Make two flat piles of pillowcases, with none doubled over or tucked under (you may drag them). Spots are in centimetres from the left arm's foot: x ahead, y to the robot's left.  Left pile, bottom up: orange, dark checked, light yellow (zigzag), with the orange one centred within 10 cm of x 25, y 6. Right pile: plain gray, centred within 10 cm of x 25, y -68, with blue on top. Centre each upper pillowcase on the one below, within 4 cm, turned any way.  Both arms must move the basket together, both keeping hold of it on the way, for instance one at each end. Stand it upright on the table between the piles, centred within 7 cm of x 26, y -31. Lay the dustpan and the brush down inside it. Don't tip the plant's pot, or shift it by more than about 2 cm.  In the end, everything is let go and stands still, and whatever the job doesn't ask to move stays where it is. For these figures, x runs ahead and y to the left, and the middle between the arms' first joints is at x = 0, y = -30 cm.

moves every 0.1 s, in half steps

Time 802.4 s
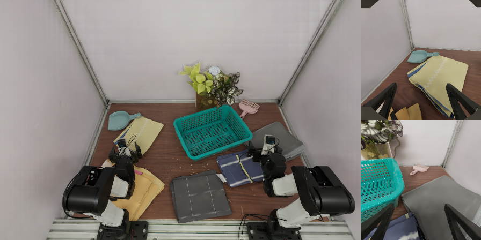C550 R595693378511523597599498489096 L428692375469518593595509530096

R502478493491496499500 L527486498490500497500
R501454487483492500500 L554474497482502492500
R500430483478488500500 L573458496477502490500
R499452487478490500500 L547478493476496492500
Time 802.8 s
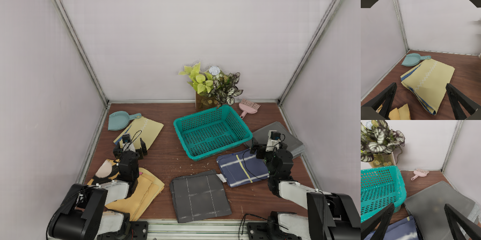C550 R596680377509520597600498491096 L438683376475519595597505524096

R495506476461488498500 L537514480461492493500
R494540466448486498500 L542530469450492493500
R497524463452484499500 L556508466454494492500
R498504467459482498494 L563494457455494489500
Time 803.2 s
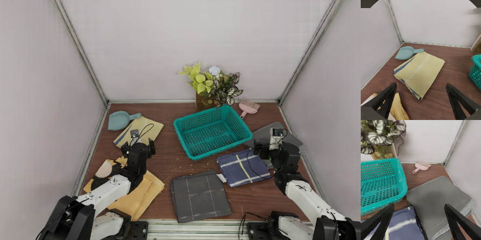C550 R597680374505538592600496496095 L449682374479537590598504521096

R494510468457480499494 L556506445451492489500
R491522471459482498500 L536520442455490494500
R488528468457480499493 L528526432452490492494
R490530467457478499493 L529530425450490491494
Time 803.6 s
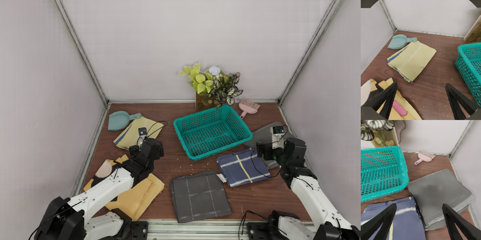C550 R597682370498555584600496505086 L460681367483556581598502520093

R493522475466482500500 L520524441461492493500
R494524472468482499493 L522526434460494491495
R491528469465480498493 L523534425458496490495
R495522474470482499500 L526526433462498491500
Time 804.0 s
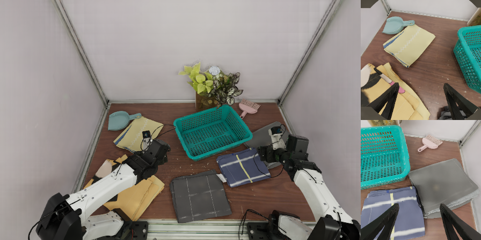C550 R597686366493569572599497512078 L465684359486571569598500520087

R495524474470482499493 L529526429462498489495
R496530472468482499493 L529530423459498488495
R495528474470482501500 L526528428462498489500
R496530472470482501493 L529528423462498489495
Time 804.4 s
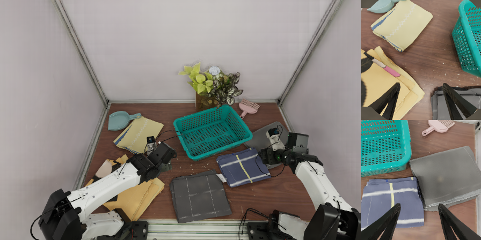C550 R597691363489579560598499519070 L471688349492582556598497519081

R495534470468480501493 L531528418459498488495
R494530472472482500500 L529524425463498488500
R496532472470482501493 L531524424462498489495
R494534468468480501493 L532524421459498488495
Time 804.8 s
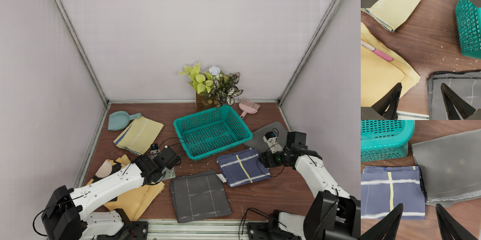C550 R597698359485588546596502526061 L477693338499591541598494518075

R498528473472484500500 L531520429463498488500
R497516480481488501500 L531520424462498489495
R495502487490492502500 L531518424463498488495
R497494493496494500500 L530518427464500490500
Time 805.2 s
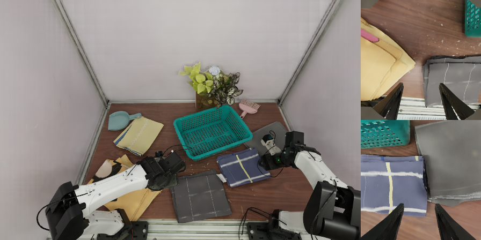C550 R597701356483591537595505531059 L483696328506597525598490518070

R499492498 L519512448474498493500
R499494498 L513510455475498497495
R499494498 L510510458478498498495
R499494498 L510510458478500498500
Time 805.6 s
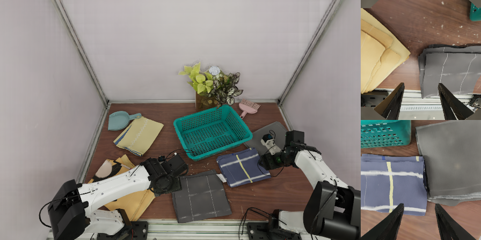C550 R597701356483592536595505532059 L487698323511598515597486519065

L509508460480500499500
L504508466483498500500
L501508470485500501500
L500508472485498501500
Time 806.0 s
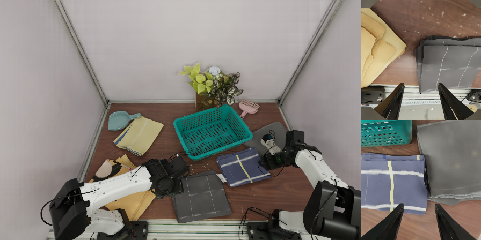C550 R597700356483592535594505532059 L489699319514599509597485520065

L499508470485500501500
L497510469486500503500
L495508474489500504500
L490508480491500505500
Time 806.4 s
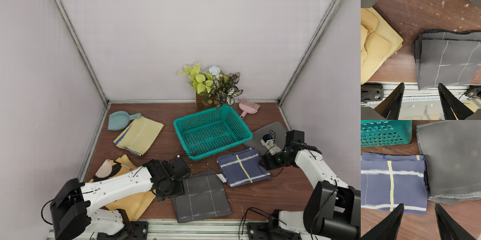C550 R597700356483592535594505532059 L491699317516599505597484520065

L488508485492498507500
L487508488494498507500
L487508488494498507500
L487506488494500507500
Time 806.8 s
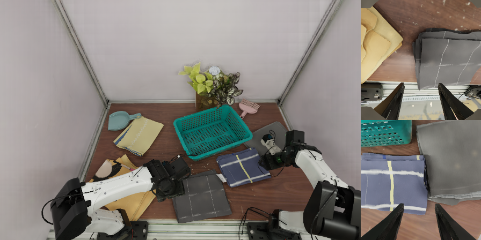C550 R597700356483592535594505532059 L491699317516599504596484521065

L488506490496500506500
L490506491496500506500
L491504493
L494502496
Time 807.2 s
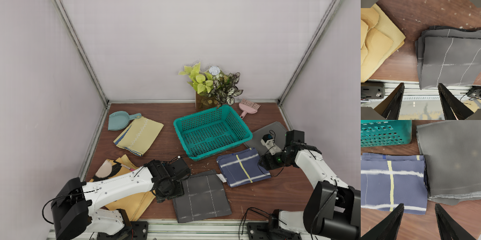C550 R597700356483592535594505532059 L490700315514599503597486521065

hold
hold
hold
hold
R511518479501510502500 L504530500
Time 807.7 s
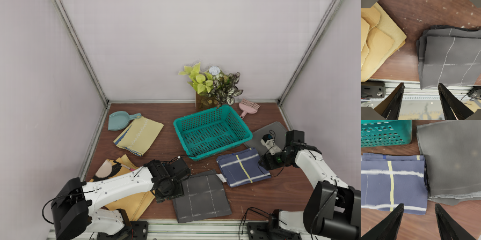C550 R597700356483592535595506532059 L489700315513599502597487521065

R520534456501518502500 L506560500
R516536453500516500500 L509558501
R507548467500510500500 L515550507504498494500
R501556491 L525540514507498489500
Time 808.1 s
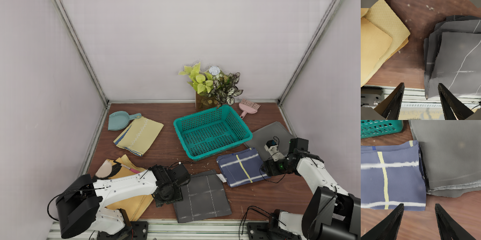C550 R600706350485592537596506526059 L488710313509600500597491521065

R500570496 L522546513507498489500
R499572496 L519552512505498492500
R501548502502502499460 L520532514505498492460
R501524504504502499460 L520514514505500492460
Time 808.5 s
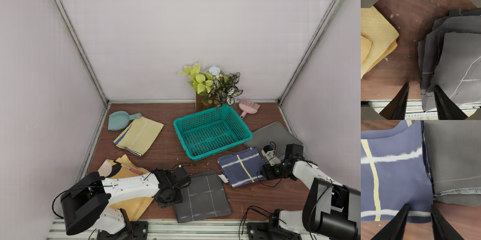C550 R599714350484592537596507526030 L491716314514599501597486521036

R503512501501502497460 L505510509504500499460
R500514489497502499480 L490512502502498506474
R498518484494502500492 L485512499501498508485
R498516484493502498492 L485512499501498508492
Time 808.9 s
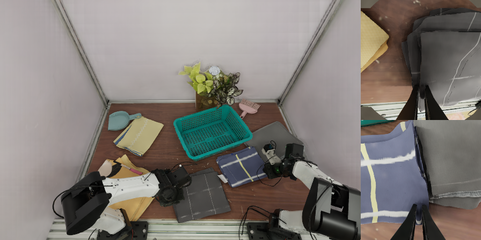C550 R600714352484591539596505526009 L492716315517599503596483521009

R496514484493502498492 L485510499501500508492
R499512485494502500492 L485510499500500506492
R499488485490502512492 L487484501502500499492
R494464485488502524492 L489458500503498492492
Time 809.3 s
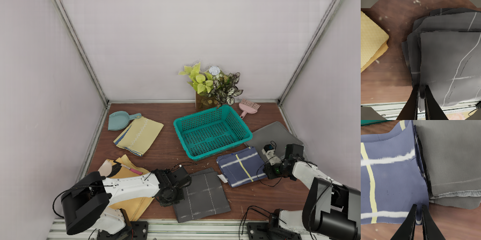C550 R600714351483591538597508525009 L492716315517599503596483521009

R498450490486500535492 L486440497505500485492
R499440498488496543492 L487428499506500476492
R494454502496494534492 L492446501506500481492
R485468501500492522492 L496470501502502489492
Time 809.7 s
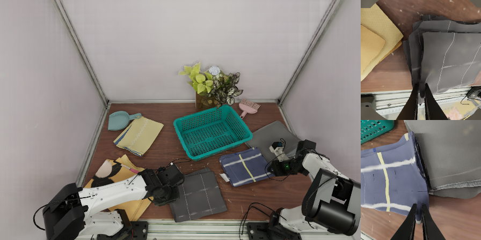C550 R603709350471590532595524519009 L489707314524597506594476522009

R481478501503490514492 L504486500500504494492
R483478506505490509492 L507490502500504494492
R490478512508492505492 L510488505502502493492
R493478515508492503492 L510488505502502493492
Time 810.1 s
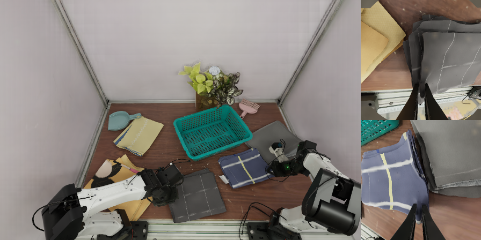C550 R601708349467589530594528520009 L488707314523597505595476522009

R495480515508494503492 L510488505502502493492
R498486511507496502492 L510490505502502493492
R498494505 L510490505502502493492
L508490505502500495492
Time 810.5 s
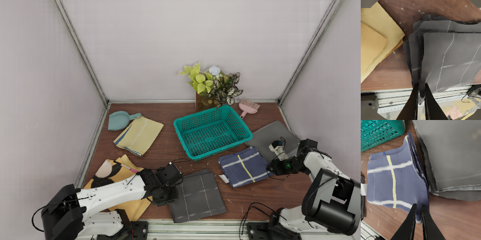C550 R601706350465588532593528523009 L488707314524597504595475521009

L508492505
L508494505
L507494506
L507494506
L506494504
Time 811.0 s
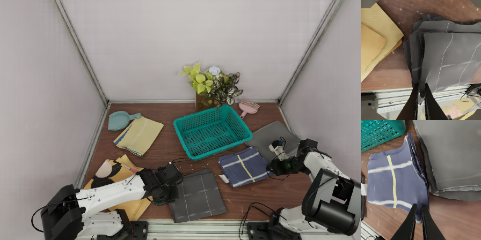C550 R601706350465588532593528523009 L489706314525597505594474521009

L506496504
L503498503
hold
hold
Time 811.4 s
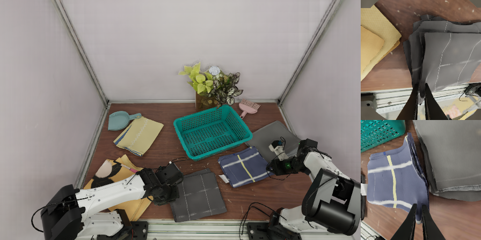C550 R601706350465588532593528523009 L490706314526596505594473521009

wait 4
R510494505499492498492 L470498505500508500492
R521486511500482496492 L441494514500516500492
R530480518502474493492 L414492515501524502492
R526488513500476494492 L423502499498526505492
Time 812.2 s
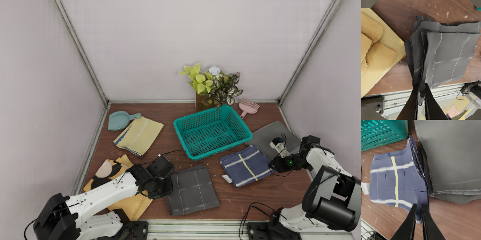C550 R603703353465588532592525531009 L483702321530595509593469519009

R530492510500474494492 L420514486493532509492
R533492509497472493492 L415518483491534510492
R542490516498470490492 L401518488490534508492
R535494513499476492492 L425516482492532507492
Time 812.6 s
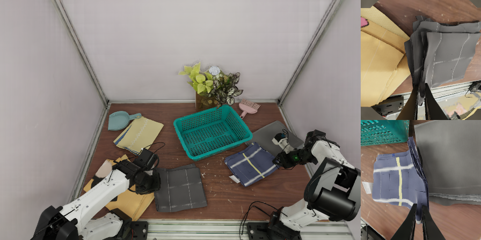C550 R609700357464589530588521543009 L470702324528596507595471513009

R544502513500480489492 L430514479491534505492
R554510518499482487492 L426514481491536504492
R571512529501482485492 L411512486490534502492
R558512523499486487492 L434512484492532501492
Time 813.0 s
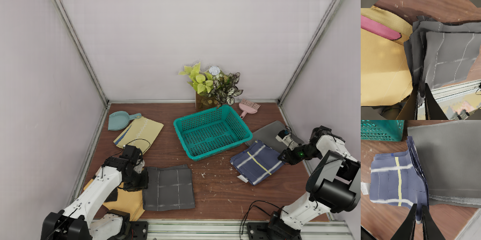C550 R616700361467589530585515550009 L457703326526596504596474506009

R557512521501498487492 L441506486494534502492
R558514523501508487492 L440502493496534501492
R570516531503516484492 L425500499494530502492
R563516532501514487492 L443502496494526502492
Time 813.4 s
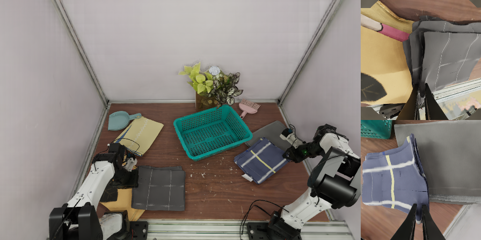C550 R623700364472590532587509549009 L446704328525597501597475498009

R558518529501520487492 L440502495495528504492
R556520528500526489492 L434504495495528504492
R557524527500532489492 L416504500494524507492
R550524524499528492492 L438504494493522505492
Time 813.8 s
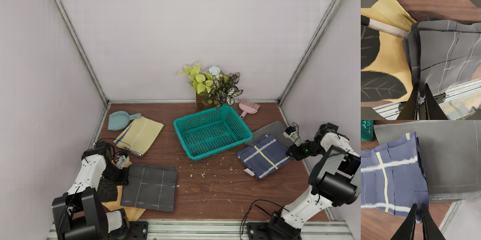C550 R629702368480591536591504541009 L434704330523597500597477491009

R549524522499530492492 L438504496493522505492
R548524520499534492492 L434504495493522505492
R551526521500536489492 L420504498493518505492
R542526516499530492492 L440504495495518504492
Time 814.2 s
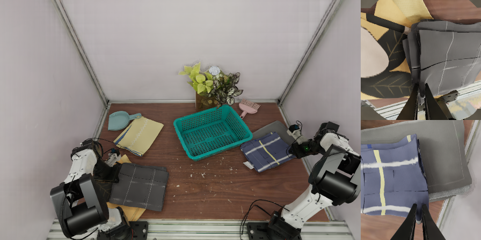C550 R634703372488591540596499529009 L423704333520598499597480486009

R537530514498532494492 L441508497495516504492
R537532512496534495492 L438512500494516502492
R539534513495538493492 L421518506495512504492
R535532508496532495492 L439516502495512504492
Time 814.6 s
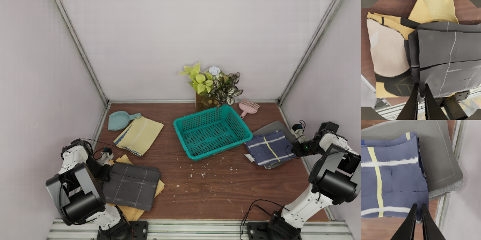C550 R638704374496591541599497516009 L411705335517598498597483483009

R531530509496530495492 L445516502497512503492
R527528509496528495492 L451516499496512501492
R525528510496526495492 L449518500496508501492
R523528510497524497492 L457518499496508501492
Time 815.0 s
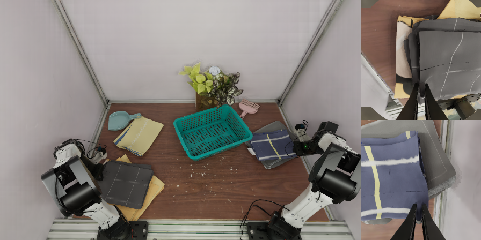C550 R642705375503591541600495505009 L403707337515599499597485481009

R518526508497520497492 L467516498496506500492
R517526506497518497492 L475514497496506500492
R515524507497516497492 L479512495496506500492
R518524508497518497492 L490510491495504498492
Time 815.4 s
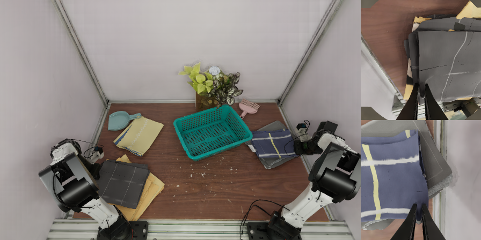C550 R643706376506591540600495498009 L398708338513599499597487480009

R519528510495522498492 L496508491495504498492
R521526511496526500492 L502508489494504496492
R525524514497528499492 L504508488494502496492
R527518515499526496492 L504508488494502496492
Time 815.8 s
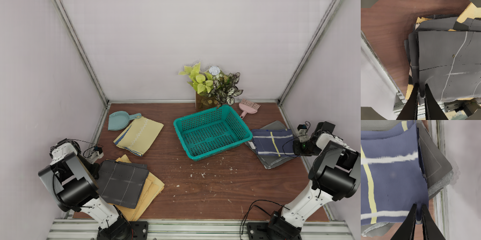C550 R644709376508592537599496488009 L397708338512599499597488479009

R525510516500518496492 L504508488494502496492
R521506516500512494492 L504508488494502496492
R518506514500508494492 L505504490494502496492
R516508513500508494492 L505502492
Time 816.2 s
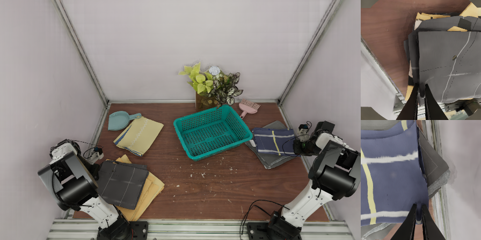C550 R645709376510592537599495484009 L397709338513599497597486479009

R516508513500506496492 L505500492
R512508510500504496492 L504500494
R508504505 L505500496
R505502502
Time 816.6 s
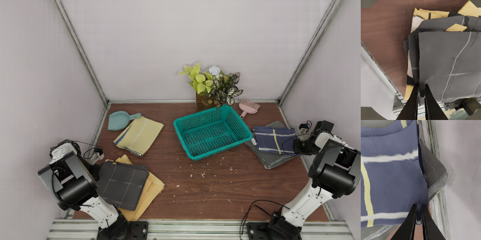C550 R647710378512592537598494482009 L398709337514599496597485478009

hold
hold
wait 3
R497500499500500500522 L500500500502500499522
R497500499500500500522 L500500500502500499522
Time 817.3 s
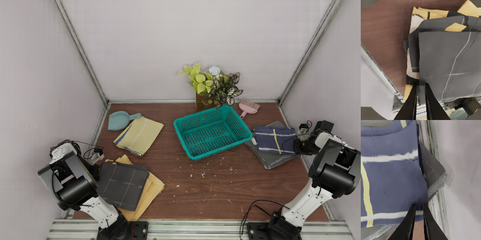C550 R647710378514592537598493482021 L398709337514599496596485478021

R497500499500500500517 L500500500502500499517
R496502500
R496502500
R497502499
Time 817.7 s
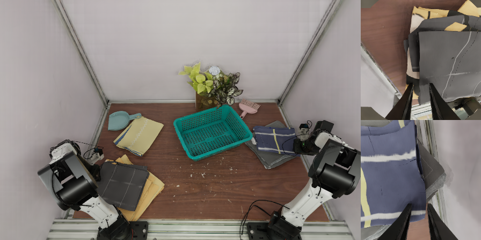C550 R647710378514592537598493482029 L398709337514599496596485478029

R494466496498508505500 L502464506500490500500
R492432495495514510500 L506426511500482500500
R479426489493526515505 L512422527503466501500
R466436479492534518505 L523436538503456501500
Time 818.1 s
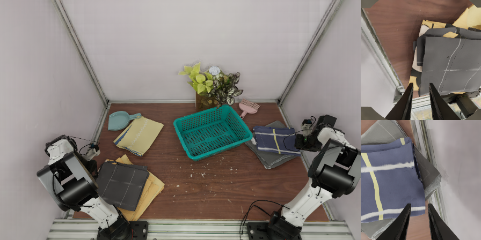C550 R647703380513593535597496475033 L396701339514599498598486487029

R448468460487542522508 L539466545501448497508
R441482452485546523505 L545484556499444496508
R444486455487548522508 L540492566502440499508
R444488453487548522506 L536496572502438499505
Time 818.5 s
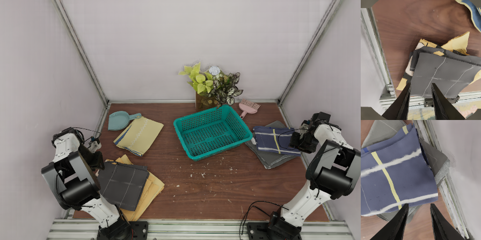C550 R638701377508596527590505456042 L403699346514599500598486510039

R443492451487550522508 L533502575502436499507
R440498448485550523505 L530502580503436501500
R440498448485550523508 L529502581505436502506
R440498450485550523506 L529500583505436502500
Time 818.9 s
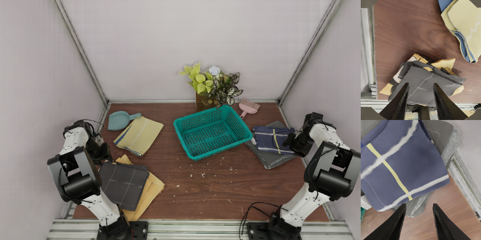C550 R630701372503598520577510437052 L409700356514599502592486537047

R440496450485550523508 L527500584505436502506
R440496450485550523506 L527502584505436502505
R438496449485550523508 L527502584505436502507
R436496449485550523506 L529502581505436502500
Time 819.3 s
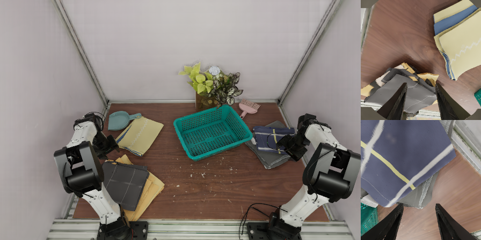C550 R622702368498599513559512420062 L414700367513599505579487560055

R453494460489536517500 L525500578505440502506
R472494470493524511500 L522500571506446504500
R487492477496512506500 L516500560506452504500
R492492479497506503500 L508500544504466505500
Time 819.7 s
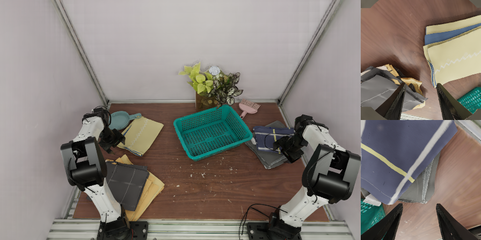C550 R618702366494599511549513414063 L419701375512599508563486577059

R492492479 L504500539504470505500
R493492481 L503500535504474505505
R494492483 L505500535504478505505
R498496488 L505502535503480507500
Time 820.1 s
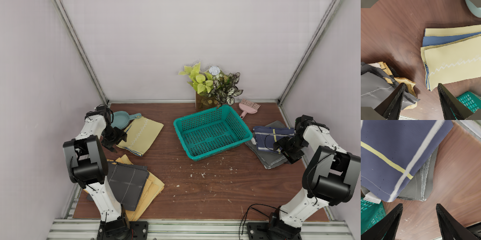C550 R618701365494599511548512413063 L420701378512599509553486583064

R499500492 L503500535503482507500
R500502496 L502502533503482507500
L503500531503482507500
L501500525503486507500
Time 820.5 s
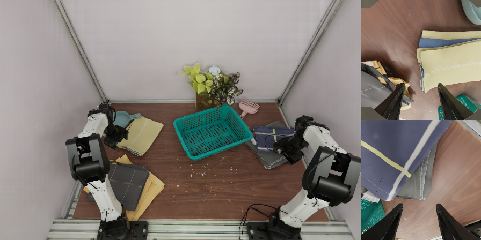C550 R617701364493599510548512413063 L422701381510599510547487587064

L497500520503492507500
L496500517505494507500
L495500515505496507500
L495502515503496507500
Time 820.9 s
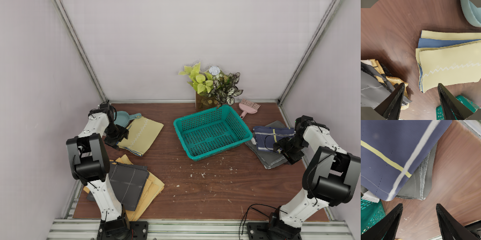C550 R617701364493599510548512413063 L422701382510599510545487588064

L495502515503498507500
L496500512502498506500
L497500510
L498498505
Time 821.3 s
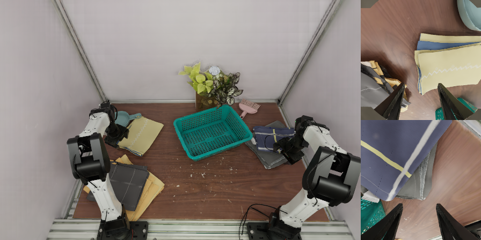C550 R617701364493599510548512413063 L421701383508599511545487589064

L499500503
L501500502
hold
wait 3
R503530503 L504530499
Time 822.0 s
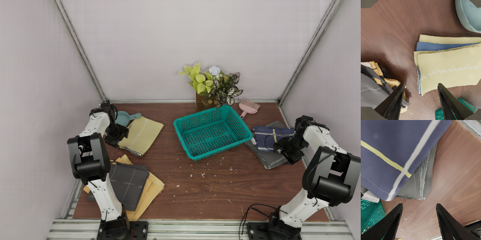C550 R617701364494599510548512413063 L421701384507599511545487588064

R504560505500502500500 L506560500
R503560503 L507560497
R504564505 L506564493
R505560509 L502556499
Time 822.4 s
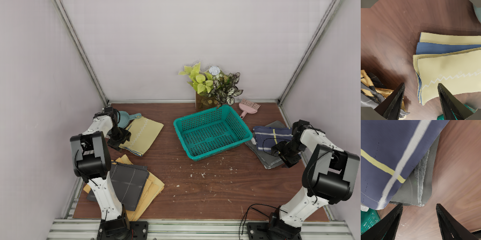C550 R617708363493599510548512413063 L422709384507599511545487588064

R505564509 L500558500
R504568505 L501564497
R505548507500502500460 L501546497500498500460
R505530507502502499460 L501526497502498499460
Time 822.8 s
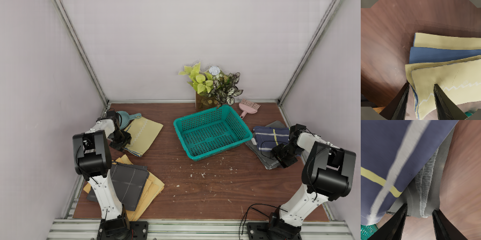C550 R617715365492599513548515413035 L422716386507599513545485588036

R506522498497502499460 L500518489498498501460
R504524488494502500475 L502520482496498500474
R502524489494502500486 L502520482496498500486
R501522487492502501492 L502518482493500498492
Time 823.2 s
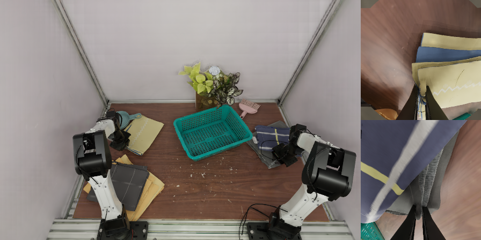C550 R617715366493599514548516414009 L422716386506599514544485588009

R501520487492502501492 L502514482493500498492
R501518487492502501492 L502514482493500498492
R503490484492502501492 L503482484500500496492
R504462481492502501492 L504450488508500493492
R504462483494502500492 L503440486510500492492
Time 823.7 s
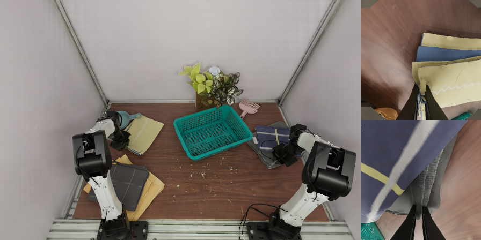C550 R617715365492599512548514413009 L422715386507599515544484588009

R505466485 L506438487512502491492
R503472492 L503446486512502491492
R504472499 L503458484509502490492
R503472503 L502464482507502491492
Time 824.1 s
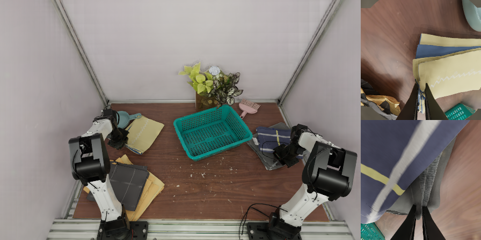C550 R617714363492599509547512412009 L422709385509598519543479588009

R503472503 L501462485508502493492
R504472505 L501460487510502492492
R504478505 L501460487509502495492
R502488506 L502468489507502495492
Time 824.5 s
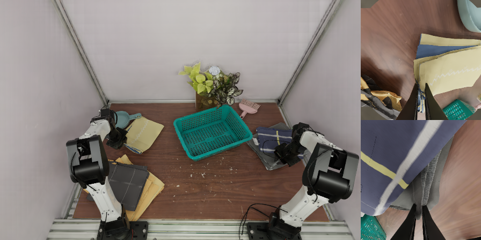C550 R617711363492599510547512413009 L422707385510597522543476587009

R502496506 L503474490505502496492
R502500506 L503478490505504496492
R502500506 L503480490505502496492
R502500506 L503480490505502496492
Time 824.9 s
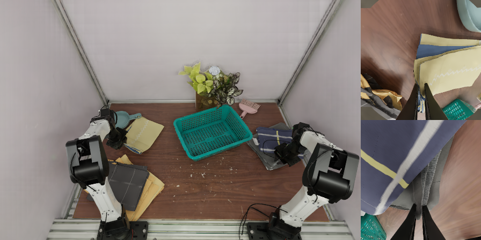C550 R617711363492599510547513413009 L422706384511597522543476587009

R502500506 L503478490505502496492
R502500506 L500478494505502496492
R502500506 L500486496
R501500504 L501496497
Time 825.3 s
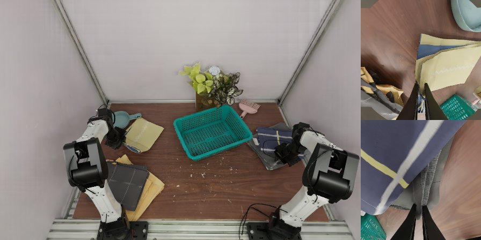C550 R618711363492599510547512413009 L422703383512596524543473586009

L501504497
L501504497
hold
hold
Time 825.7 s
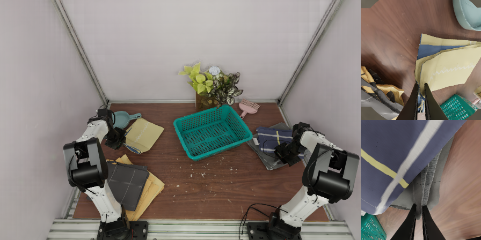C550 R618711363492599510547512413009 L422703383513596524543473586009

hold
hold
R492508479 L496490474500492500492
R484514459 L492480445500486500492
R477520438 L489468425500478500492
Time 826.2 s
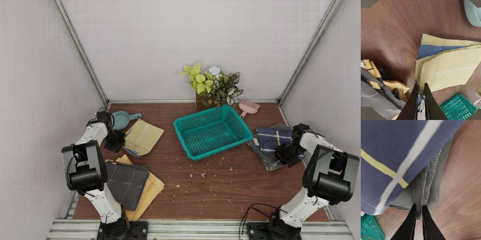C550 R617712361493599512547514413009 L422703377513597523541474588009

R470514421 L484464423503476501492
R467510418 L483474421503474501492
R467508418 L484490418499474503492
R466510417 L485498416496476501492
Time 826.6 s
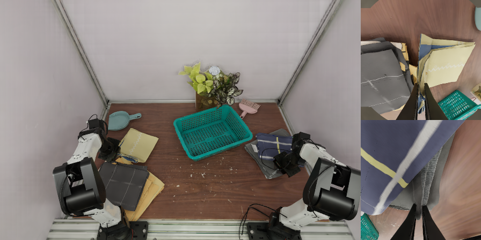C550 R613711350494599513546515413009 L421699363510596526531472591009

R466512415494498502492 L483498416497478503492
R465514413493498503492 L481500415497480503492
R465514413493496503492 L481500415495482504492
R464516411491496504492 L482500413491486505492
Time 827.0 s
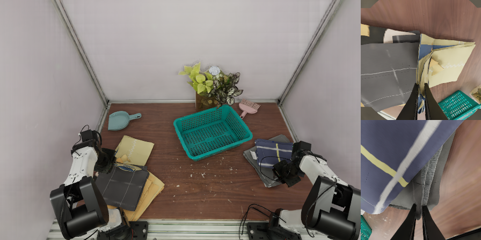C550 R609711340495599515547516413009 L419698350508596526521473594009

R463518407491498504492 L482502413489488504492
R471518428489498506492 L482504408487492505492
R479516450489498506492 L483508404487496505492
R486516469488498507492 L485510403485498506492
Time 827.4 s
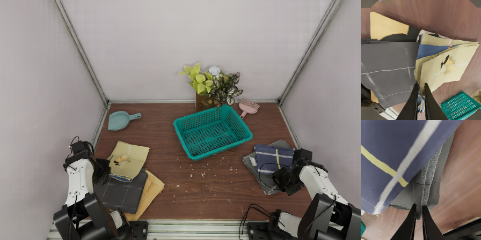C550 R607711333495599515547516413009 L416698336505597525515475596009

R486516475489496506492 L488516402484502504492
R486516475489498506492 L489524404484506504492
R487516477489498506492 L489528410484508504492
R488516479491498505492 L494522434486510503492
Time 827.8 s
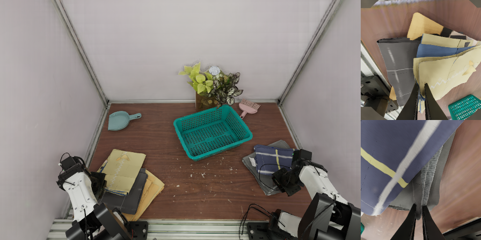C550 R606712332495599514547515413009 L414701322504598521513479597009

R489512483493498505492 L494516445488512502492
R493506488 L492514452491510504492
R496500495 L492516452491508504492
L495514459491510504492
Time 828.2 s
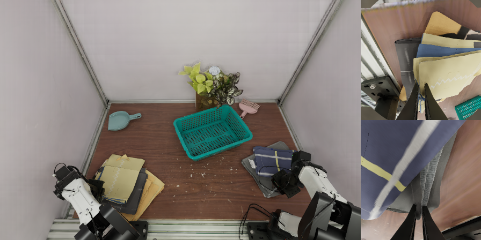C550 R605713330493599511548513413009 L413703316504598519516481597009

L495512465490510502492
L497510469490508502492
L498510471492506501492
L498510471492504501492
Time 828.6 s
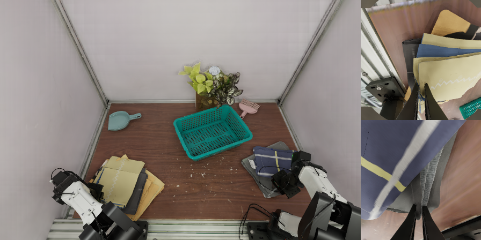C550 R605713330493599511548513413009 L413704312504598518518482597009

L498510471492504501492
L498508473492504501492
L499506479492504501492
L498504484492504501492
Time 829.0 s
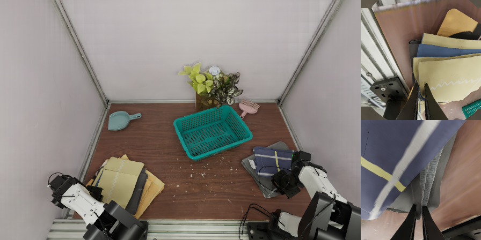C550 R605713330493599511548513413009 L412705310503598517519482597009

L499504487492504501492
L499504487492502501492
L500504489494500500492
L500504489494500500492
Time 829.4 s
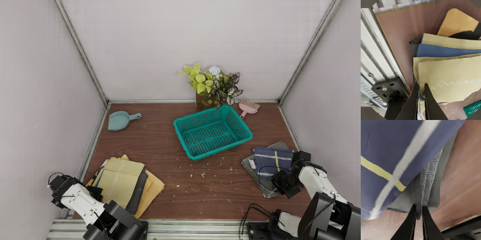C550 R605713330493599511548513413009 L412705309503599517520483596009

L501504491494500500492
L502502493
L500502496
hold
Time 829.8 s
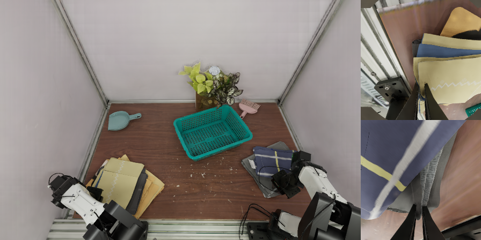C550 R605713330493599511548513413009 L412705308503599514520485597009

hold
hold
hold
R500500500500500500522 L501500502499500498522
R500500500500500500522 L501500502501500497522
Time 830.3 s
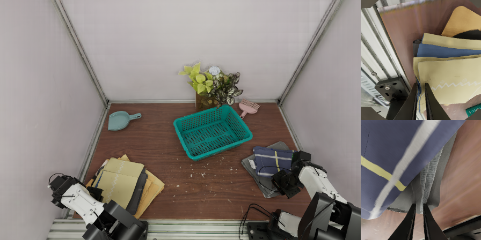C550 R605713330493599511547513413021 L412705308503599513520486597021

R500500500500500500517 L500500500502498499517
hold
L499498503
L499498503
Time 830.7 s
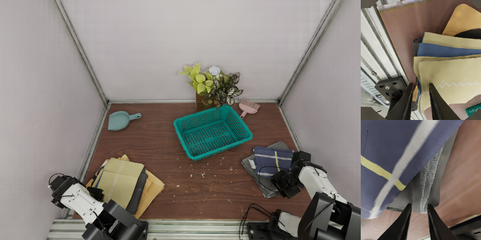C550 R605713330493599511547513413029 L412705308504599513520486597029

R502462506503492497500 L500462506504508505500
R501422508506484493500 L502424510505516509500
R495400527510476492500 L512418536507520512500
R490402542512470491500 L522434558507522512500
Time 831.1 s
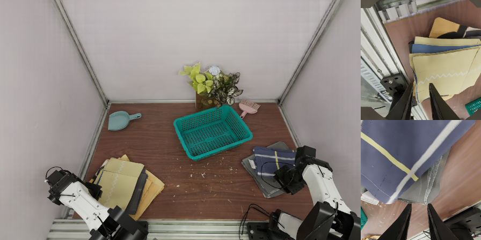C550 R605702333495599516552516416029 L413696312499599517529484594029

R480420542504466494500 L539462569502518506500
R481452524499474496500 L526478546
R483458534500476496500 L517480551502496506500
R481458546502476493500 L517482562504496509500
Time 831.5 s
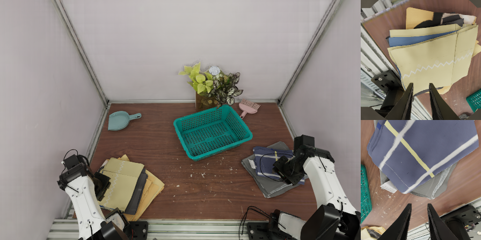C550 R602693338494598517563517424029 L420694319501599516539485591029

R480448565505472492500 L526480580504502511500
R487458556507478491500 L511480569509498512500
R491470550507478491500 L515478567511494513500
R490478547507476489500 L527478567511496513500
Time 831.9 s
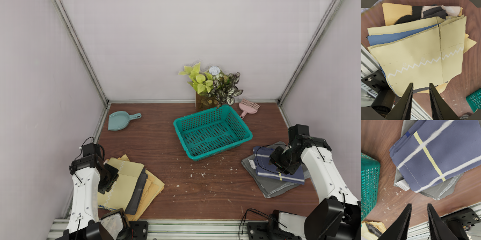C550 R599688346494598520572518433029 L426693327499599515544487589029

R488476558508470488500 L545474579511504513500
R493480550509476490500 L527478565512498510500
R495482549511474489508 L531478559513500512507
R493484550513472489508 L541476557515506516507
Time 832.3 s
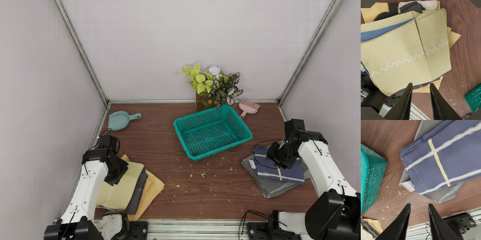C550 R596686351494598521579518442035 L434692335497599517551487585034

R490482559517466487505 L561474565515516518500
R494484552515472490500 L540478555514508514500
R493484556515472490505 L541478551516506513506
R491484561517468487505 L549476550516508513506
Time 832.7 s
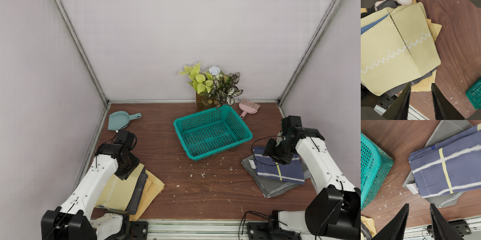C550 R595685356494597524587517453040 L443690340493598520560488579039

R486482571518464487500 L569474553516514515500
R490486559517472489500 L550478547515508511500
R491484561517472489505 L549478545515506511505
R488484564517470489505 L556478545515508511505
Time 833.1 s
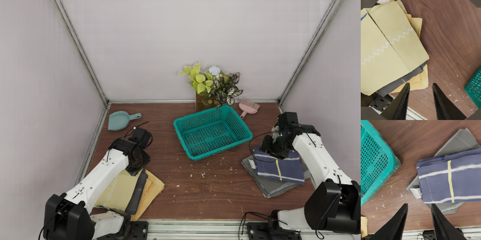C550 R593684362493596528593516466045 L453689345490597524568490572044

R483484575519464488500 L573474552516514513500
R488486564517472489500 L557478543514510510500
R486486565518470491506 L553478544515508511506
R483484568518468491506 L559478544515510511506
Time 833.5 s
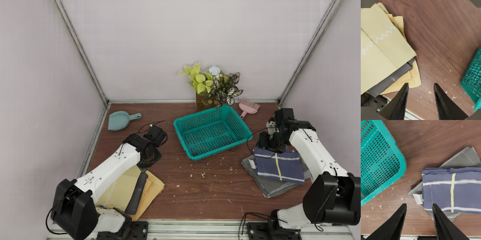C550 R591684368493595531597514479050 L464687349487595528575491565049

R480482576520464490500 L576476548514516514500
R484486564518470491500 L557482536512512510500
R481486563518470491505 L555482537513510512506
R479484568518468491505 L559480538513512512506
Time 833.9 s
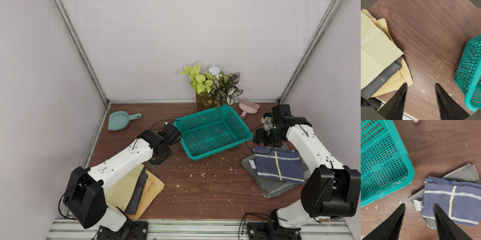C550 R590684374492594534599511493054 L474686354486594532581492558054

R474482578521464492500 L575476546514516514500
R478484566519470493500 L560482533511514511500
R477486564519468493506 L556482534511514513505
R476484567519466493506 L558482534512516515505
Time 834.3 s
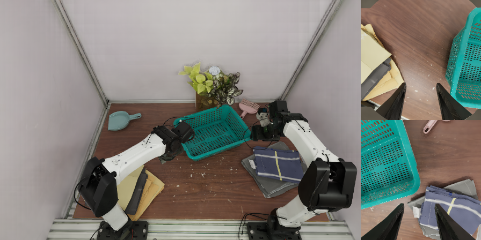C550 R588683380490592537599508507059 L485684359485592536586494551059

R473484575519464493500 L572480539512520515500
R475486565518470495500 L559486531509516514500
R476488556518472495505 L547488527509514514506
R477486552516474496505 L537488524508512514506
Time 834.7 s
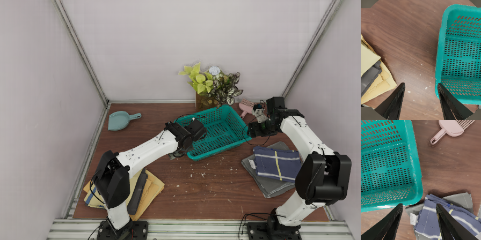C550 R586683386488591540598505519064 L495683363485590540590496543064

R477486553516476496500 L538488522507512512500
R477486552514478497500 L536490521507512512500
R478490545514482497500 L528492517506510511500
R481490539513484499500 L523492515506508511500
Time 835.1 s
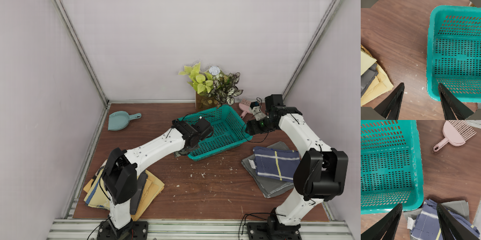C550 R585682390486590541596503527065 L500682365484589542592498539065

R482490537513484499500 L520492514505508509500
R483488539511486500500 L520492514505508509500
R483488539511486500500 L520494514505508509500
R483490539511486500500 L520494514507508508500
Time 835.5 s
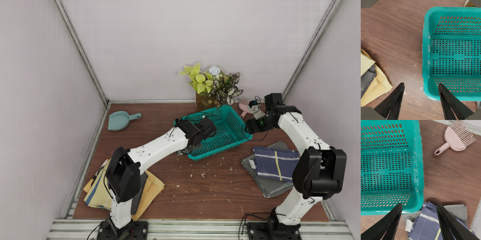C550 R584682392485589542595502531065 L502681366484589543593499536065

R484492532511488500500 L517496511507506508500
R485494527508492499500 L512496508505504507500
R487492526509494501500 L508496510507502506500
R487492526509494501500 L506496511505502507500
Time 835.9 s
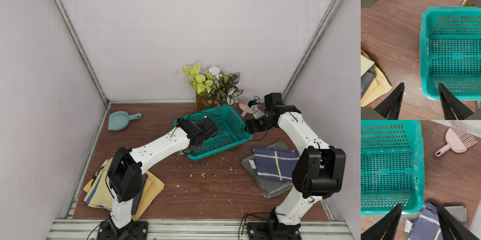C550 R584682392484589542595501533065 L503681366484588544594500535065

R487492526509494501500 L505498509505502507500
R487492526509494501500 L507498508504502505500
R487494522507494502500 L505498507504502505500
R492494514504496500500 L501498504
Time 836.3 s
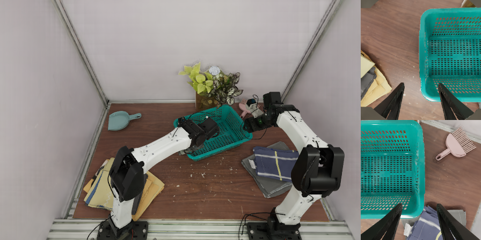C550 R582681395483588544594501535065 L504681367482587545594501534065

R497496508 L501496504
R499498503
hold
hold
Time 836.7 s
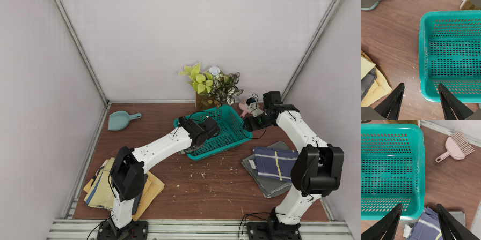C550 R582681396483588545594500535065 L504681368482587546594502534065

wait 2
R497530510 L497530510
R495558521 L495558521
R494570524 L492572524
R493580520 L492576529
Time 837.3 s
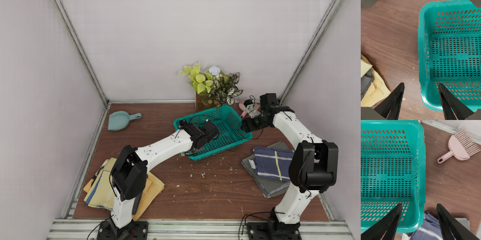C550 R581688399482588544593500536065 L504688368480587545594504533065

R493574520 L492570535
R494566524 L493566537503498492500
R496560523 L496560534503500492500
R499548515 L497548527502500493500
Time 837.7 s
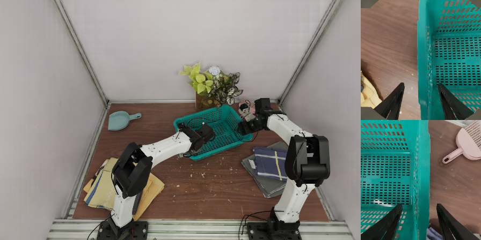C550 R579697402482588544593500537065 L502697372480587546594505533065

R501530508502504499460 L501530519502500493460
R503518501500506500460 L502518512500500494460
R505512496500506500460 L500512506500498494460
R506514493497506499474 L497512503499498496473
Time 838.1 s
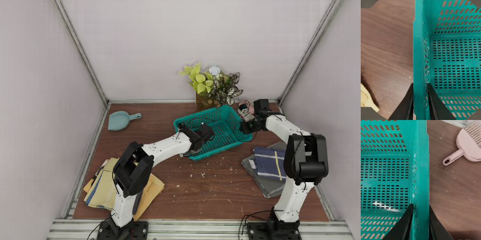C550 R579699404481587546593501536022 L502699374481586547594502533022

R505514492497504499479 L496514501497498497479
R505514492498500494479 L496514501497500497479
R503514492498500494480 L496514501497500497479
R496496472498498494490 L487496482
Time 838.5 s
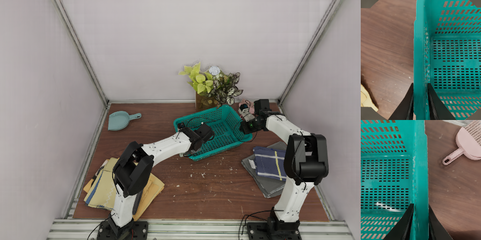C550 R579699404481587546594503534021 L502699374482586547594501534022

R486478452498498494490 L479476461
R487478454498498494490 L479478461
R488480464497496493490 L480480471
R496480478499496492490 L487482483
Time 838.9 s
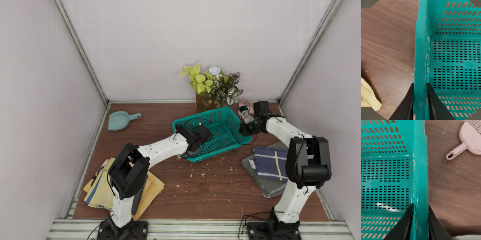C550 R577698400480587545594504533021 L500698371483587545593500536021

R500482483501496491490 L491484488
R500482483501494491490 L491484488
R501482485501494491490 L490484491
R499482487501494491490 L491486493
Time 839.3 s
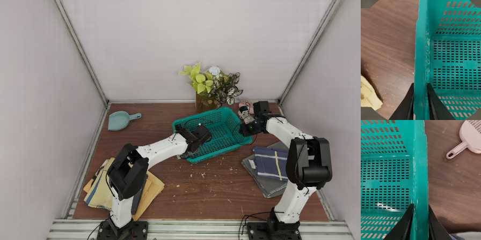C550 R577697399481588544594504533021 L500697370483588545593500535021

R502486493502494493490 L492488497
R503492497502494493490 L494494500
R502498499502494493490 L494498502
R502502499502494495490 L494500502
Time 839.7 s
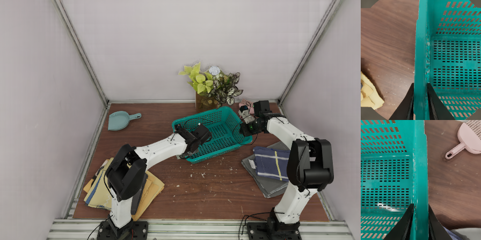C550 R577696398481587545594504533021 L500696370484588545594499535021

R502502499502494495490 L494500502
R502502499502494495490 L494500502
R503502501502494495490 L496500501
R503500501502494495490 L496498501
R503500501502496495490 L494498502
R503502501500496496490 L496498501
R503502501500496496490 L496498501
R503502501500496496490 L496498501
R503502501500496496490 L496498501
L496498501
L496498501
L496498501
L496500501
L496498501
R488498475500498496490 L482496481501504504490
R476496447500502496490 L466494461501506504490
R475494441 L465492458501506504490
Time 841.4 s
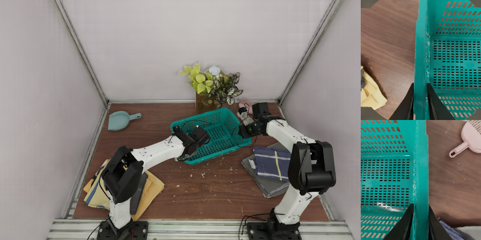C550 R574695394481587545594503534021 L497696366484588545594499535021

R476490432499506496490 L465488453501508504490
R478494429499510496490 L467490453501510504490
R480502435497510497490 L468498456500508504490
R480506431497510497490 L467498453500508504490
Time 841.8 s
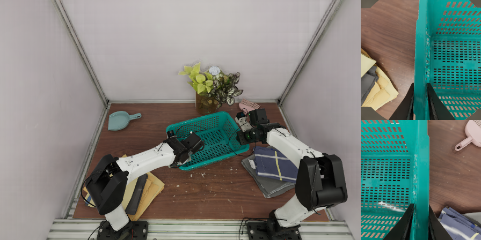C550 R569692384482586547595502533021 L491693358486587547595498532021

R481508426495512498490 L468500450500510504490
R485512431495510498490 L473504452498508505490
R485514427495512498490 L472506449498510505490
R485520420492512497490 L472512444498510505490
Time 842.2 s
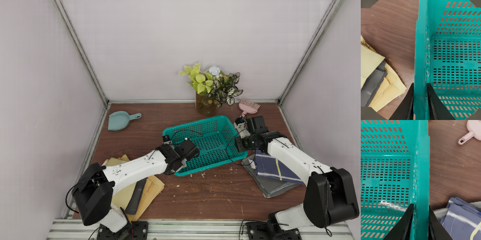C550 R565691374483586549595501530021 L486692351487587548596498529021

R488524428492512497490 L476516447495508504490
R489528427492512497490 L478520446495508504490
R494534427490512497490 L482524447495508504490
R494540427490512495490 L481530445495508504490
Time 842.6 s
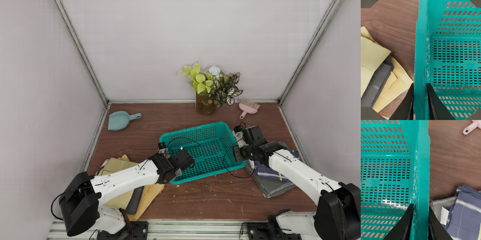C550 R562692363485585550596501527021 L482693343489586549597498526021

R500532449490510495490 L488524462495506504490
R503534458490510495490 L493526471495506504490
R505540462488510496490 L496528474493506505490
R505544457488510496490 L495532470493506505490
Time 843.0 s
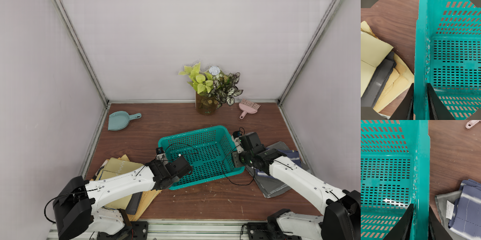C550 R560694358486585551597501526021 L480695339489586550597498525021

R506540459488510496490 L496530472493506505490
R507538463488510496490 L497526475493506505490
R507536467488510496490 L499524479493506505490
R508536469488508496490 L499524479493506505490
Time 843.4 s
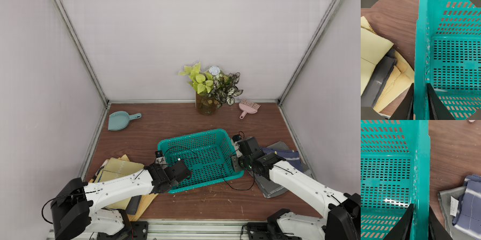C550 R560696355486585551597501525021 L480697336490586550597498524021

R508536469488508496490 L499524479493506505490
R509534469488508496490 L499524479493506505490
R509532473488508496490 L500520483493506505490
R510532475488508496490 L500520483493504505490
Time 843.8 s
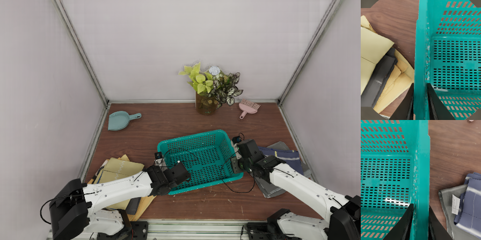C550 R559697354486584552597500525021 L479698336490585551597498523021

R510532477486508497490 L503520484491504504490
R510532477485508495490 L503520484491504504490
R510532477483508496490 L503522484491504504490
R510532477483508496490 L503522484491504504490
R510532477483508496490 L503522484491504504490
R510532477483508496490 L503522484491504504490
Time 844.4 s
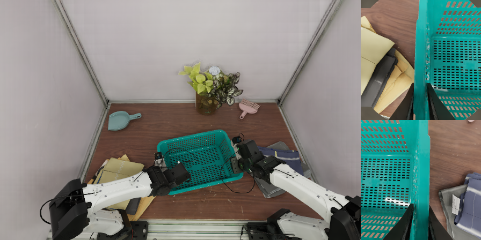C550 R559697354486584553597500525021 L479698336490585552597498523021

R512532476483508496535 L503520484491504504536
R512532476483508496535 L503522484489504504536
R509532479484512502528 L504522483489500500528
R502520493487524518500 L514520486489492487500
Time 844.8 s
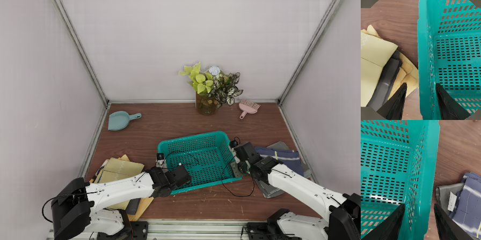C550 R561700351494587550594488533055 L476699335484584552598509516055

R494508500492526524500 L519514488490488480500
R490506497492524524500 L522510492492488479500
R492506497492524524500 L521510492493490481500
R492464497493522522500 L517466494494492485500
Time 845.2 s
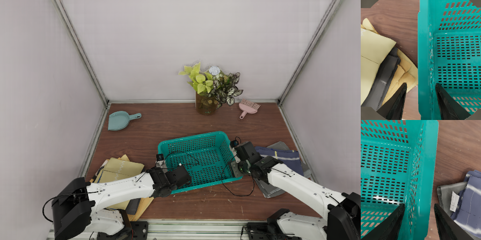C550 R561701351492588547595492530055 L478700334486586549598505519055

R493422498496518519500 L511424496496494489500
R487386528499516513500 L503390525499498492500
R480364561505516513500 L491378550
R499402577504522516500 L467410560498510505500
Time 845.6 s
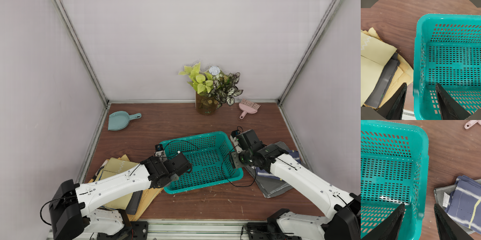C550 R559686356490587548596496527055 L480685339491586550597498522055

R520452576498528518500 L455442556497522514500
R538484571495530521500 L455464549496534519500
R520482552499522520500 L472472532497532514500
R512472566506522521500 L481466539502534510500
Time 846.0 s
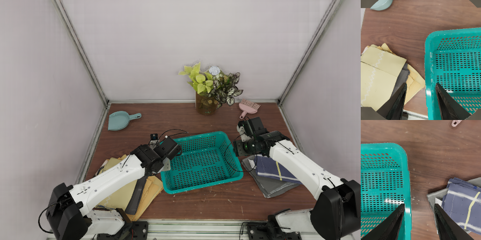C550 R566686365492590543599501515055 L472682346487587547599507513055

R513468579511524524500 L482462549505538507500
R519470595512528525500 L475458565507538506500
R515472580512524521500 L488460552508532503500
R511472581513524523500 L493460554510534503500
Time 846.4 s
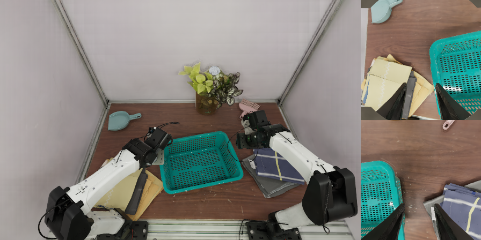C550 R571687374491590542600506507056 L466680353489588547599512501055

R512474588514526525500 L488466560508536505500
R520478604512532527500 L478468571508538505500
R517478584513530523500 L488470560510532503500
R515480584513530523500 L493476560510534505500
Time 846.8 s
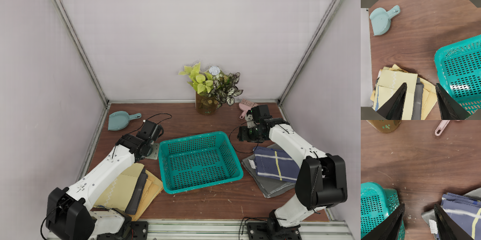C550 R575689384489590543599513498056 L461679360491587548598516488055

R516482588513530523500 L491478566510538505500
R523486605514532525500 L480478576511538507500
R519486583512528521500 L490476564512532504500
R520488580512530521500 L494478564512534504500
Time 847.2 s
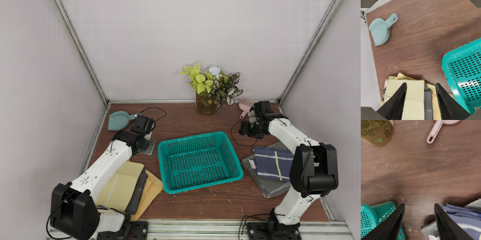C550 R579693394488589543598519488056 L457680366494588548595520475055

R518486587513530523500 L490482570513536506500
R525490606514534525500 L477486581514538508500
R519488585514528520500 L487482567515530505500
R522490581512530521500 L489482568515534505506
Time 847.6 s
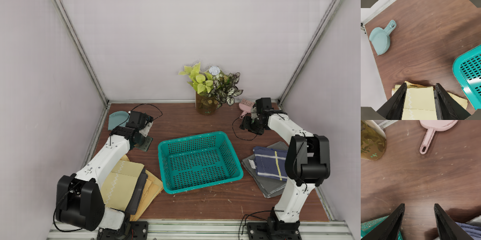C550 R583697404487589544595524479056 L452683373496588547590524463056

R522490586512530521500 L487482573515536505506
R527492605513534523500 L475488586515538507500
R519492583512528521500 L484486570515530505500
R525494578510530520500 L488486569515532505500
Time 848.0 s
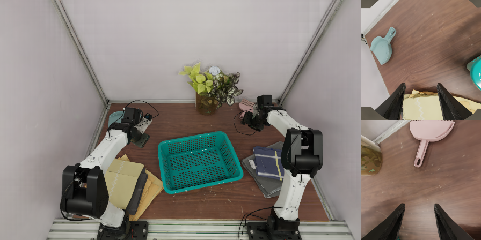C550 R587700414486588546591530471056 L447686381499588547583527452061

R525492583508532522500 L485486574517536504500
R530494602511534524500 L475490586517538506500
R524496574508528521500 L481488569517530504500
R525504565503530520500 L485488568515532505500
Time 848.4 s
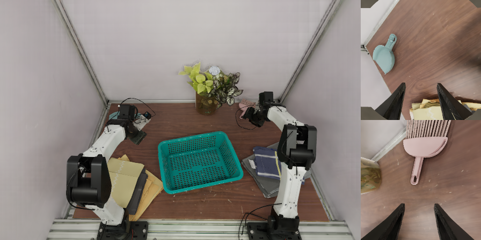C550 R592703425486586549586536463056 L443689388502588547576529441061

R525504572504530522500 L483486573515534507500
R531504593507534523500 L473490587516538509500
R524502568503528520500 L479490568515530505500
R513498536502522516500 L479492568515534507506
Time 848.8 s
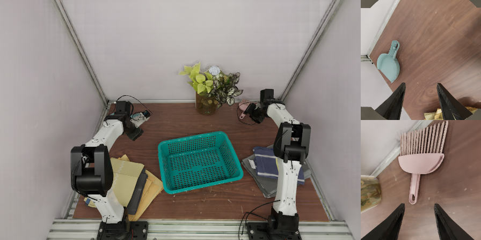C550 R597707435485585551580540455056 L438692396505588547566532432062

R501488515501516513500 L475492576515538507506
R497478514504514511500 L474492583515538507500
R497476516506514511500 L466502586514540510500
R498476518505514509500 L465504584512542510500
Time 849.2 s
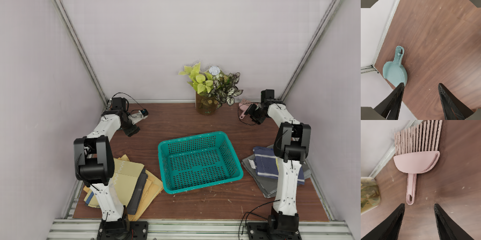C550 R597707435485585550577542452056 L432695407508588548554536424066

R498476518507512508500 L471502577512540510500
R499480515507508506500 L469504576510542509500
R499492509503504503500 L470508567508542510500
R500496506 L472508566507540508500
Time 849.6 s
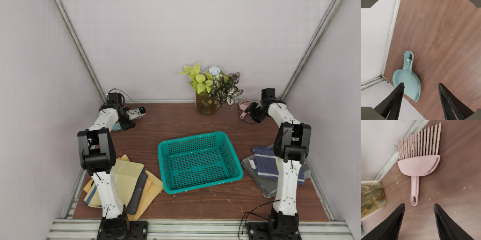C550 R597705437485584552574545450056 L426698418511587548538542417066

R500496506 L481504541506530504500
L487502533505528502506
L490500530505524502506
L488498537505524502500
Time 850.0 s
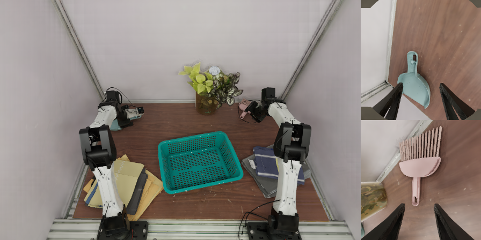C550 R597704437485583553574545450056 L423700424513587548527543414071

L488502530504520500500
L490502523504518499500
L492502518504516499500
L493498520504514499500
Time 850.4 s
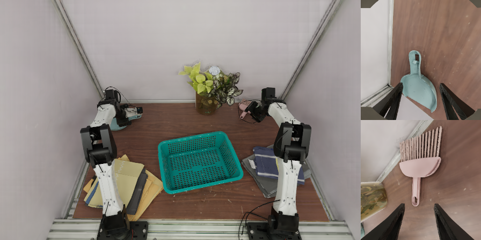C550 R597704437485583553574545450056 L421702427514587547520544412071

L493498522504514499500
L493498522504514499500
L493498515503510497500
L497498510503508497500
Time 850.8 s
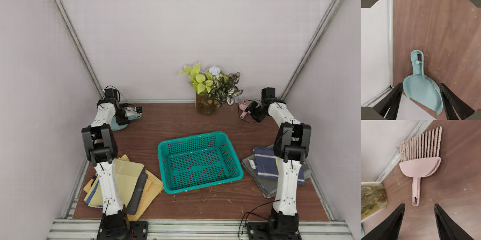C550 R597704437485583553574545450056 L420702429514588546516544412071

L498496507502506495500
L501494508504506494500
L501494508504506494500
L501494508504504494500
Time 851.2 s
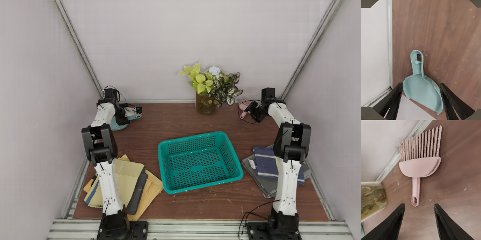C550 R597705437485584553574545450056 L420702429515587546515544411071

L498496507505504496500
L500498504
L501498504
L501498504
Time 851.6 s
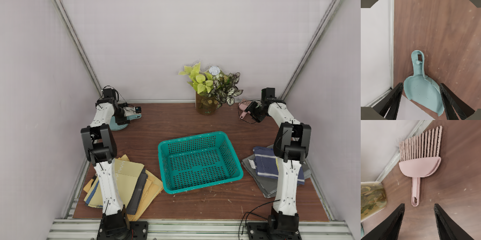C550 R597705437485584553574545450056 L420702429518587547514545412071

L501498504
hold
hold
hold
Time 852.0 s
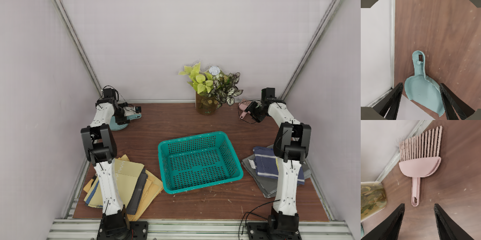C550 R597705437485584553574545450056 L420702430518586548514546412071

hold
hold
hold
hold
R489506517501504485500 L508524516493498498489
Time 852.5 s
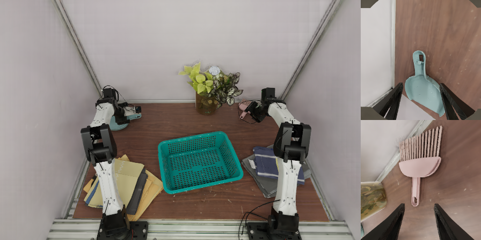C550 R597705438485583553574545450056 L420702430518586548514546412069

R479514536499508468500 L516544532487494499489
R474528544498510467494 L520558537487494499493
R476546539493510471494 L521566522487494499500
R496562523491510482500 L522560509487496499500
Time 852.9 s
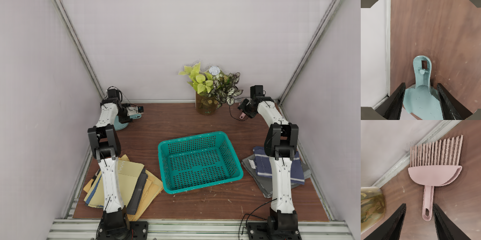C550 R590707447496583556580536452050 L421711436518587545516542411061

R520568518489512489500 L516548515492496501500
R523550504491510493460 L507526512496496501460
R520526497492508497460 L503514503496496501460
R517528483489508498469 L503508497496496501460
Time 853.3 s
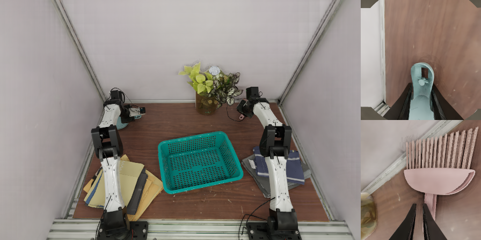C550 R591713450500583555581533451006 L422715439519588544516542411034

R515520484491506499489 L503506497496496501466
R517514487493506498500 L503506497496496501466
R515514488494506500500 L503506497496496501466
R513512489494506500500 L503506497
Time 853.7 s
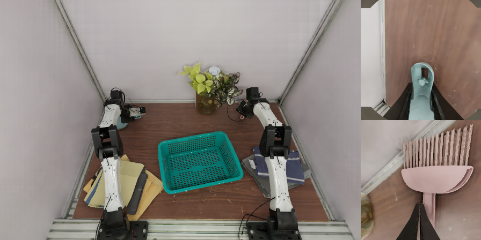C550 R591714449501584554580531449000 L422715439518588545517542411034

R510510492496506500500 L503506497
R506480483 L505472485
R501450474 L509438473
R497428446498492501500 L521408447
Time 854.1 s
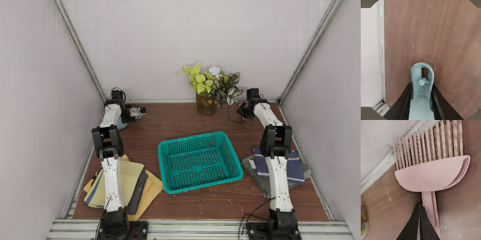C550 R593716446502586550579529446000 L423714437517589543518540410034

R493398426503482501500 L534380427
R491386424509478501500 L539362428
R489378449518476502500 L536360448511500502490
R486390469522476502500 L527382460514498503490
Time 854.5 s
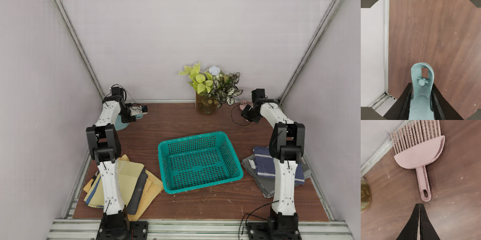C550 R593706432499589546582527450000 L429700426518590541518538409034

R484418480518478502500 L515420466509498501490
R483436479513480501500 L504450477
R484440480513482501500 L497462493507498502490
R486438480513484501500 L496464495507500502490
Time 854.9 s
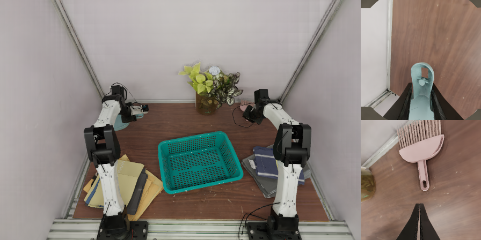C550 R592703427497589546585527455000 L431696423517590540518537409034

R488430485516484503500 L497462497507500502490
R488430492516486503500 L497460497507500502490
R489434493516486503500 L497460497507500502490
R488442492513488501500 L497460499509500501490
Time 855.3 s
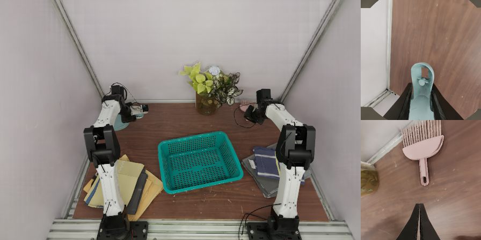C550 R592700424495588547586528458000 L431695423517590541519538409034

R488444490513488501500 L498466501507500502490
R489444489513488501500 L498480501
R489444493513488501500
R489446500513490501500 L498508501
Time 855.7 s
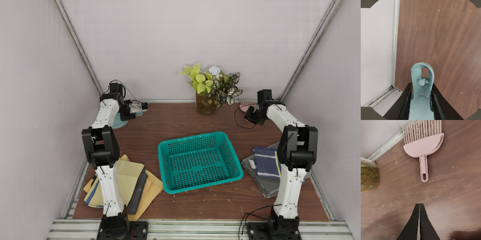C550 R592698422494588547587528460000 L431691423516588544518541411034

R491450504514492503500 L498508501
R491454504511492502500 L498508501
R491454504511492502500 L501508502
R491454504513492501500 L501508502
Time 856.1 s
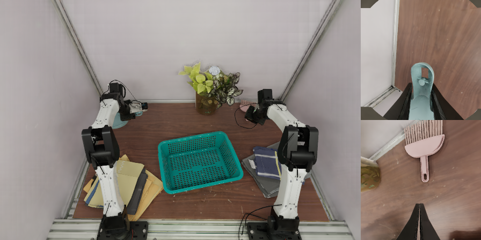C550 R592697422493587548588528461000 L431691423516589544518541411034

R491456504511494502500 L501508502
R493468503509496501500 L499506503
R495488504 L498506501
R497504503 L501506502
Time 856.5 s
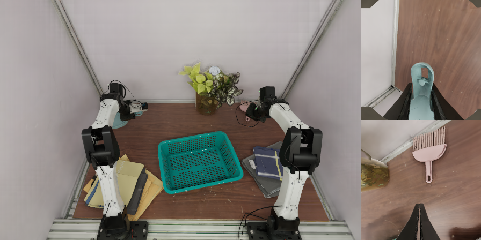C550 R591691422491585552588531465000 L431691423516589543518541410034

R498510501 L501506502
R500510500 L501506502
R500510500 L499506503
R500510500 L501506502
R500510500 L500504500
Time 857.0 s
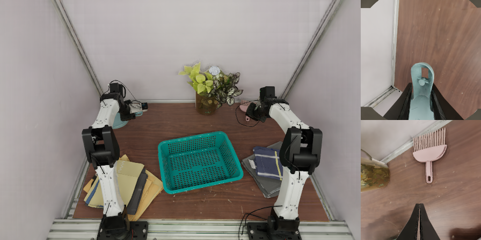C550 R591691423491585553588531465000 L431691423516589543518540410034

R502510499
R502510499
R502510499
R500508500
R500508500
R500508500
R502508499
R500506500
R500506500
hold
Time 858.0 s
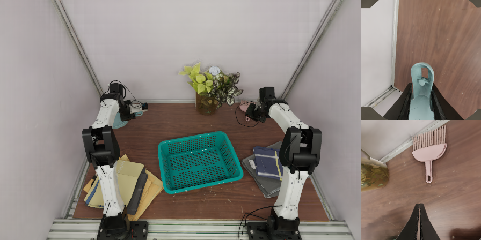C550 R591692422491585552588531465000 L431691423516589543518540410034

hold
hold
hold
R513512523498500490528
R524526547497498480528
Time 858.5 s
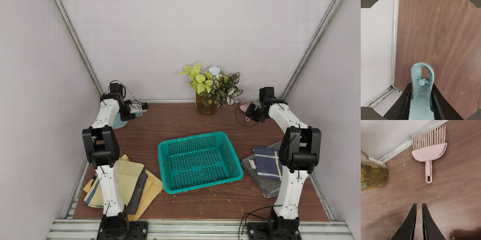C550 R591693424492585552589530465018 L431691423516589543518540410034

R529530555497496475519
R532530552495496470530
R533522541495496470529
R531512542498498471515
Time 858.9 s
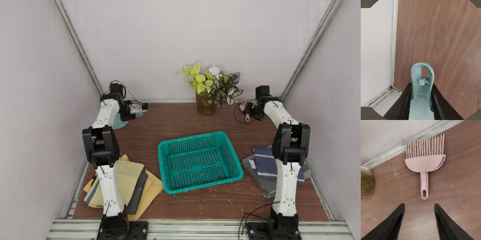C550 R596701433501586550592518466056 L431692423516589543518540410034

R525510531496498474500
R517508517496498478500
R509508512496498484500
R504508509496498491500
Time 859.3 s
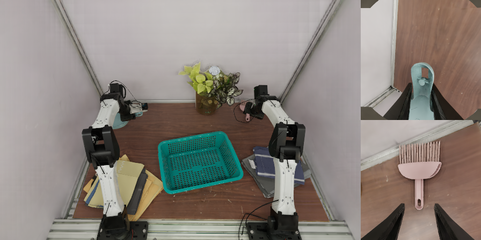C550 R599704437508587549593510466056 L431692423516589543518540410034

R501506513500498494500
R498506511500498494500
R500506511
R499504515
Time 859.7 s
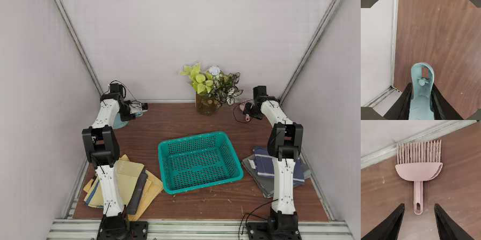C550 R600707438509587548594509466056 L431692423516589543518540410034

R499504515
R500498511
R498494507
R498488507
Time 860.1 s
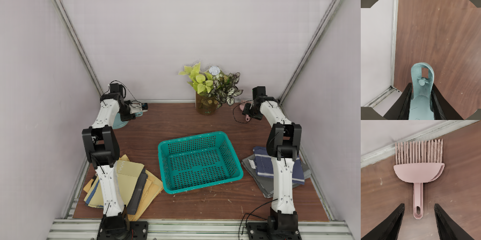C550 R600708439509587548594509466056 L431692423516589543518540410034

R498488507
R498488507
R500490504
R499492503
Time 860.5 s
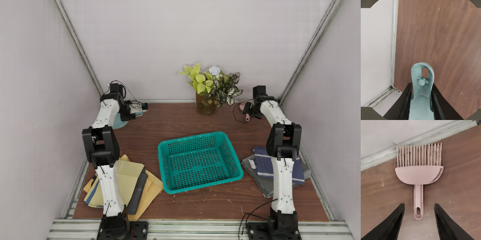C550 R600707440510586549594508466056 L431692423516589543518540410034

R497498499
R495502498
R495502498
R497502499
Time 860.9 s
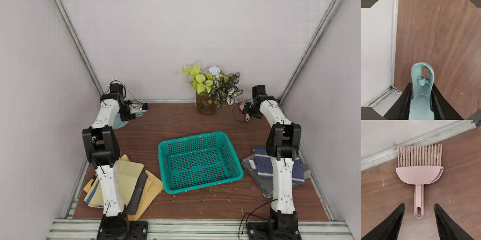C550 R599707440511587549594507467056 L431692423516589543518540410034

hold
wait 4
R501504504
R502510506
R502514510
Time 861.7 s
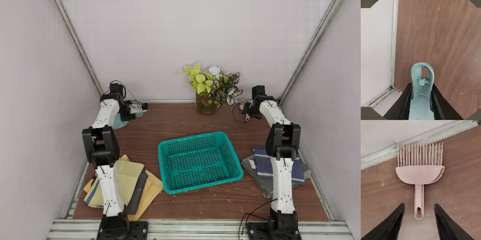C550 R599708440511587548594507467056 L431692423516589543518540410034

R502514510
R502512512
R504510511
R503508514
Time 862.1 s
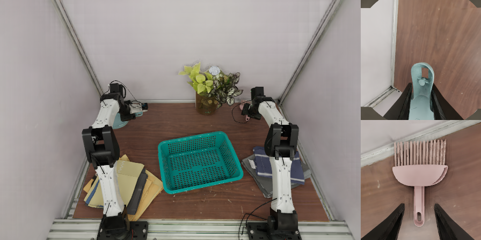C550 R599711441511587548594507467056 L431692423516589543518540410034

R503508514
R505510513
R504510511
R505510513
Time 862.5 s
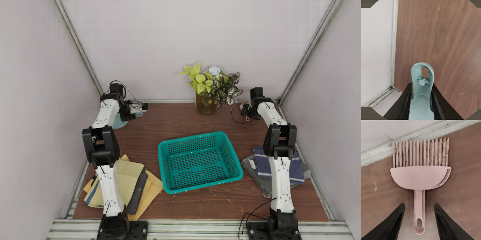C550 R599713443511587548594507467056 L431692423516589543518540410034

R505510513
R505510513
R506512511
R506512511
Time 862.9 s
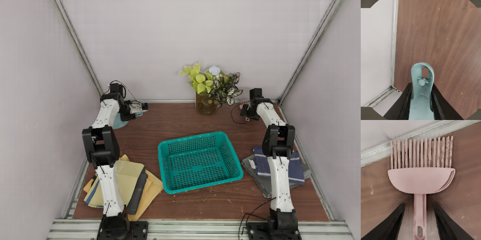C550 R599715444511587548594507467056 L431692423516589543518540410034

R500500500500500500500
R500500500
hold
hold
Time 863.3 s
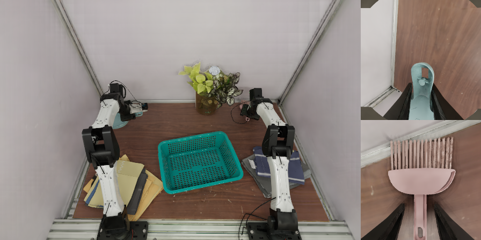C550 R599715445511587548594507467056 L431692423516589543518540410034

R500500500500500500460
R500500500500500500460
R500500500500500500462
R500500500500500500478
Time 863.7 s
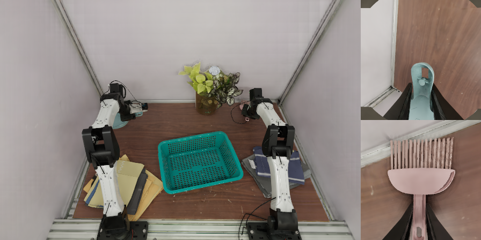C550 R599715445511587548594507467022 L431692423516589543518540410034

R500500500500500500479
R500500500500500500479
R501474491
R499448481
R495424453500496500490
R491402424500490500490
R487386404503486501490
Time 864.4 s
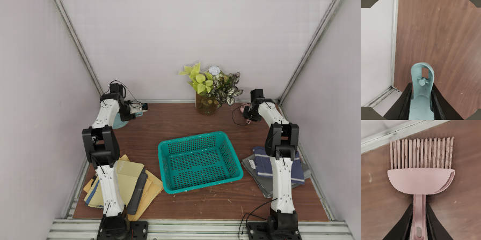C550 R599712435510590543595504468021 L431692423516589543518540410034

R483372410511482502490
R482372419516480503490
R483380421518478502490
R486410452516484503490
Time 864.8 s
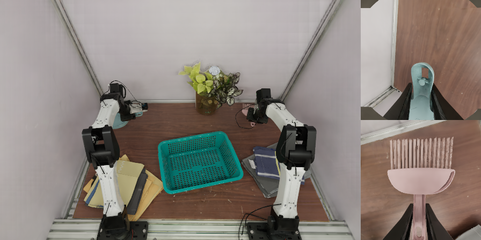C550 R597698420506590544597505477021 L431692423516589543518540410034

R492438479514490503490
R496462501512494504490
R498478501508496503490
R499478498508498503490
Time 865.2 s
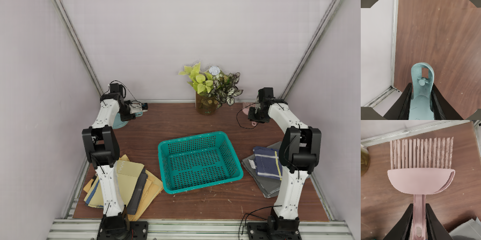C550 R596695419505589546598505479021 L431692423516589543518540410034

R499478498507498502490
R500476500507500502490
R499472503509500501490
R500474504509500501490
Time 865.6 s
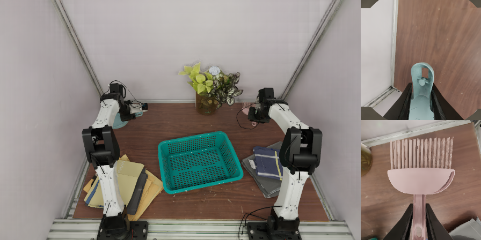C550 R595693418504588548598506480021 L431692423516589543518540410034

R501484502
hold
R500508500
R499510498
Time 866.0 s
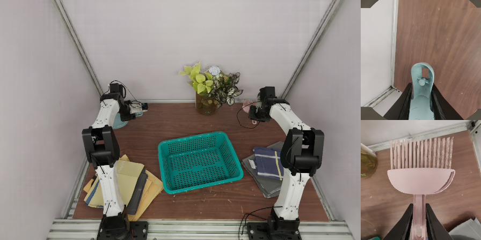C550 R595691419504586550598507481021 L431692423516589543518540410034

R501510497
R501508497
R500508500
R500506500
R500506500
R500506500
R500504500
R500504500
R500506500
R500504500
R500504500
R500504500
R484498476496496500490 L507498491
R470492449493494498490 L516496481
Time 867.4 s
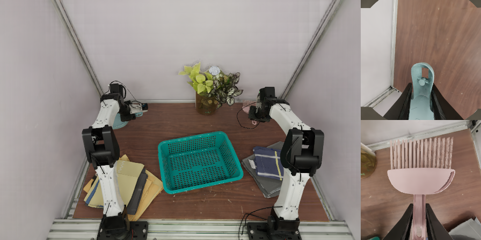C550 R595692418504587549598507481021 L431693422516589542518539410034

R459488426490492497490 L524492474
R462472439495492498490 L521480483
R457450443501490497490 L521472488507500502490
R460450440501490497490 L520474486506498500490
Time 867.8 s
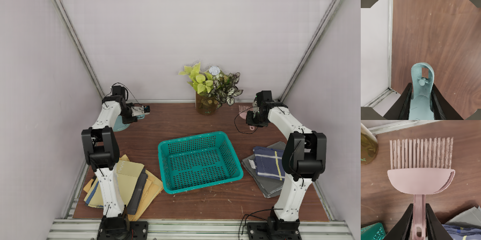C550 R589692408501590545599506485021 L434692418517589541517539409034

R455460421497490497490 L521482477
R467468440497492497490 L518484485
R464470439497492497490 L520482486
R464474432497492497490 L520482484
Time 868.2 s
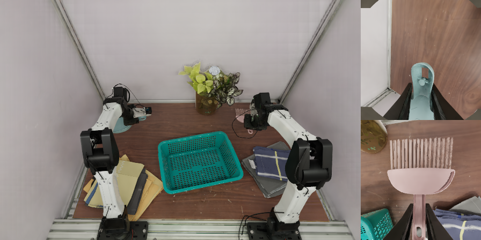C550 R583688399499590543599505490021 L437691415517589541517539409034

R455476416492492497490 L523484476
R465474436496494495490 L518484485
R465472441499494496490 L518482487
R464478434497496497490 L520484484
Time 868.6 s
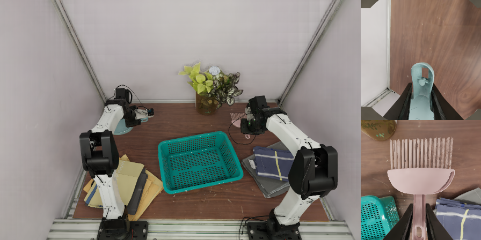C550 R577686390498591540600504496021 L440690411517589542517539409034

R456482418494494496490 L523486476
R468480437 L520484484
R466480438499496498490 L518482487
R463486437501496497490 L517484483
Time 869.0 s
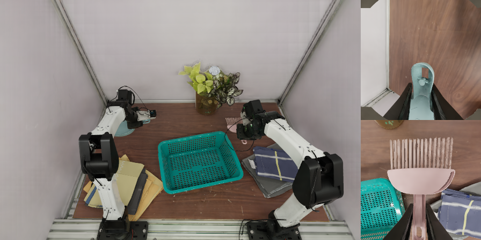C550 R570684381496592539600504501021 L444689408517589542517539410034

R449488423499494498490 L522488474
R463486441 L517488483
R465484447502498499490 L518484487
R464490445501498497490 L518486485
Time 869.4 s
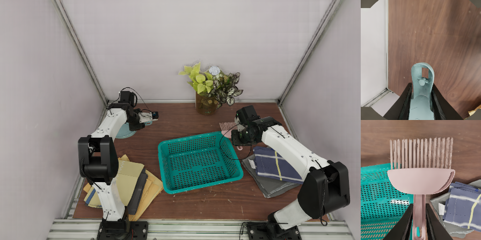C550 R562683373494592538600504507021 L447688404517589542517539410034

R450494431500494496490 L522488474
R462492446 L519488482
R466490449502498499490 L518486485
R464490450501500497490 L517488483
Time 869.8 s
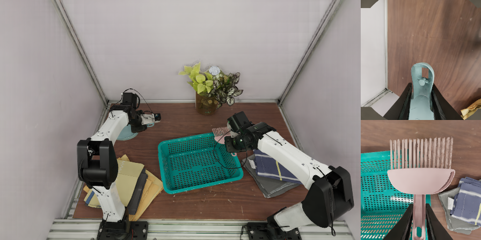C550 R553683365492592537599504513021 L450687401517589542517539410034

R449492438501496497490 L521490475
R462492450 L517490483
R466496455501500497490 L518486485
R464500456503500497490 L519488482
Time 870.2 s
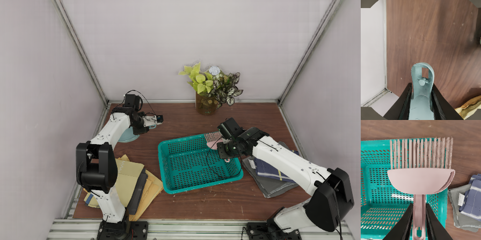C550 R544682357490592537598504518021 L453686397517589542517539410034

R449504449503496497490 L523490476
R460532455 L527488475
R484560474 L527488475
R500580489503508497490 L525490476
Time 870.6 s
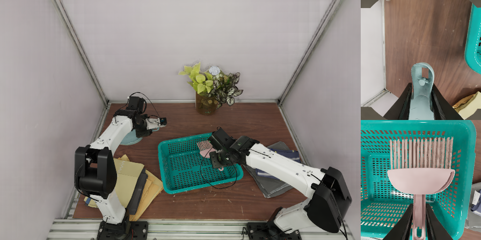C550 R538689350490593534597502523021 L458685392517589542516539410034

R501580502506508500490 L526490477
R491578510510506503490 L525490480503496501490
R490580514510504503490 L525492480
R490552514510504503490 L516494485
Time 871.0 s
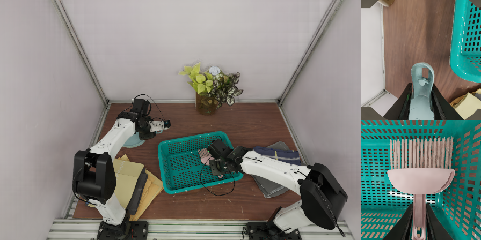C550 R538704348492594533598501521021 L462684388517589542515540409034

R489550515510504503490 L521492481
R490556514510504505490 L528492477
R495548508510502503490 L525492480
R498530505506502500490 L528492479
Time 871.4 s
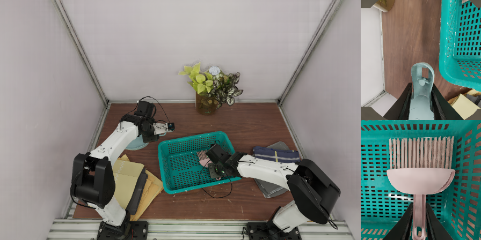C550 R537711350489593536598503521021 L467684385517589542515540410034

R498508505 L530492478502494499490
R503506501503502497521 L538496471
R504504499503502497521 L544494468
R505474496503502497519 L539494472503494501490
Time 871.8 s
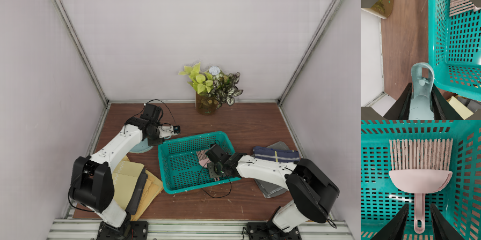C550 R537712350489592537598503521041 L474683380518589542514540409034

R505444496 L534494476503494501490
R505428496 L525496482503492501490
R504402499 L524498484502492499490
R507396495 L524498484502492499490
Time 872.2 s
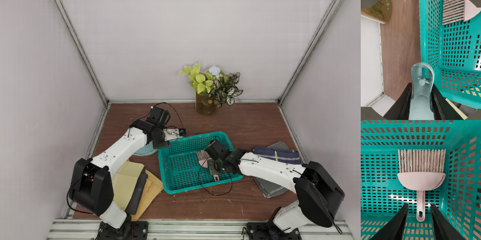C550 R536702351489592539598503521042 L480683376518589542514540410034

R514398486 L526496484502494499490
R516428485 L518496491503494501490
R539440490496502495500 L518494491503494501490
R560446494495502493500 L521496488503494501490
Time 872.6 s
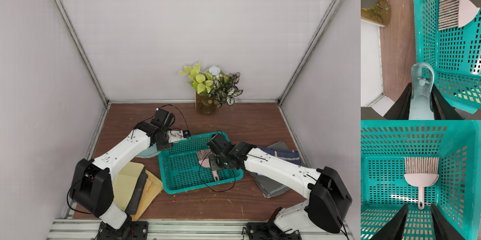C550 R538692351490592539598503521042 L484683374517589543514541410034

R567436502 L527496486503494501490
R578440513 L530496482500494500490
R580456514 L529496485500494500490
R587474514496492501500 L527494486501492502490
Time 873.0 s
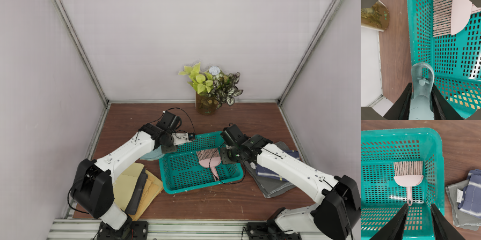C550 R550685355492591540599502516042 L490683370518589542514540410034

R557484504496490501500 L516494492501492502490
R555490503496488500500 L519494493501494502490
R558492501496488500500 L521494494503494501490
R576490508496490501500 L531492492503494501490
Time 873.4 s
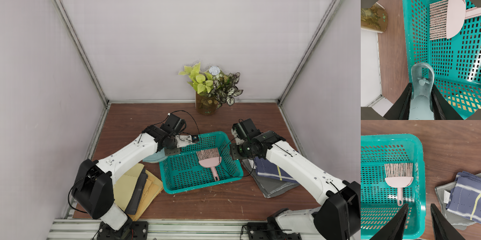C550 R560683359492592539599502516042 L493683368518589542514540410034

R559490503498492501500 L525492497
R552490502498488501500 L540494493501494502490
R553490504498486501500 L557498487501494502490
R570488510499488503500 L577502477499494503490
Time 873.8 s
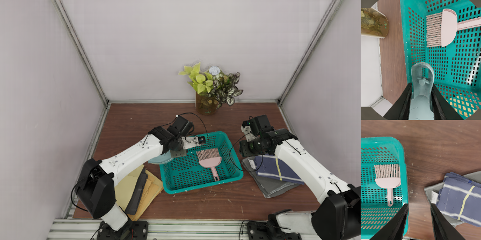C550 R572683361492592538599502516042 L501681365519588543513541410034

R554488507499490503500 L556506483499494503490
R519486499499488503500 L553504488499490503490
R492486497501486504500 L558504489500490504490
R488486496501488504500 L574502487501490504490
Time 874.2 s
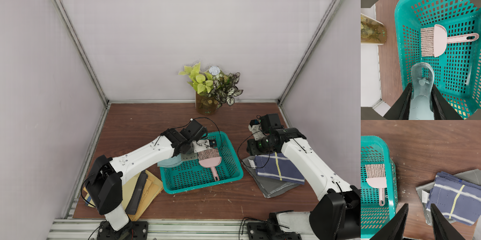C550 R578683362493592537599501517042 L512681361519588543513541410034

R490486497501492504500 L558506489501492504490
R492486497501494504500 L543530490500490504490
R493486498 L537552495500490504490
R496490500 L538558498501490504490
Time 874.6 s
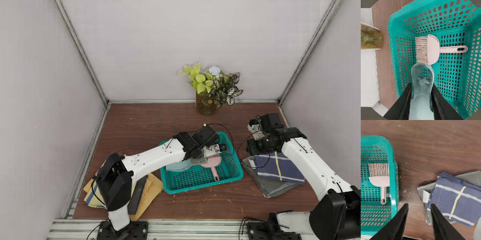C550 R577682362490592537598502519042 L520685358518589542514540409034

R497494499 L531574503503492503490
R499496498 L517586506503494501490
R502496499 L504594511503494503490
L505576513504494500490
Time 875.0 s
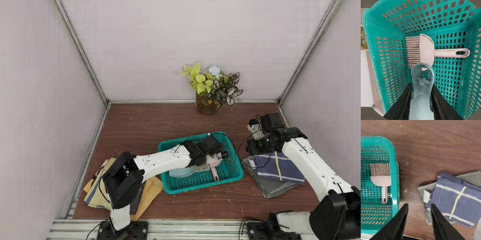C550 R577681362490592537598503520042 L522697356517590541513539409034

L508562516506494500490
L511550517506494498490
L508550516506494500490
L503552514504494500490
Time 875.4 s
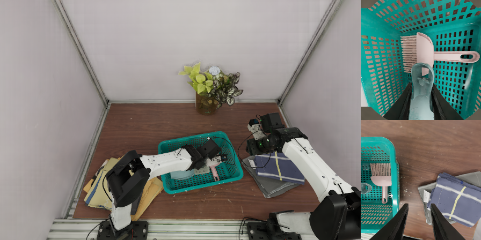C550 R577681362490592538598503520042 L523703357518589542514540409034

L500548511503494503490
L500540511
L500536511
L499536509
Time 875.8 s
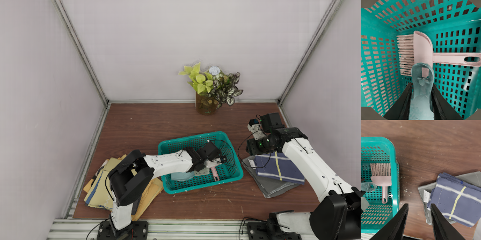C550 R577681362490592538598503520042 L523707357518589543515540410034

L497538508
L497538508
L496534506
L496526506
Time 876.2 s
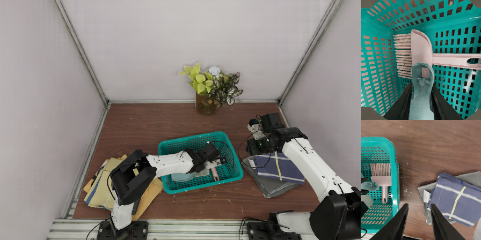C550 R577681362490592538598503520042 L524710357518589543515540410034

L496522506
L496520506
L494522507
L493522505
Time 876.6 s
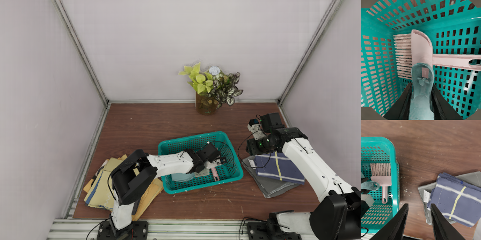C550 R577681362490592538598503520042 L524710358518588543515541410034

L495518504
L494510502
L499504503
hold
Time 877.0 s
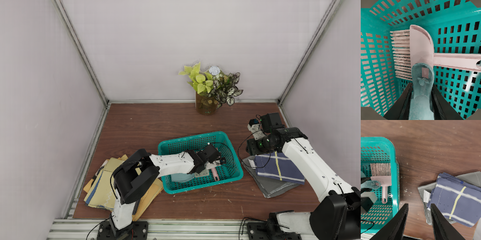C550 R577681362490592538598503520042 L523712358516589544516542410034

hold
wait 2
L499500498500502500523
L499500498499502498523
L501500497499502498521
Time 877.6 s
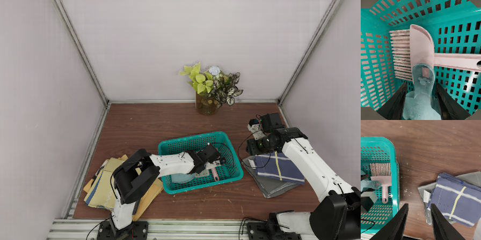C550 R577681362490592538598503520042 L523713358515588544516542411055

hold
L502496499
L502496499
hold
L500460496
L500422494
L500386494
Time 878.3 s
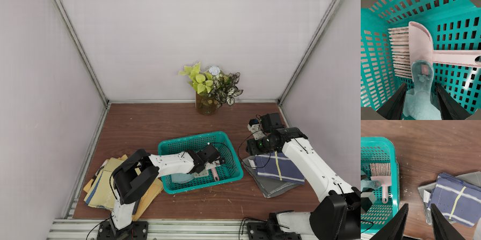C550 R577681362490592538598503520042 L522710358514589543516541410056

L503356497
L492352495
L473368491
L442394499496500506500
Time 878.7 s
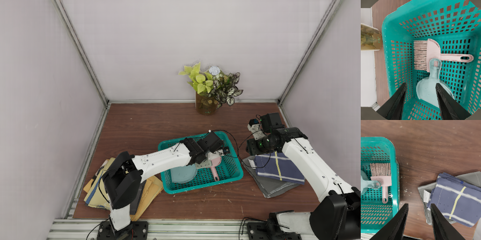C550 R577681362490592538598503520042 L524689359519587546517543411056

L420410509495500508500
L431440509496500506500
L455460504
L485476495
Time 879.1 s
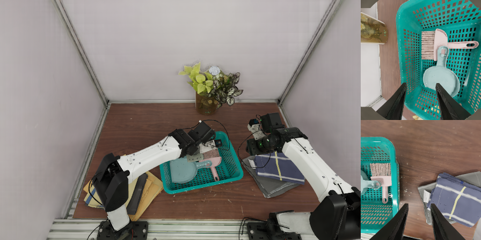C550 R577681362490592538598503520042 L514681361515588545517542411056

L495484493
L498482494
L499482496
L499480498
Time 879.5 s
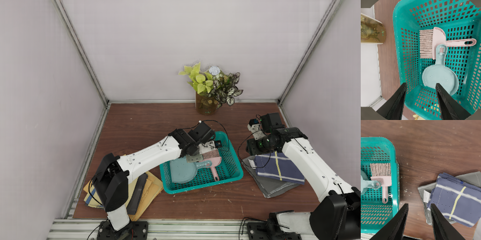C550 R577681362490592538598503520042 L514681360515589543516541410056

L500482500
L500484500
L500492500
hold
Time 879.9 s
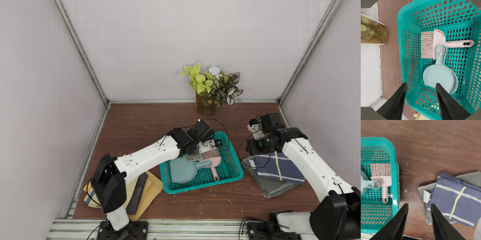C550 R577681362490592538598503520042 L514679360516588544516542411056

hold
hold
hold
hold
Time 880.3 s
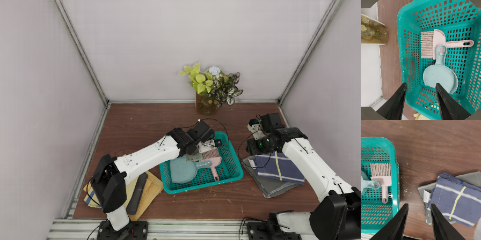C550 R577681362490592538598503520042 L514679360516588544516542411056

hold
hold
hold
hold
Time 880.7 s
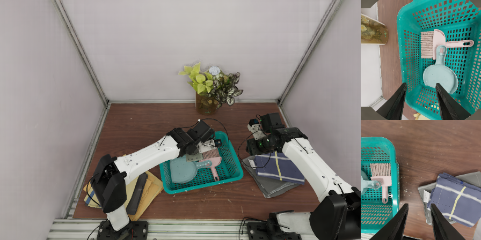C550 R577681362490592538598503520042 L514679360516588544516542411056

hold
hold
hold
hold
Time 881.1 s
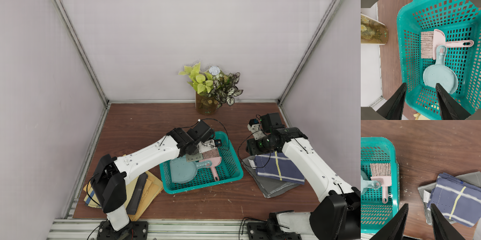C550 R577681362490592538598503520042 L514679360516588544516542411056

done
